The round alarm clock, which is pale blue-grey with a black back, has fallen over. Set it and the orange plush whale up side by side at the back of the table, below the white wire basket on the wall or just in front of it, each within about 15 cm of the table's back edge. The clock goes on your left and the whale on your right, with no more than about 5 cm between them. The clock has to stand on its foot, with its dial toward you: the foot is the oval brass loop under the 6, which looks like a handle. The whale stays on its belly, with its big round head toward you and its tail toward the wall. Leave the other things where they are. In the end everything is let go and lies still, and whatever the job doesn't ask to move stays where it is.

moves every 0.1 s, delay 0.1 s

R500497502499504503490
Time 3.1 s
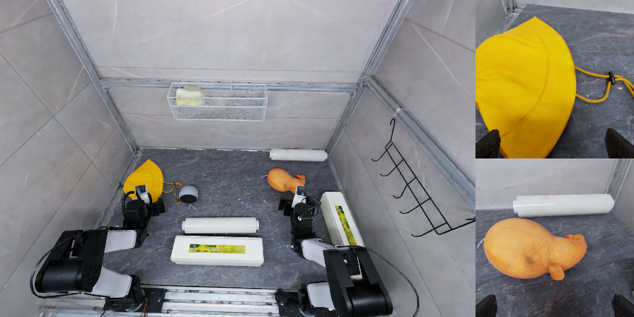C548 R567689365518530594598496482096 L402702367482547586598501520096

R500495505498507506490
R499489509497512510493
R501481512498517513500
R503479512498521516500
R505482510496523517500
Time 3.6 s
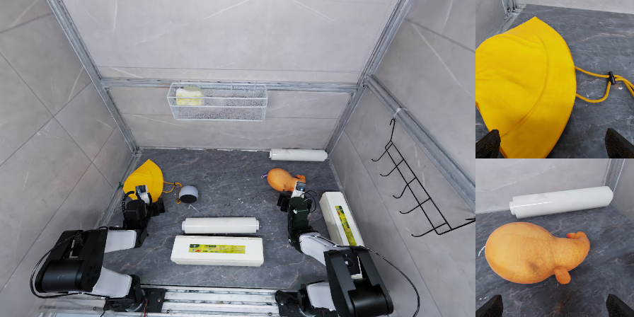C548 R565687368523535591596504474086 L402702367482547586598501520096

R506487508494524518500
R506491507493525518500
R504498506492525517500
R502505505490525517500
R501509504490525517500
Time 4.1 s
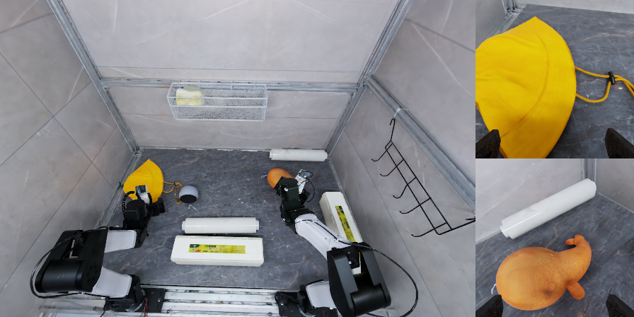C548 R564679375536544582584524450086 L402702367482547586598501520096

R500509504491525517500
R499509503492525516500
R498509502492525516500
R497508502492525516500
R497507501491525516500
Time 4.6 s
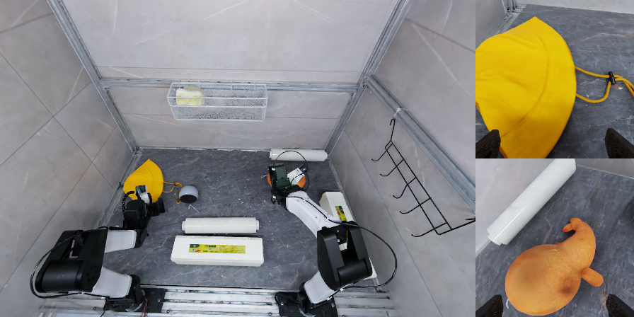C548 R560680381544561566558537427086 L402702367482547586598501520096

R497506500491525515500
R497507499491525515500
R495509498490524515500
R494511498489523516500
R494512499489522516500
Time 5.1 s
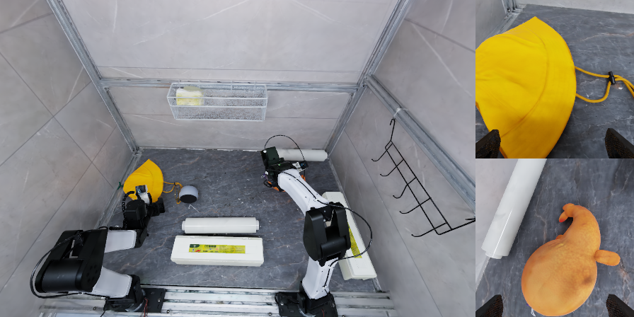C548 R558680387546573551530542414086 L402702367482547586598501520096

R495513499489522517500
R497515500489520515500
R501515499489518512500
R504515497489515509500
R504513494490511507500
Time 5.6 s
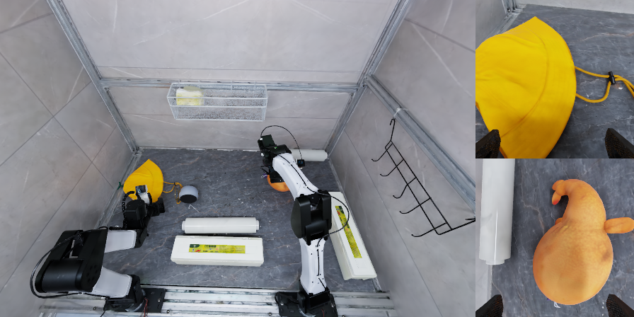C548 R554682393540584537501540409086 L402702367482547586598501520096

R504512493491509505500
R504510495492508504500
R504510498493507503500
R504511498493507503500
R505511497493506503500
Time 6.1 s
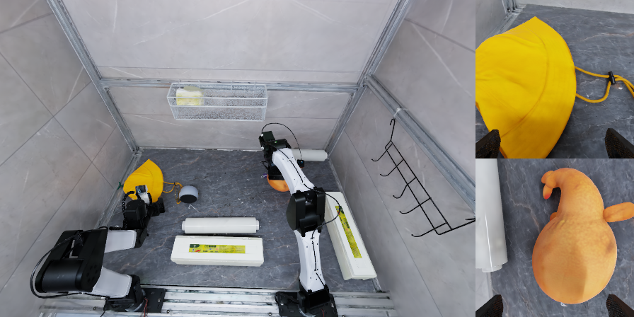C548 R554684396536588531488537408086 L402702367482547586598501520096

R505509494493504501500
R505507492494503500500
R505506491494502499500
R505505493495502499500
R505505494496501499500
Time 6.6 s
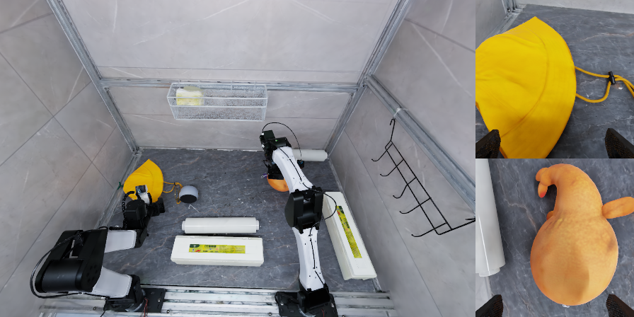C548 R554685396534590528484535408086 L402702367482547586598501520096

R505506494496501498500
R505506494496501498500
R504506495496501499500
R503504497
R502501499
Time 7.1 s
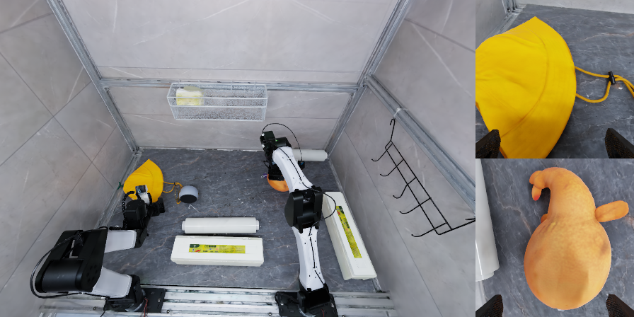C548 R555687395535590524484531406086 L402702367482547586598501520096

R500497501
R499495501
R499496501
R499497501
R499497501
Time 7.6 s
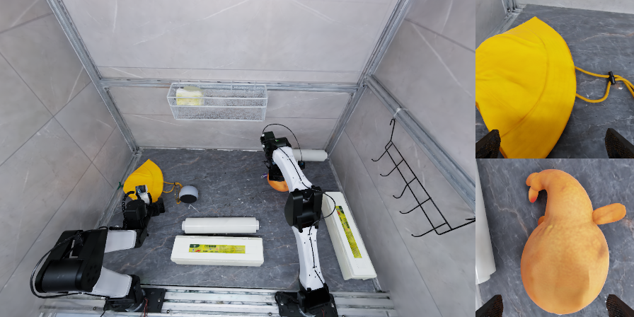C548 R555687394535591523483530406086 L402702367482547586598501520096

R499497501
R499497501
hold
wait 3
R502505502500502495500
R505511504499504490500
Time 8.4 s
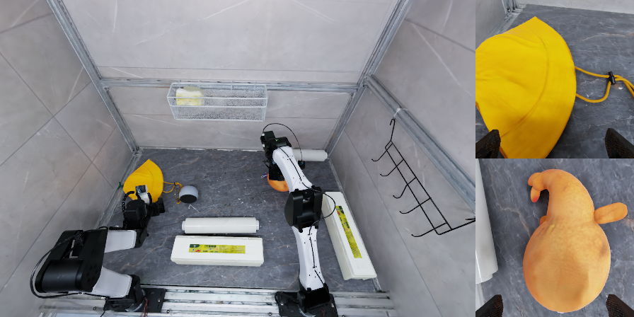C548 R555686395535591524483531406086 L402702367482547586598501520096

R506518504499503490500
R504526501498502492500
R503527498498501495500
R503524501500501497500
R502518504502500498500
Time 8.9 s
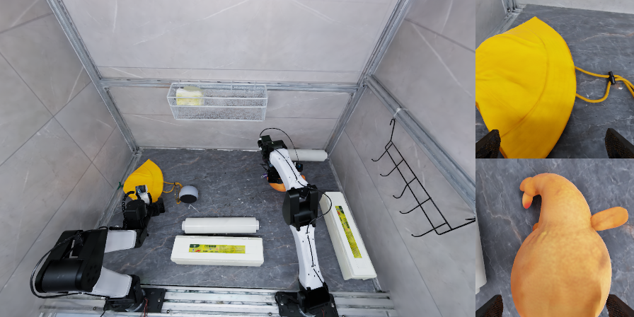C548 R556693394542589519482529406086 L402702367482547586598501520096

R501513505503500498500
R502507504503500498500
R502507503503500498500
R501508502
R501510502
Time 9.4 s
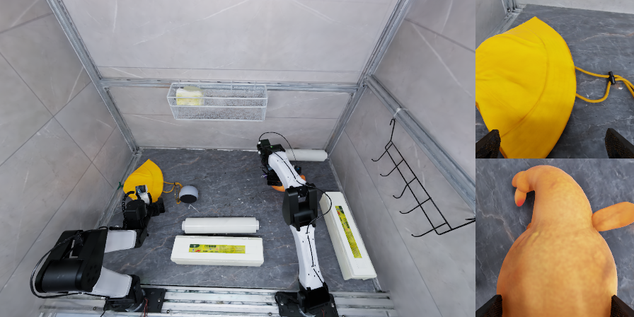C548 R557698395543588520483530406086 L402702367482547586598501520096

R501510502
R501512502
R500515502
R500516502
R500515502
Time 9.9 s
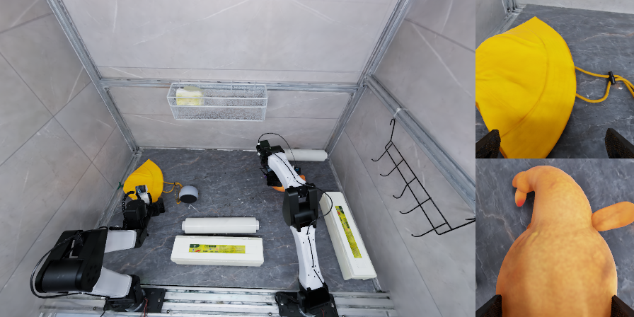C548 R557699395544587521484531406086 L402702367482547586598501520096

R500515502
R500515502
R500515502
R500515502
R500515502
R500515502500500501495
R500515502500500501495
R500515502500500501495
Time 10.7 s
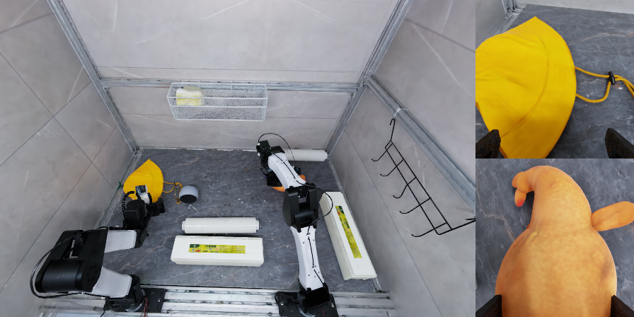C548 R557699395544587522484531406085 L402702367482547586598501520096

R499515502499500501495
R499515502499500501495
R499516501499500501495
R499516501499500501495
R499516500
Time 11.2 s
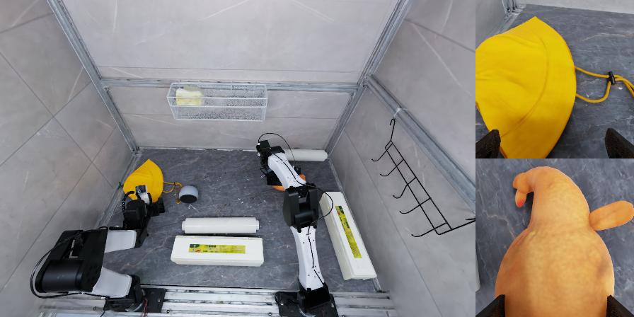C548 R557698395545587523484533407079 L402702367482547586598501520096

R499517499
R499517499
R499516499
R499516498497500501500
R499516498497500501500
R498515498497495501500
R497514497497491500500
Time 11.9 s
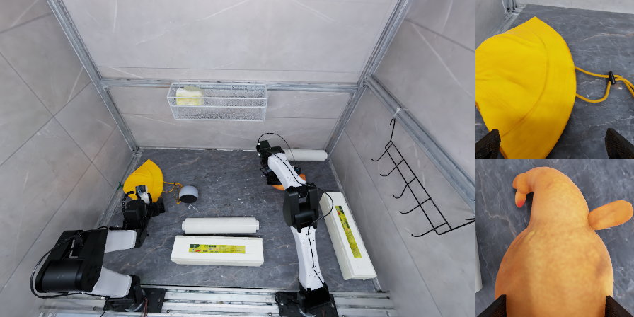C548 R557698396545586524484534407077 L402702367482547586598501520096

R496513496497485499500
R494512495496480497500
R493511495495475496500
R492510494495472496500
R493509493494471496500
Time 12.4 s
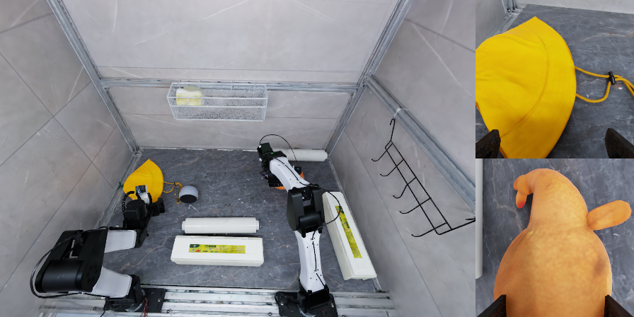C548 R557698395543584532500536407077 L402702367482547586598501520096

R491508491494469496500
R491508491494469496500
R491507490494468496500
R491507490494467497500
R491507490494467498500
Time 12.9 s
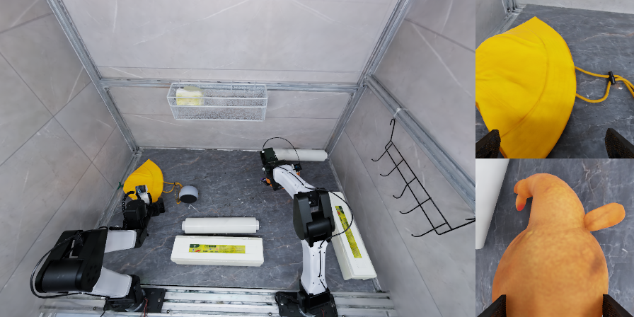C548 R555698394537581545531535412077 L402702367482547586598501520096

R491507490494466499500
R491508490494466499500
R491508491494466499500
R490508490494466499500
R489509490494466499500
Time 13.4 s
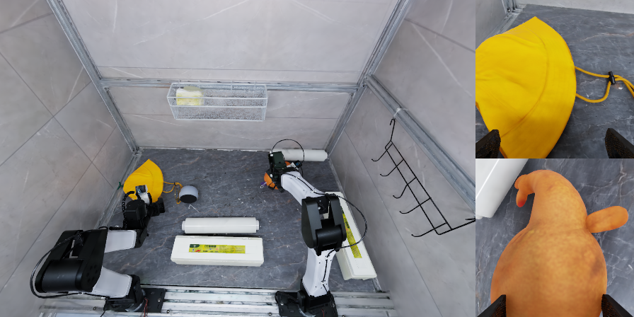C548 R555698393521582554559533426076 L402702367482547586598501520096

R487509490494466499500
R484509491495466499500
R481509491495465499500
R476509492495465500500
R472510492495465500500
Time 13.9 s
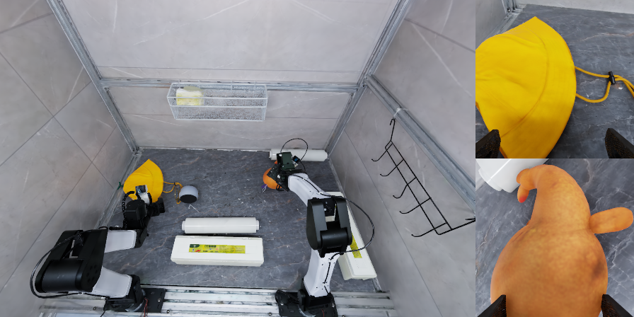C548 R554697394504582557580531449076 L402702367482547586598501520096

R465509496495466500500
R460510499495467501500
R457511504495470501500
R454511505496472501500
R453510506497477501500
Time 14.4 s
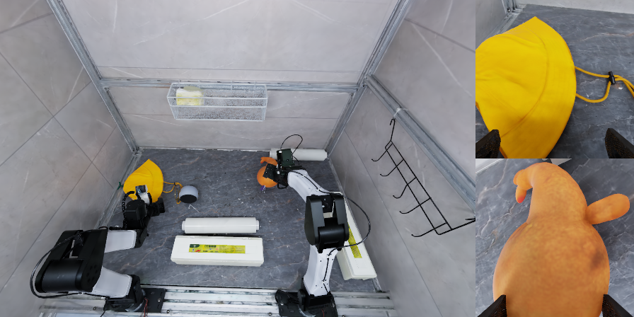C548 R545697397487583554593530477076 L402702367482547586598501520096

R453510506497481501500
R456510508497485501500
R458510510497488500500
R461509512498491500500
R463509513498494500500
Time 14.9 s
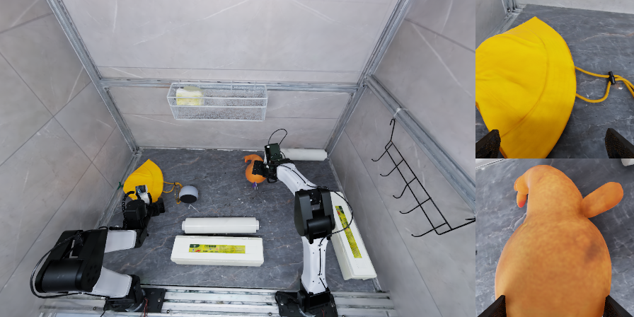C548 R530698404478583552595530493076 L402702367482547586598501520096

R466509516498496500500
R468509519499498500500
R472510520499500500500
R476509518498502499500
R483509513498502499500
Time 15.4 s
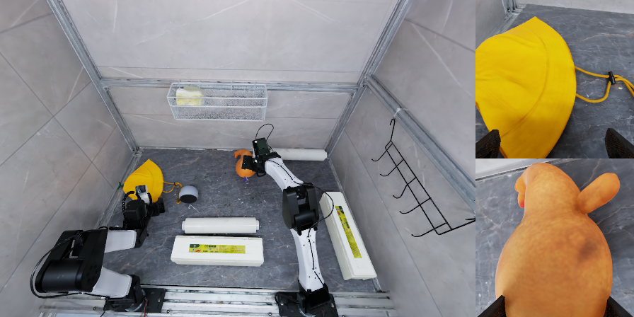C548 R517698413475582552595531498076 L402702367482547586598501520096

R487508511498502499500
R490508508498502499500
R490506509
R492507506
R493504505
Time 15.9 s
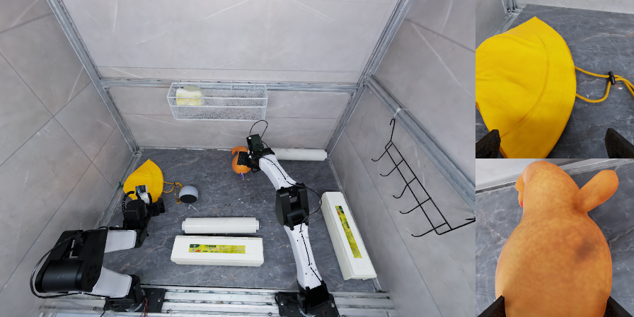C548 R513698419476582552595531496076 L402702367482547586598501520096

R493501504499501499500
R494498504
R495496501
R496497500
R496497501
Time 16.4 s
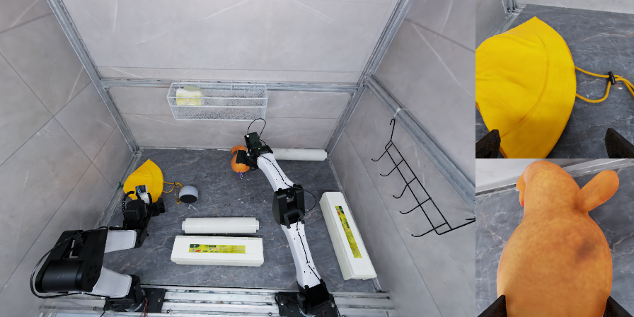C548 R512697420477583551595530494076 L402702367482547586598501520096

R496499502
R496499503
R495499503
R495499503
R496499503
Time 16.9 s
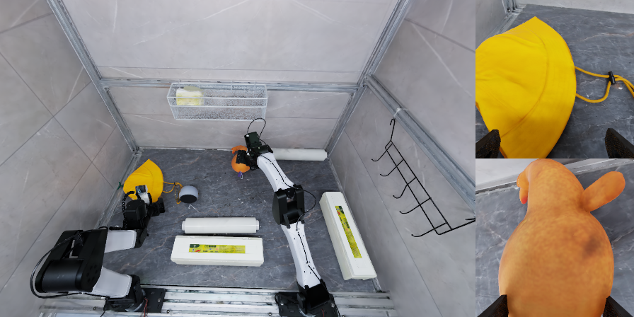C548 R512697419478583551595529494076 L402702367482547586598501520096

R496499503
R497498503
R498498503
R499498502
R499499502
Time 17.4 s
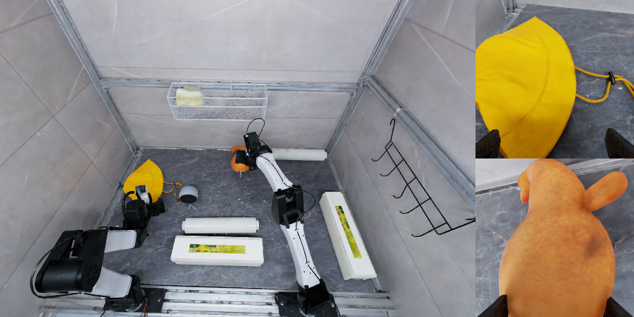C548 R511697420478583551595529494076 L402702367482547586598501520096

R499499502
R500499501
hold
hold
hold
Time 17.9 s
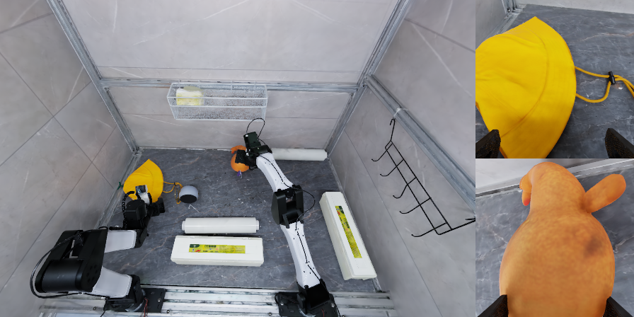C548 R511697420477583552595530494076 L402702367482547586598501519096

R504501498499500506500 L502495500498503502500
R507503497498500511500 L505489500495507505500
R511505494497500515500 L508481501491511508500
R513502491496500518500 L510473503490515510500
R511501491496500513500 L512474502486517512500
R507500492497500508500 L514482497482519513500
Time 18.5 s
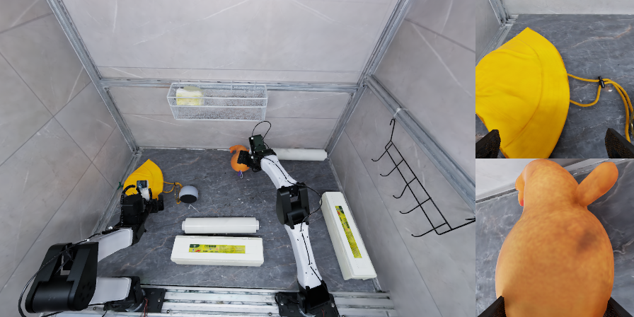C548 R512699420466578552590543494076 L404694368487549586599509510096

R504499492497499504520 L516490494479520514500
R504498491497499501520 L518495493478521514500
R505498490497500501512 L521500493478521515500
R505496491 L524502494479521515500
R504495492 L526506496479522514500
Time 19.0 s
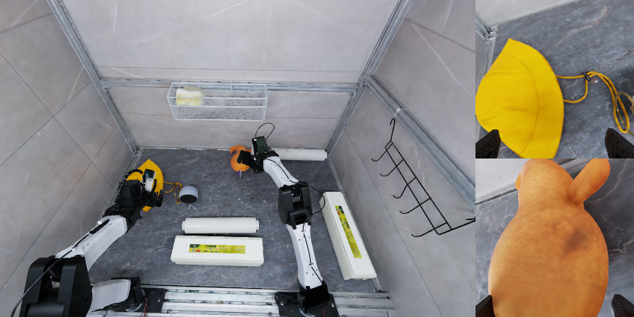C548 R513700420463577551588547494095 L409685370495562579595526485096

R505493496 L525510496479521514500
R505489497 L524511496479520514500
R506484496 L525510496480521514500
R507477494 L524508497481520515500
R506472494 L522507497482520515500
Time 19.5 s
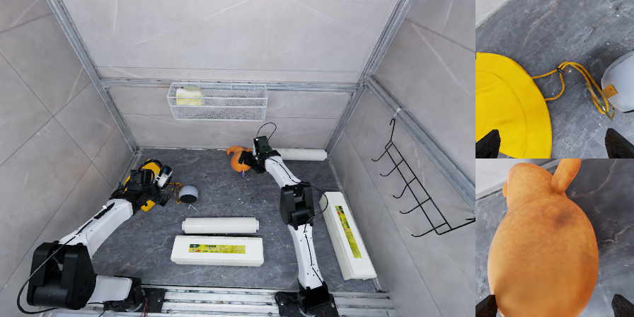C548 R515699417463579550588547492095 L419685372502576565582535456096

R511469488 L521506496482519515500
R515468483 L520506496482519516500
R521470476 L517506495482518515500
R524471475503498500500 L515506494483516514500
R522475477503497500500 L511506492485514512500
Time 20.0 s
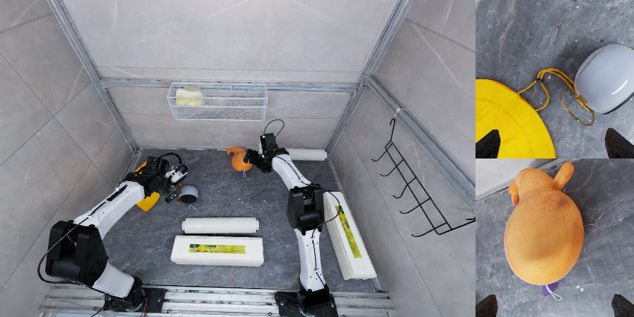C548 R522690410464579549588547489095 L429685375503586551562538432096

R520477479504497500500 L512506492484515513500
R517480480504497500500 L513506493484515513500
R511485485503497500500 L511506494486512511500
R504488494504497500500 L512508493485514512500
R498493501504497500500 L511508493484514513500
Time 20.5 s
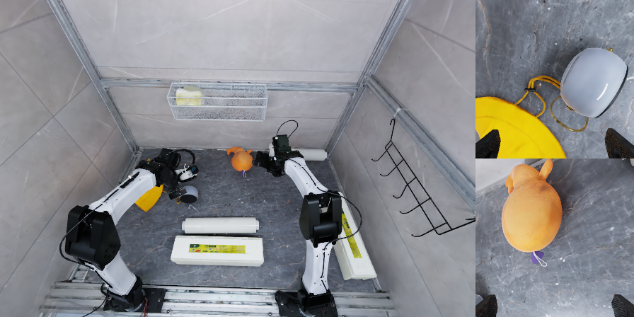C548 R531682400464579549588547489095 L435685376499592539544535417096

R496498501503497500500 L509507495487512511500
R496498503503497500500 L508508493487511511500
R496496504503497501500 L505509491487510510500
R496495504503498501500 L506508494488510509500
R497495504503498501500 L506508494489509508500
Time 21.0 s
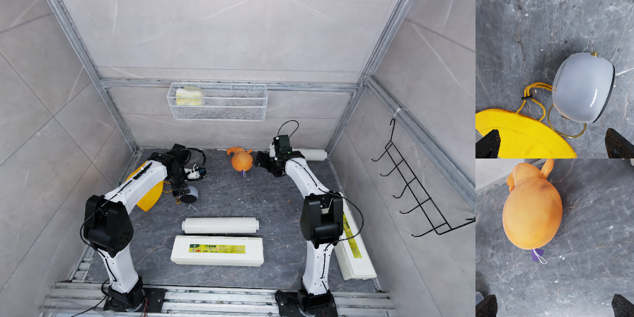C548 R531682399463579549588547490095 L440686378494595530528530409096

R497495505503499500500 L504508493489508508500
R498496504 L504507493490507508500
R499497503 L504508494490507508500
R499497503 L503508492491506507500
R499498502 L500506491492504506500
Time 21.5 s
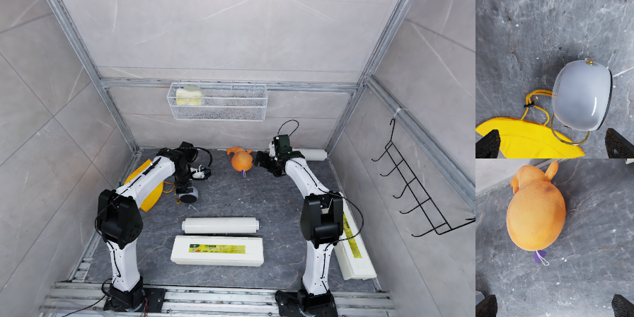C548 R530682400462578550588547492095 L444687380490596525518526405096

R500498502 L498505490493503505500
R500498502 L497503491494502504500
L498504492495501503500
L498505493495501503500
R501502500 L499504494496501502500
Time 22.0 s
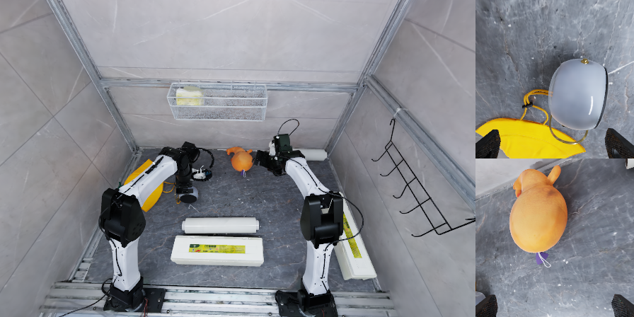C548 R530680401462578551588547493095 L444688379488597522515523404096

R501503500 L499503496497501501500
R501503500 L499501497
R501503500 L500499499
R501503499
R501503499
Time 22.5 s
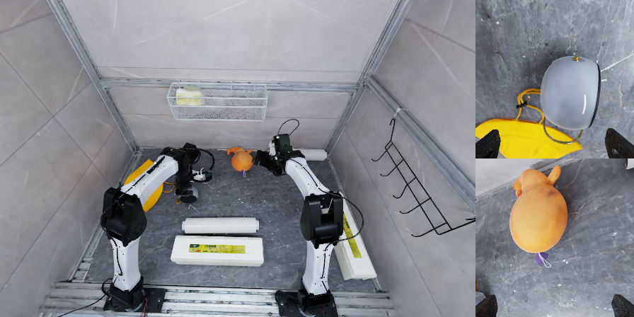C548 R530680401462577551588547493095 L443689377486597518513520403096

R500503499
R501503499
R501503499
R501502500
R500502499
R500502499
R500502499
R500502499
R500502499
R500502499
R500502499
R500502499
R500502499
R500502499
R492504508503500496495
R484506517506500491495
R474508527511499487495
R468507536514499484495
R477502531513499486495
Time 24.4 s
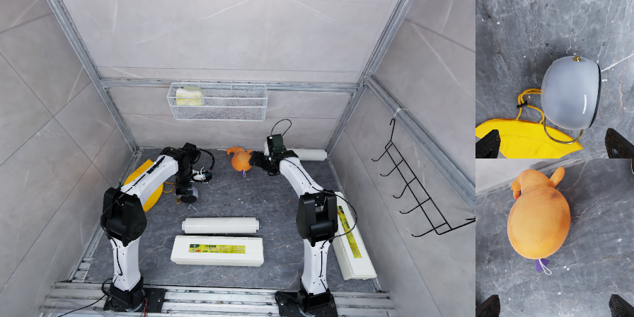C548 R525684404468579553591540495090 L443689378486597519513520403096

R481498535515500485500
R482497537516501484500
R486496534515501486500
R483502532513501487500
R480504531512500486500
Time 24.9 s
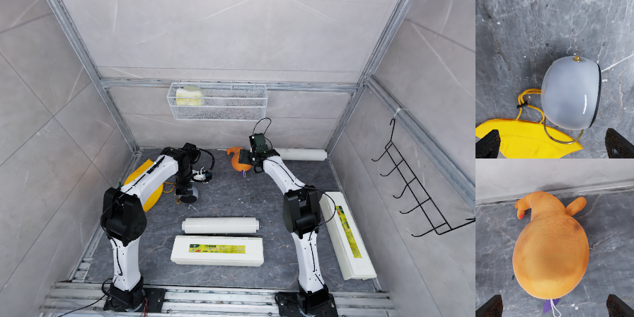C548 R516686415481575563597524501086 L444689378486597519513521403096

R484505533511500490500
R488508528508500493500
R497512517504501495500
R500511512504501497500
R501512507503501498500
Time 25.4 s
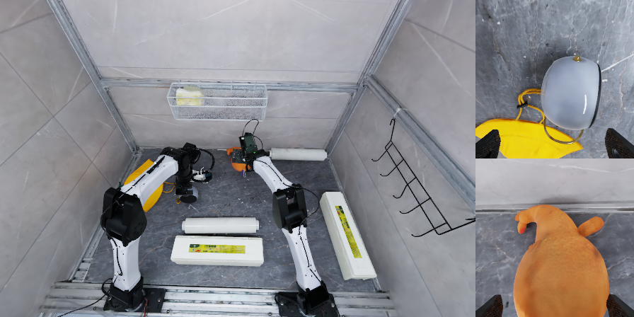C548 R510692423488572568599514504086 L444689378486597519513521403096

R500514507503500499500
R500518505
R500517505
R499514505
R499512505
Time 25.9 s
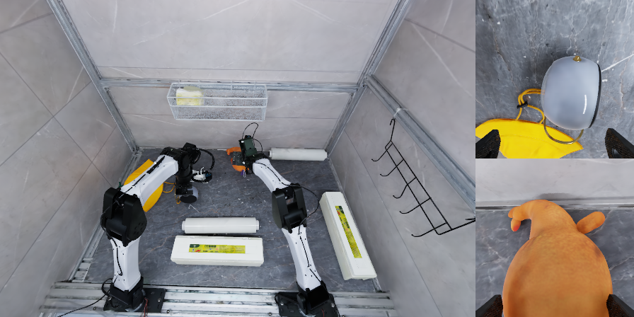C548 R510696423488572568599513503086 L444689378486597519513521403096

R499511505
R500515504
R500516504
R499516504
R500516503
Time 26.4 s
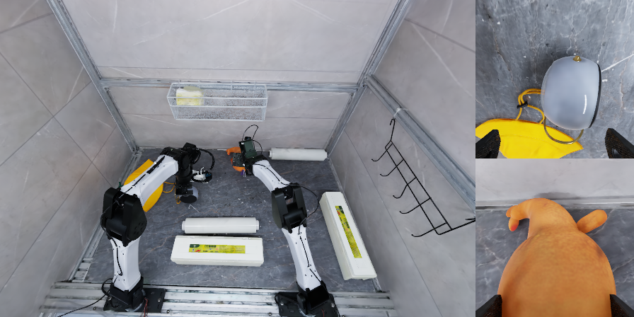C548 R510698424488571570599514504086 L444689378486597519513521403096

R500515502
R500515502
R500515501
R500514501
R500515501
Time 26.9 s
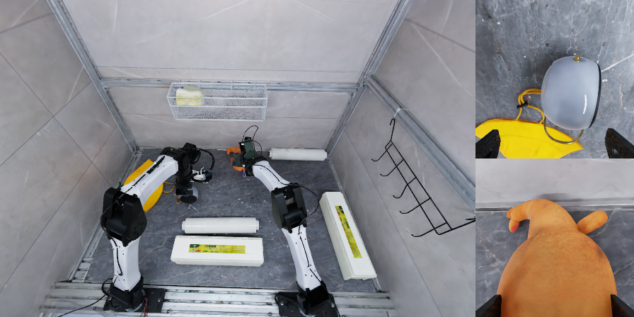C548 R510698425487570571599514504086 L444689378486597519513521403096

R501514500
R501513499498500498495
R502512498498500498495
R502511497497500498495
R502511496497500498495
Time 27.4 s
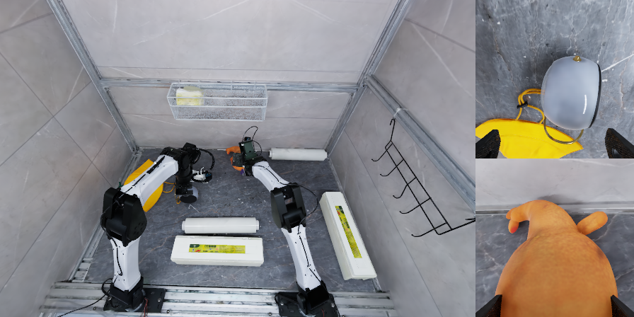C548 R510698426487568572599514504084 L444689378486597519513521403096

R502511496497500499495
R502511496497501499495
R502511495496501499507
R502512495496500499500
R503511495496501499500
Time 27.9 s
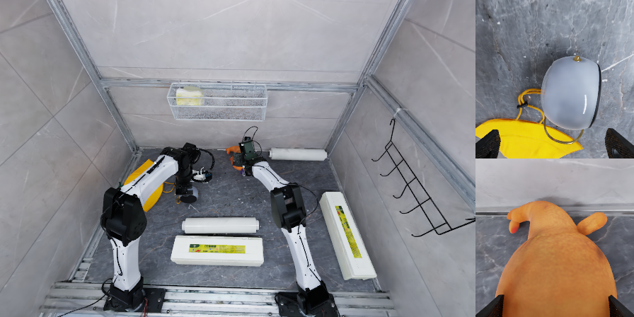C548 R510698426487567573599514505081 L444689378486597519513521403096

R503512495496501499500
R502511495496500499500
R502511495496500499500
R502511495496500499500
R502511495496500499500
R502511495496500499500
R501511495496500499500
R502511495496500499500
R501509493496505499500
R499507491496509499500
R500506488496515499500
R500505485496520499500
R499504483496522500500
R498503482495521500500
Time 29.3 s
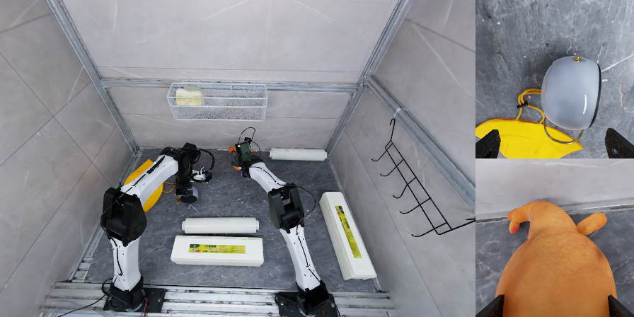C548 R510698425498567575599513491080 L444689378486597519513521403096

R498503484495516500500
R498501485495512501500
R498498486495510501500
R497495488496507501500
R496492491497504501500
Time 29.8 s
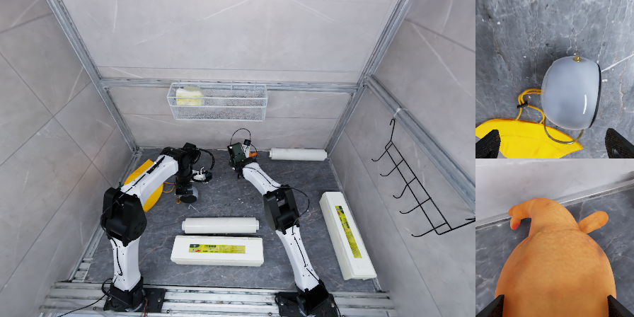C548 R510698422513568572595511472080 L444689378486597519513521403096

R497493492497502501507
R497492495
R497492496
R497491497
R497491497
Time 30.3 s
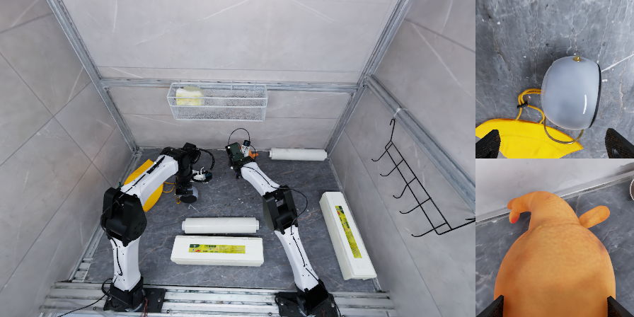C548 R510699421515570570595510469078 L444689378486597519513521403096

R497491497
R497492498
R497492500
R498492501
R498492502503499502500
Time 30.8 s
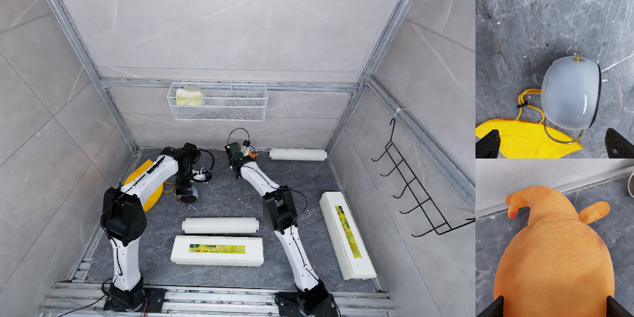C548 R510699419516571568595509469078 L444689378486597519513521403096

R498492503503499502500
R498492503503499502500
R498492503503499502500
R498492503503499502500
R499492502
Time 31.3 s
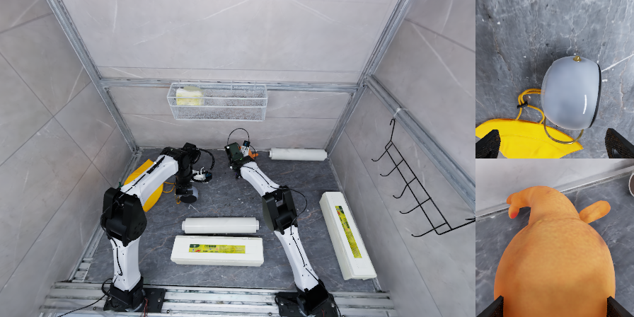C548 R510699419516571569595509469077 L444689378486597519513521403096

R499491501
R499492501
R499492501
R499492501
R499492501
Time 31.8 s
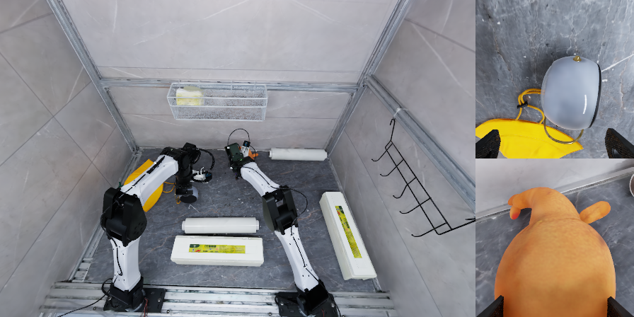C548 R510699419515570569595510469077 L444689378486597519513521403096

R499493501
R500494502
R501494502
R501494502
R500494501
R500494501501501500519 L502508498498502502500
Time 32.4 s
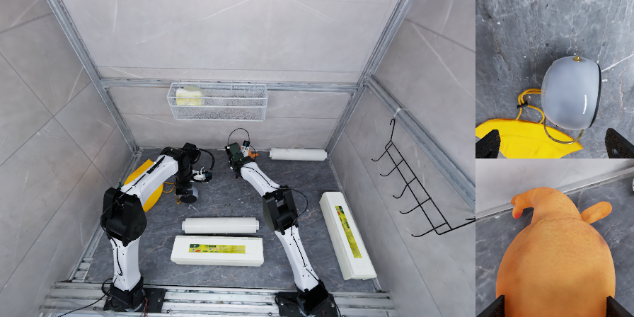C548 R509698419514571569595511470077 L444689378486597519513521403096

R500495501501501500519 L505515496496504503500
R501496502501501500511 L505525496492504503500
R501496502 L504535496488503504500
R501496502 L502542497486502505500
R501497501 L501542497485501505500
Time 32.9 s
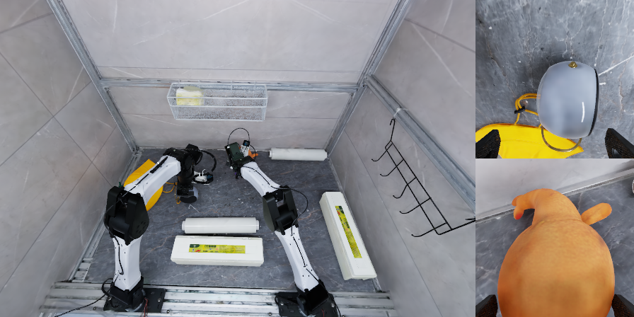C548 R509698420514570570595511470095 L445693378485598515511517402096

R501493499 L500535496486501505500
R501489496 L500529496487501504500
R501481495 L499524495489501503500
R501474493 L498522492489501503500
R507471487 L498518491491501502500
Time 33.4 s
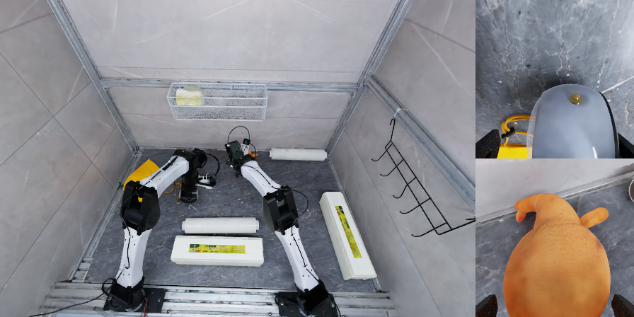C548 R509694419514571570595511470095 L445703379480598504509506401096

R514471482 L499514493493500502500
R524478475 L499512493494500501500
R529488476 L499511494494500501500
R528497480 L499511494494500501500
R524501488 L500511494494500501500
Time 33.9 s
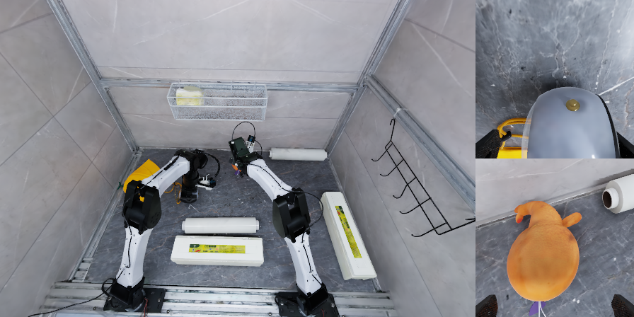C548 R515682410514570570595511470095 L445704378479598502509504401096

R519502491 L500511494495500501500
R513502493 L500507495496500501500
R509502494 L500502497
R508502495
R507504496
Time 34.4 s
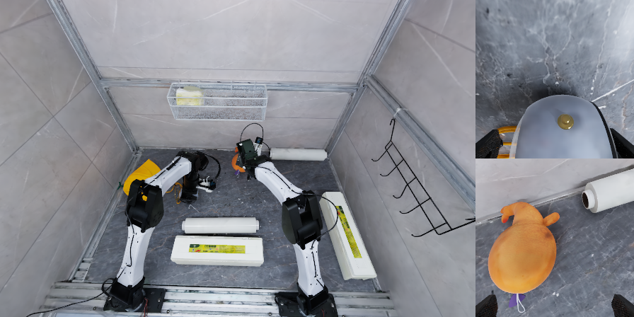C548 R522680406515570570594511469095 L444707377478597497509499400096

R507505496
R507505496
R507506495
R506506497
R503506499 L500500500501500500493
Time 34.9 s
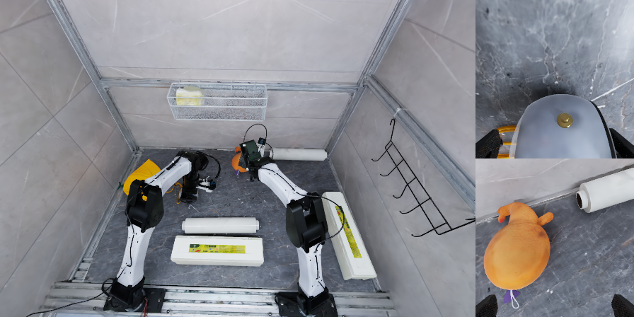C548 R525679403515570570594511469095 L445707377478598497509499400096

R501507500 L500500500501500500493
R501508500 L500500500501500500486
R501509500 L500500500501500500486
R501508500 L500500500501500500486
R501507500 L500500500500500500486
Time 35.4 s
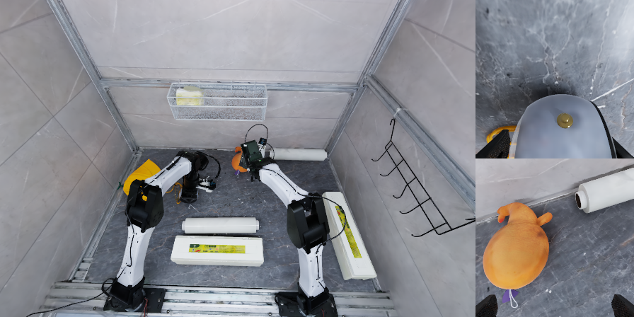C548 R525679403515570570594511469095 L445707377478598497509499400077

R500503501 L500499501501500500486
L500498501501500500486
L500498501501500500486
L500498501501500500486
L500498501501500500493
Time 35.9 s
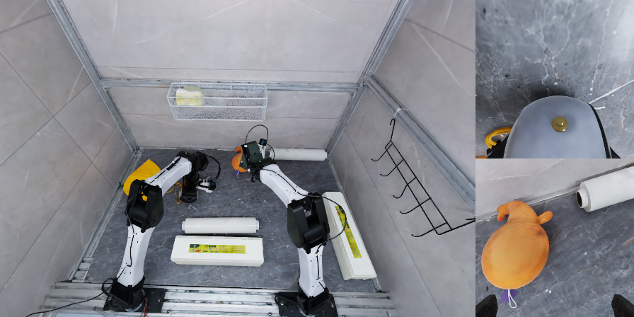C548 R525680403514570570595512470095 L444708376478597497509499400062

R500502499 L500498501501500500493
R500502499 L500498501501500500493
hold
hold
hold
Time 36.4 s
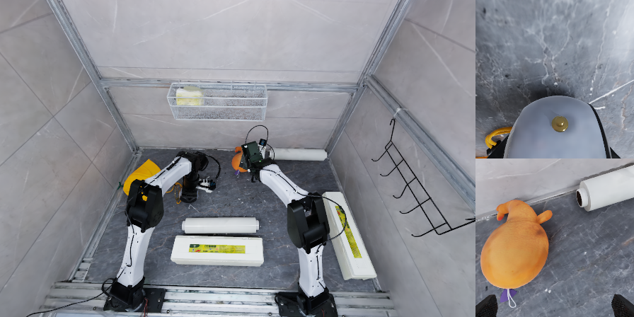C548 R525680403514570570595512470095 L444708376478597497509499400062

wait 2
L500492501503500499490
L501485501506500498490
L501478502510498496490
L502471504513496495490
L504469508516492494490
L505472511518488493490
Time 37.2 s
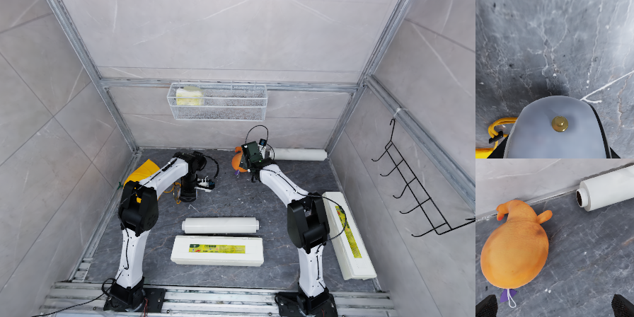C548 R525680403514570570595512470095 L444703376481598504511506401062

L506480513519485492490
L506486514519482492490
L507486517520481491490
L508484520521480491490
L508482521522480491490
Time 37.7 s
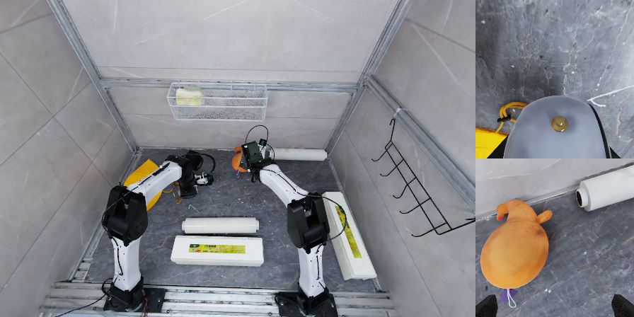C548 R525680403514570570595512470095 L445699377487597519529522407062

L507481522523479491490
L507481523524479490490
L507481524524479490490
L506481524524479490490
L507481526525478490490
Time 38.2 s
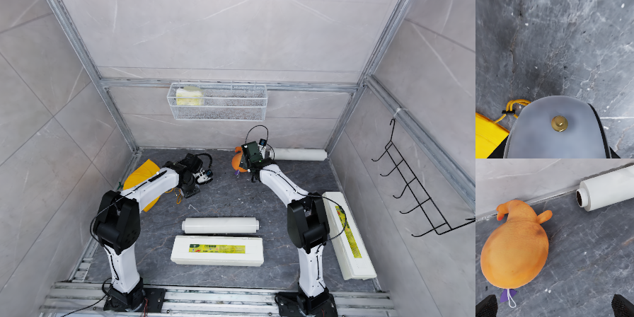C548 R525680403514570570595512470095 L447697379490593536552536422062

L506482525525478490490
L506482526526478490490
L505481526526478490490
L505480527527478490490
L505478527528477489490
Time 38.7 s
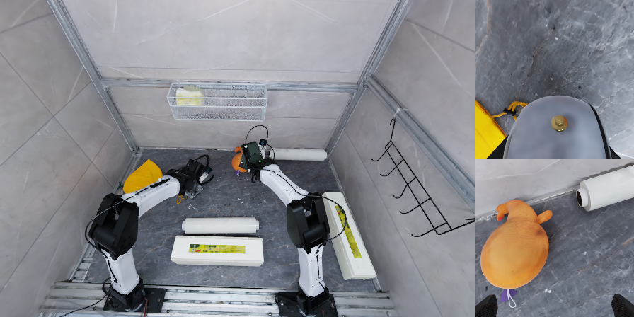C548 R525680403514570570595512470095 L448698382487585551570544444062

L504477527528477489490
L504476527528477489490
L503475527528477489490
L503477526528477489490
L502480524528476489490
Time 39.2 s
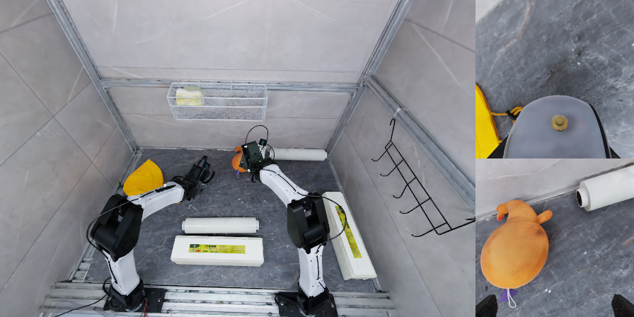C548 R525680403514570570595512470095 L450696386482573566585546473062

L501485523527476490490
L501491522526476490490
L500497521525476491490
L499499519524476491490
L499499518524476491490
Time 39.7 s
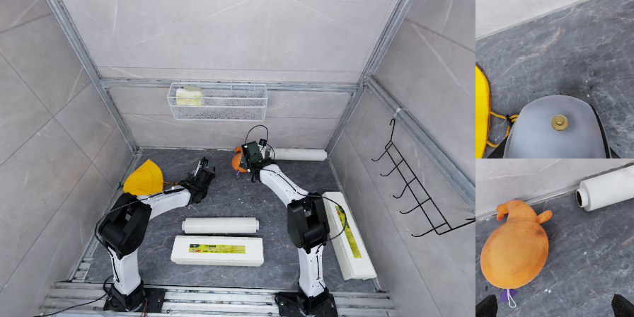C548 R525680403514570570595512470095 L452695391472559576592539504062

L499496518525476490490
L500494519527476490490
L501491520528476489490
L502490520528476489490
L502490518528476490490
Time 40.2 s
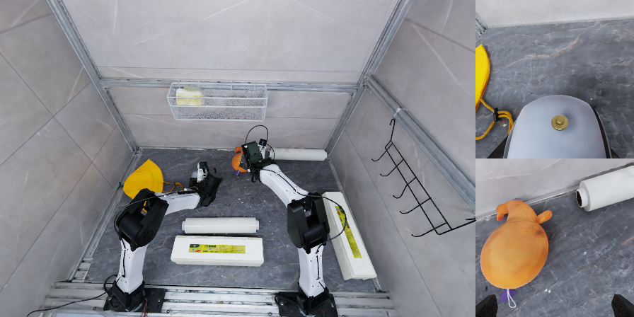C548 R525680403514570570595512470095 L453700394458546578591527532062

L500494516526477491490
L499498513523479492490
L497498509518483495490
L496499507514487497490
L496502504511490498490
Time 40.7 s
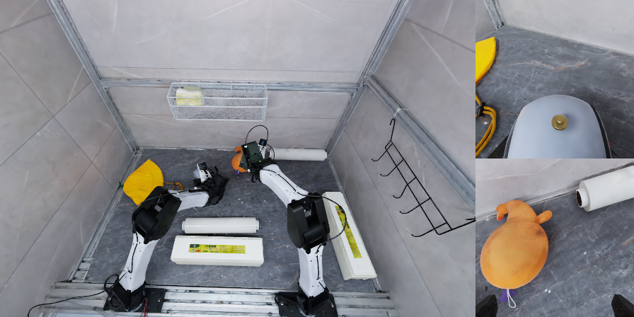C548 R525680403514570570595512470095 L455701398447535577584508554062

L497504504509491499490
L499505504508493500490
L499508504506494501490
L499511503505495501490
L500511503504496501490
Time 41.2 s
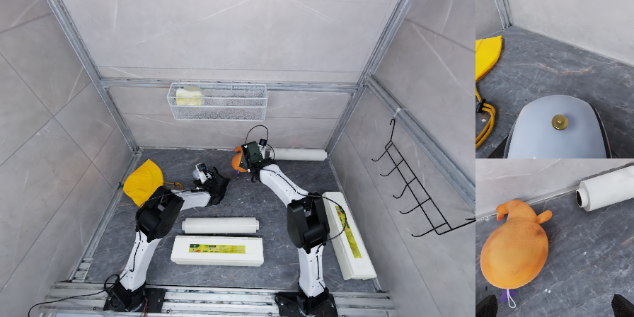C548 R525680403514570570595512470095 L454702399443531576580502560062

L500510503502497501490
L500510503501497501490
L500510503
L500510502
L500510502
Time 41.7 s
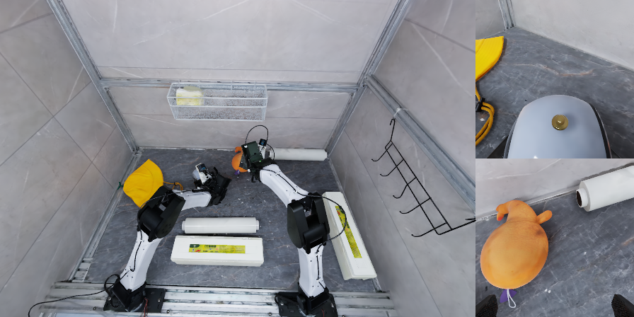C548 R525680403514570570595512470095 L454702399442529576579499561062

L499510501
L499510500
L499509499
L499509499
L500509499497501501490
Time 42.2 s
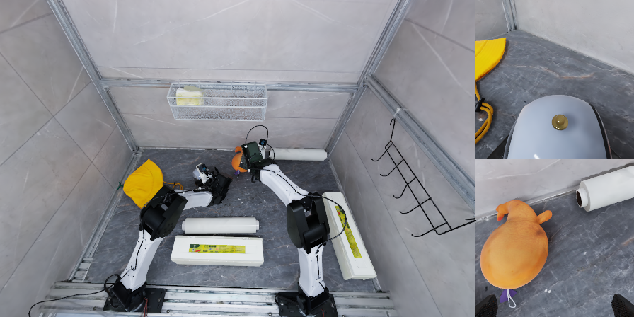C548 R525680403514570570595512470095 L454702400440527575577498563062

L500509499497502501490
L500508499497502501490
L500507499497502501490
L500507499497502501490
L500507498497502501490
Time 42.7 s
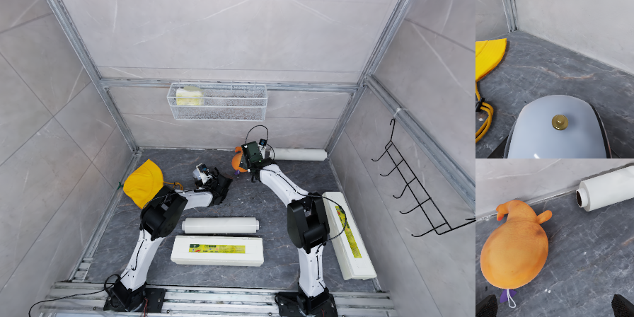C548 R525680403514570570595511470095 L454702400439526575577498563062

L500502499497501501490
L500496499
L500496499497501500534
L500496499497501500534
L499493499499500500523
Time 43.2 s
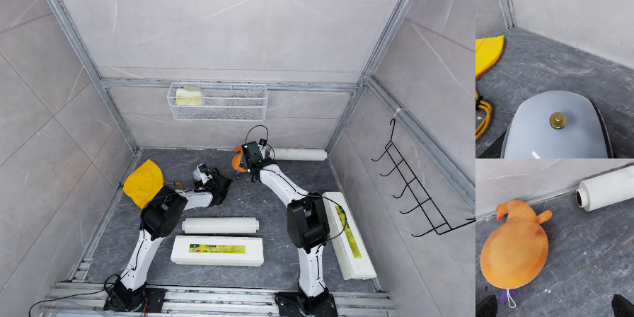C548 R525680403514570570595511470095 L455704400441529575579502561083

L499486501504499499500
L499483502506498499500
L498481502506497499500
L501473500506497499500
L502466498506498499500
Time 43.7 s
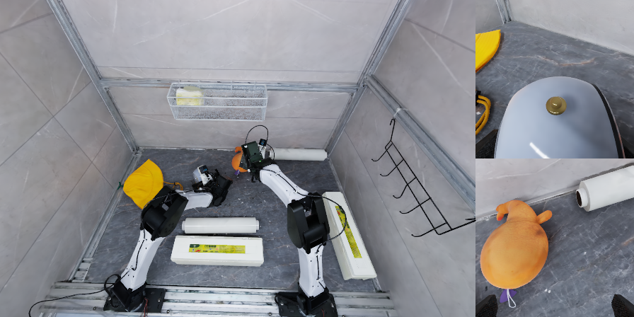C548 R525680403514570570595511470095 L455706399442532575580505560094

L505456495506498499500
L507444493506498498500
L509438492506501497500
L510439492505504496500
L506447493501510495500
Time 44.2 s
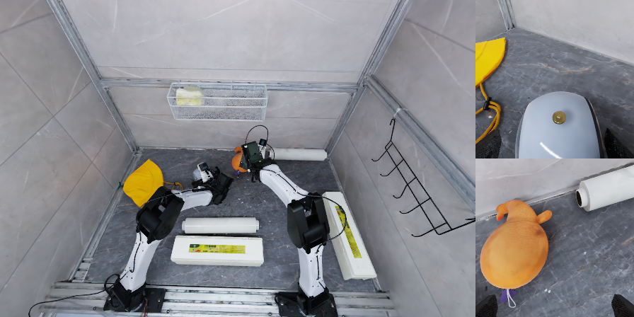C548 R525680403514570570595511470095 L456697397442532575580504560094

L502459493497515495500
L501470495493520494500
L503475499493524492500
L501478503494525491500
L500481504494526490500
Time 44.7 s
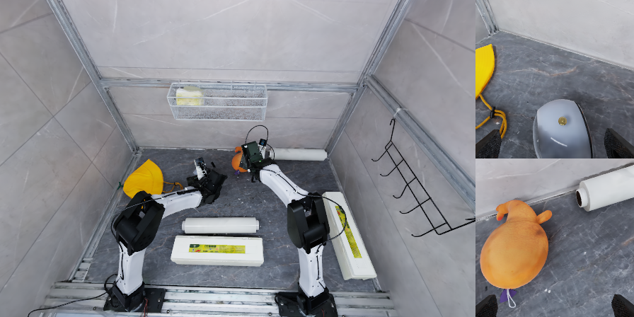C548 R525680403514570570595511470095 L456687393459541582590503544094

L501483505495527490500
L504484504495528489500
L505483503496529489500
L506482502496529489500
L506482501496529489500
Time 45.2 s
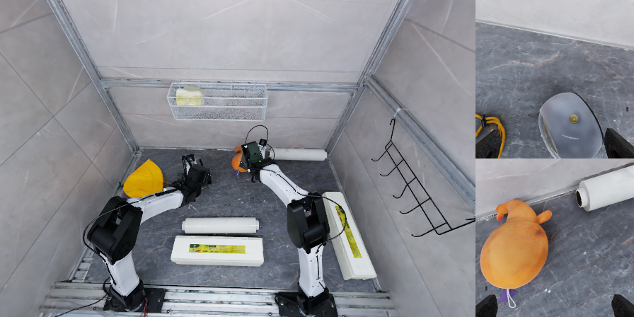C548 R525680403514570570595511470095 L452688393488556582598497517094

L507482500496530489500
L507484497496530490500
L506485495495530490500
L506486493495530491500
L506485494495531490500
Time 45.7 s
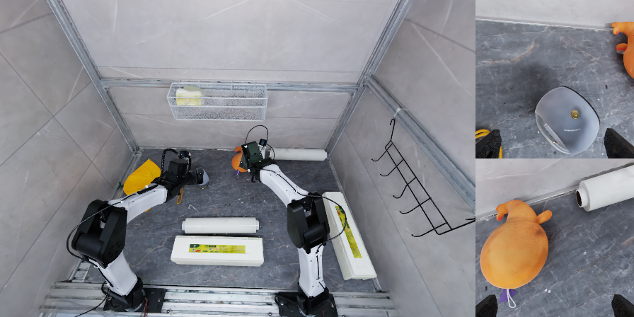C548 R525680403514570570595511470095 L449689393520565573598484487094

L506483497496531490500
L506481501497531489500
L506488502497531489500
L505499500494531490500
L504504498493531490500
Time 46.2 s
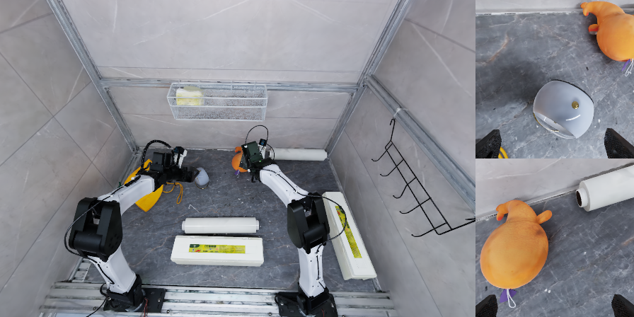C548 R525680403514570570595511470095 L446687395545567558589472463094

L503501497494530490500
L505496495497524492500
L505494494498522492500
L505494493498520492500
L503494497498520492500
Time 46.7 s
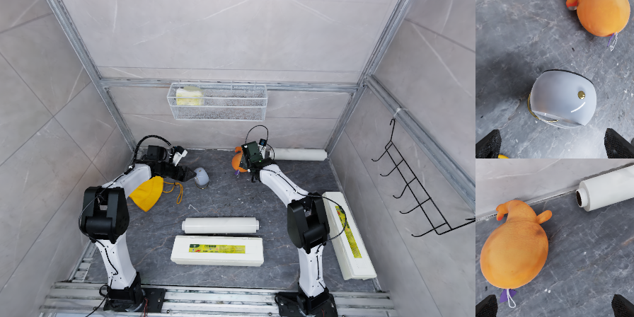C548 R525680403514570570595511470095 L445691396563568537574461445094

L500495496498515493500
L500496495498515493500
L500496494497516492500
L501493497499514493500
L502493495499509494500
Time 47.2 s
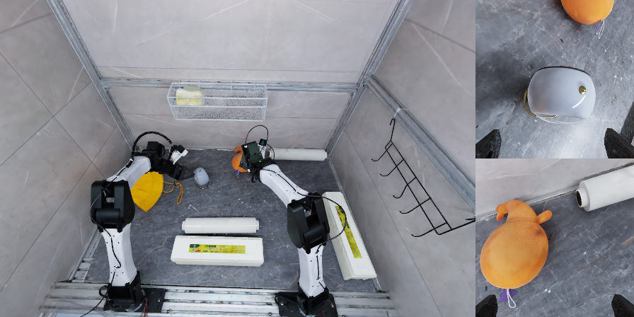C548 R525680403514570570595511470095 L443692397571566523562455436094

L503492491499506495500
L505489494501504495500
L504488498502503495500
L503488500503503495500
L502489501503502496500
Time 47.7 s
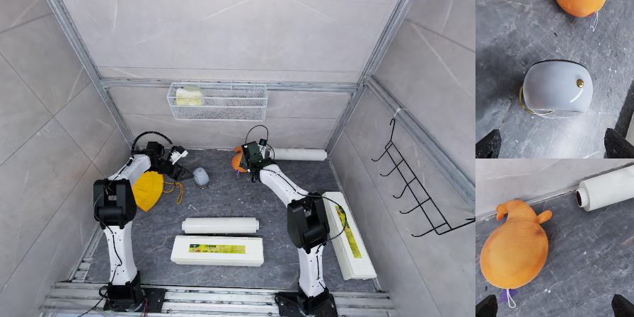C548 R525680403514570570595511470095 L443693396574565517558452434094

L501492502503501497500
L500496501
L500498501
hold
hold
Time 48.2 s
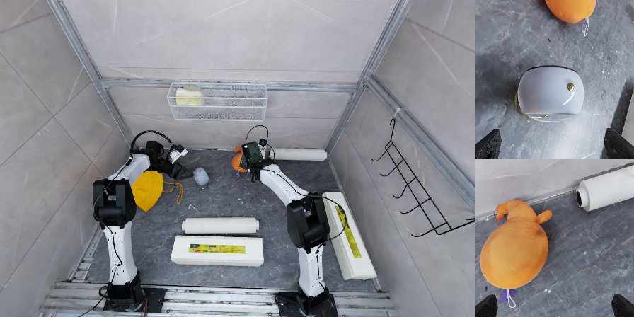C548 R525680403514570570595511470095 L444691396576562517555451432094

hold
L505506503
L512512505
L519519506
L524524506
L522522504
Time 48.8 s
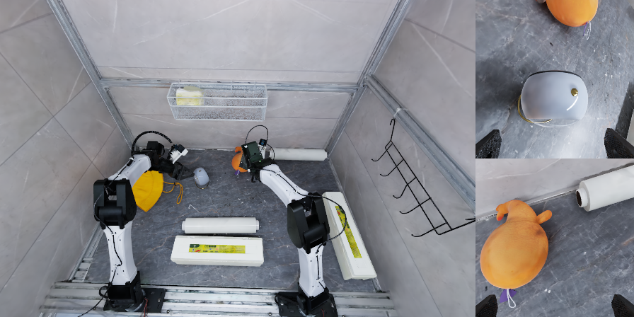C548 R525680403514570570595511470095 L446692397577561519555453431094

L520524505497500502500
L516524505496499502500
L514524505496498502500
L514522505497498503500
L513520504498498503500
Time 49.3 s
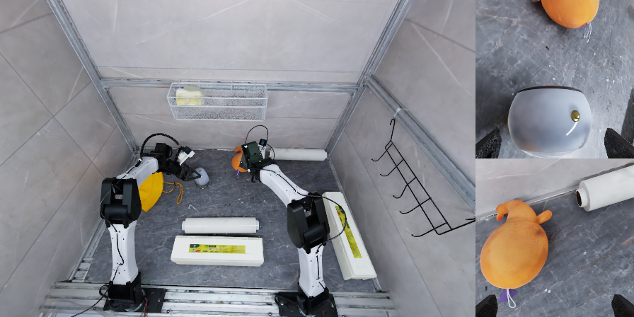C548 R525680403514570570595511470095 L452696399578561518554452431094

L511520503497499503500
L509522502497498503500
L509522502496498503500
L509521502497498503500
L509519501497499503500
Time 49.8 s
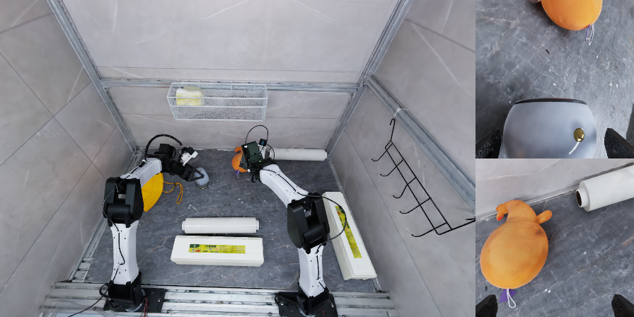C548 R525680403514570570595511470095 L455698400577561519554452431094

L507518500497499503500
L505517500497499503500
L503517500497499503500
L503516499497499503500
L503516499496499503500
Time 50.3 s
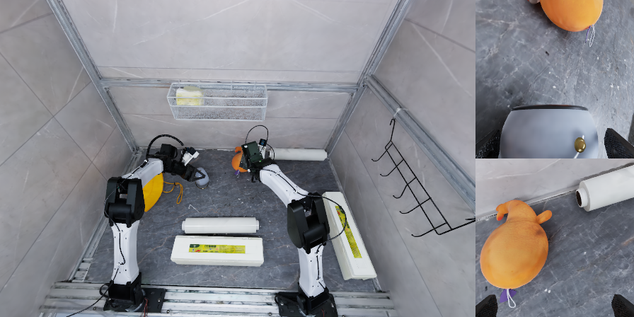C548 R525680403514570570595511470095 L456699400577561519554453430094

L503514499497499502500
L503509499498499501460
L501503500499499501460
L499501500500499501460
L499501500500500501460
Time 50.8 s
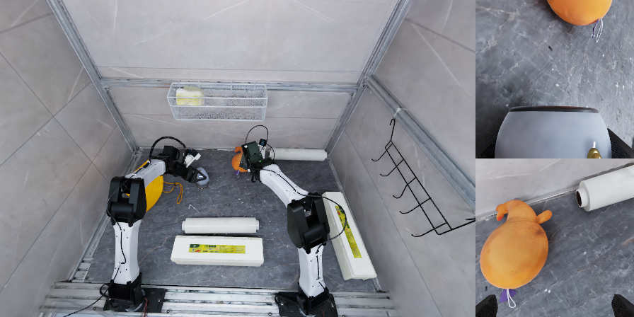C548 R525680403514570570595511470095 L458702400576562518555451432088

L499501499500500501460
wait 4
L500495502500497500490
L501489504500495500490
L504483510500490501490
L507478515500486500490
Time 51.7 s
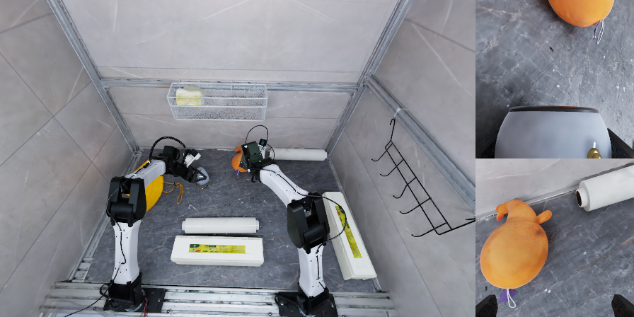C548 R525680403514570570595511470095 L458702400576563519557451434088

L511476522501481500490
L514474528502477499490
L516474535504474499490
L517473538505472498490
L516473540506471497490
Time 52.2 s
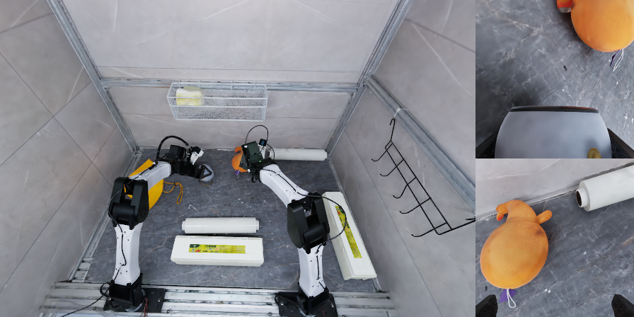C548 R525680403514570570595511470095 L463702406567567533573452451088

L515473542506471496490
L514472544507471496490
L515472547508471496490
L516473549508472496490
L516475548508473495490
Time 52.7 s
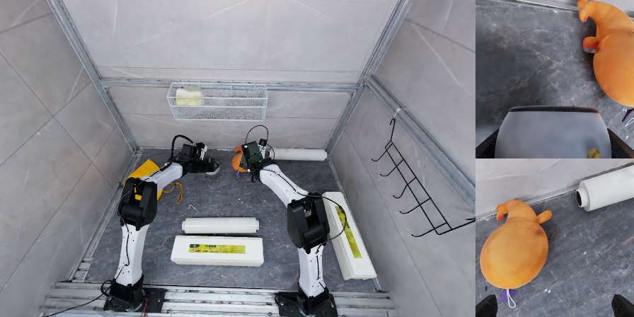C548 R525680403514570570595511470095 L470701416549570552587455478088

L514480543508478495490
L511484536507482495490
L508485529506487496490
L505488524506490497490
L505491519505493497490
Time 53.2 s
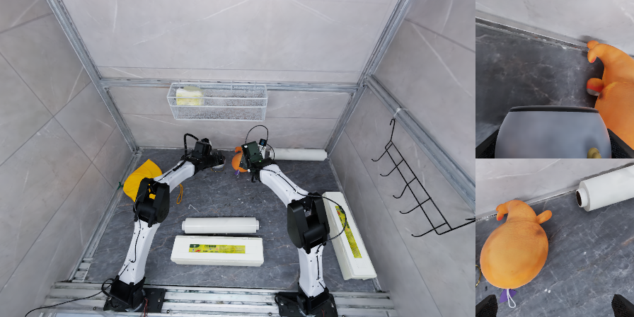C548 R525680403514570570595511470095 L476702427537567564589455496088

L505493515504496497490
L505495514504497497490
L505496511503498497490
L505498509503499498490
L505501508503499498490
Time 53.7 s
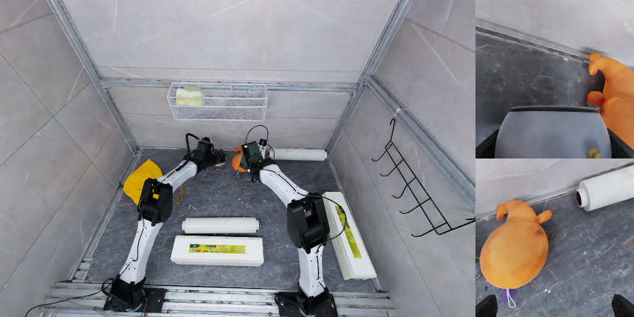C548 R525680403514570570595511470095 L477702430534565567589454499089

L505502508
L504502507
L504502506
L503502505
L503502504
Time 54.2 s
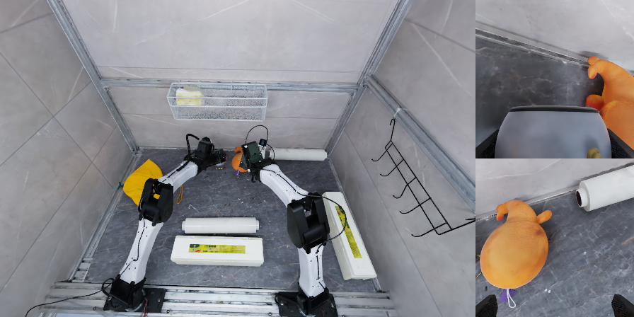C548 R525680403514570570595511470095 L477702431534564569588453500089

L503502504
L503502504
L503502504
L502501502
L501502500
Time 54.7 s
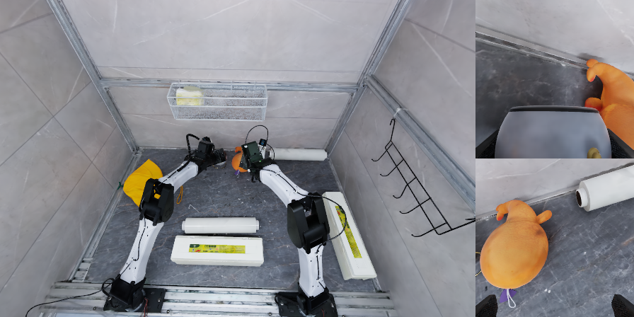C548 R525680403514570570595511470095 L478702432535563570588452499089

hold
L501502499
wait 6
L500500499
L499498500
L499498499500500500514
L499497499500500500508
L498497499500500500507
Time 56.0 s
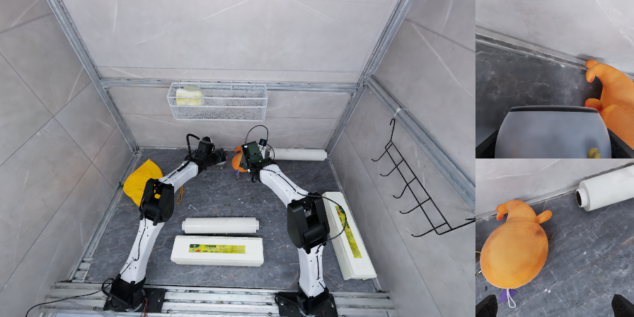C548 R525680403514570570595511470095 L478703432535563570588452499091

L498494499
L498491500
L498490500
L498490500
L498490500
L498490500
L498490501
L498489501
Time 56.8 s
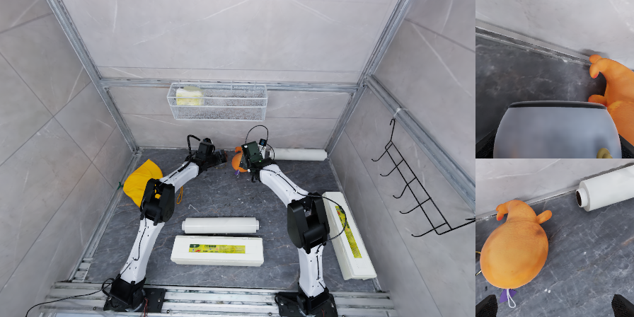C548 R525680403514570570595511470095 L478705432535564568588453499095

L497488501
L498489501
L498489501
L499489502
L499489502
L500490502
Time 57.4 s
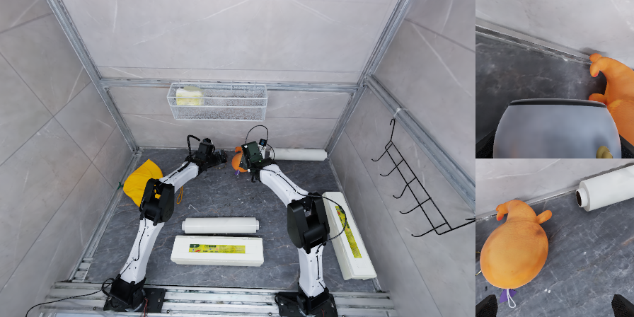C548 R525680403514570570595511470095 L478704431535564568588453499095

L500492502
L500495502
L500498501
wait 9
L498495499
L496491498
L492482494
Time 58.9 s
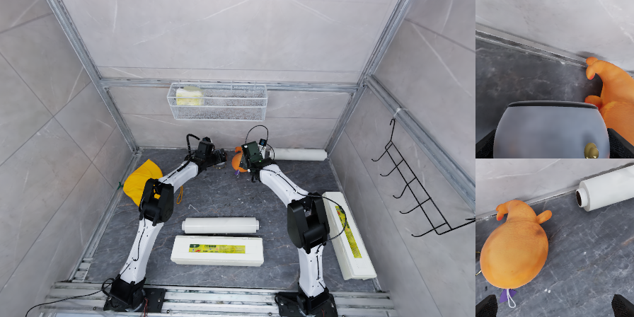C548 R525680403514570570595511470095 L478702431535563569588453499095

L488478489
L481473481
L475471474
L471474466
L470476462
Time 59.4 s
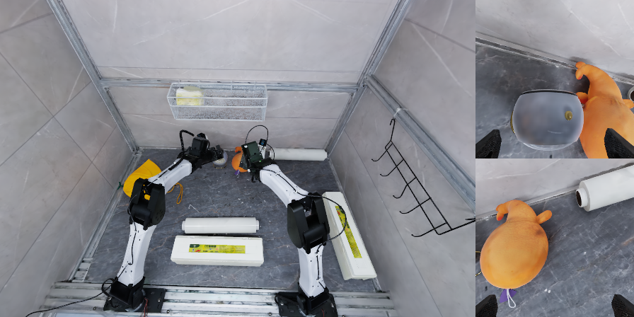C548 R525680403514570570595511470095 L473689425534562571588452500095

L481488474
L492499488
L499510498
L500520498497503501500
L500520498496502501500
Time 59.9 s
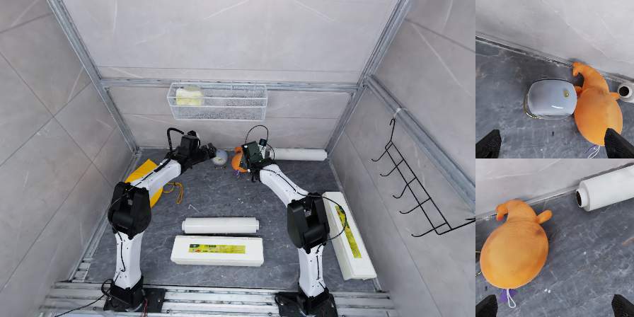C548 R525680403514570570595511470095 L466679418534560572587451500095

L500519498497502501500
L499517499497502502500
L499516500497501502500
L499512501
L499511501
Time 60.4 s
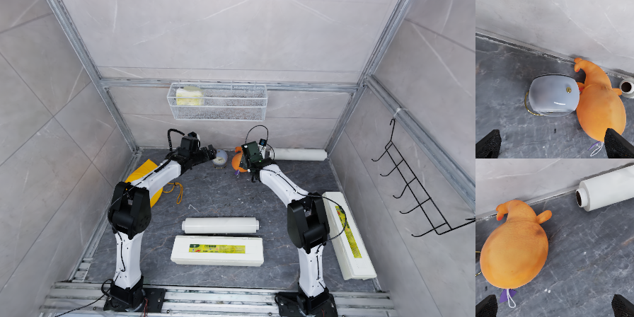C548 R525680403514570570595511470095 L466682418535561571588452499095

L500508500
L500504500
hold
hold
hold
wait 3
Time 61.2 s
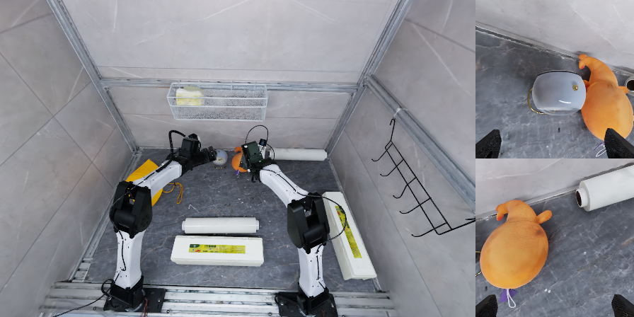C548 R525680403514570570595511470095 L466684418534563570588453499095

hold
L500498501
L500498501
L501498501
L501498501
L501498501
hold
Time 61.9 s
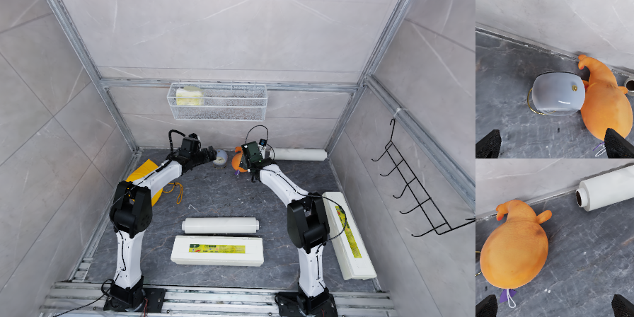C548 R525680403514570570595511470095 L466684418534563570588453499095

done
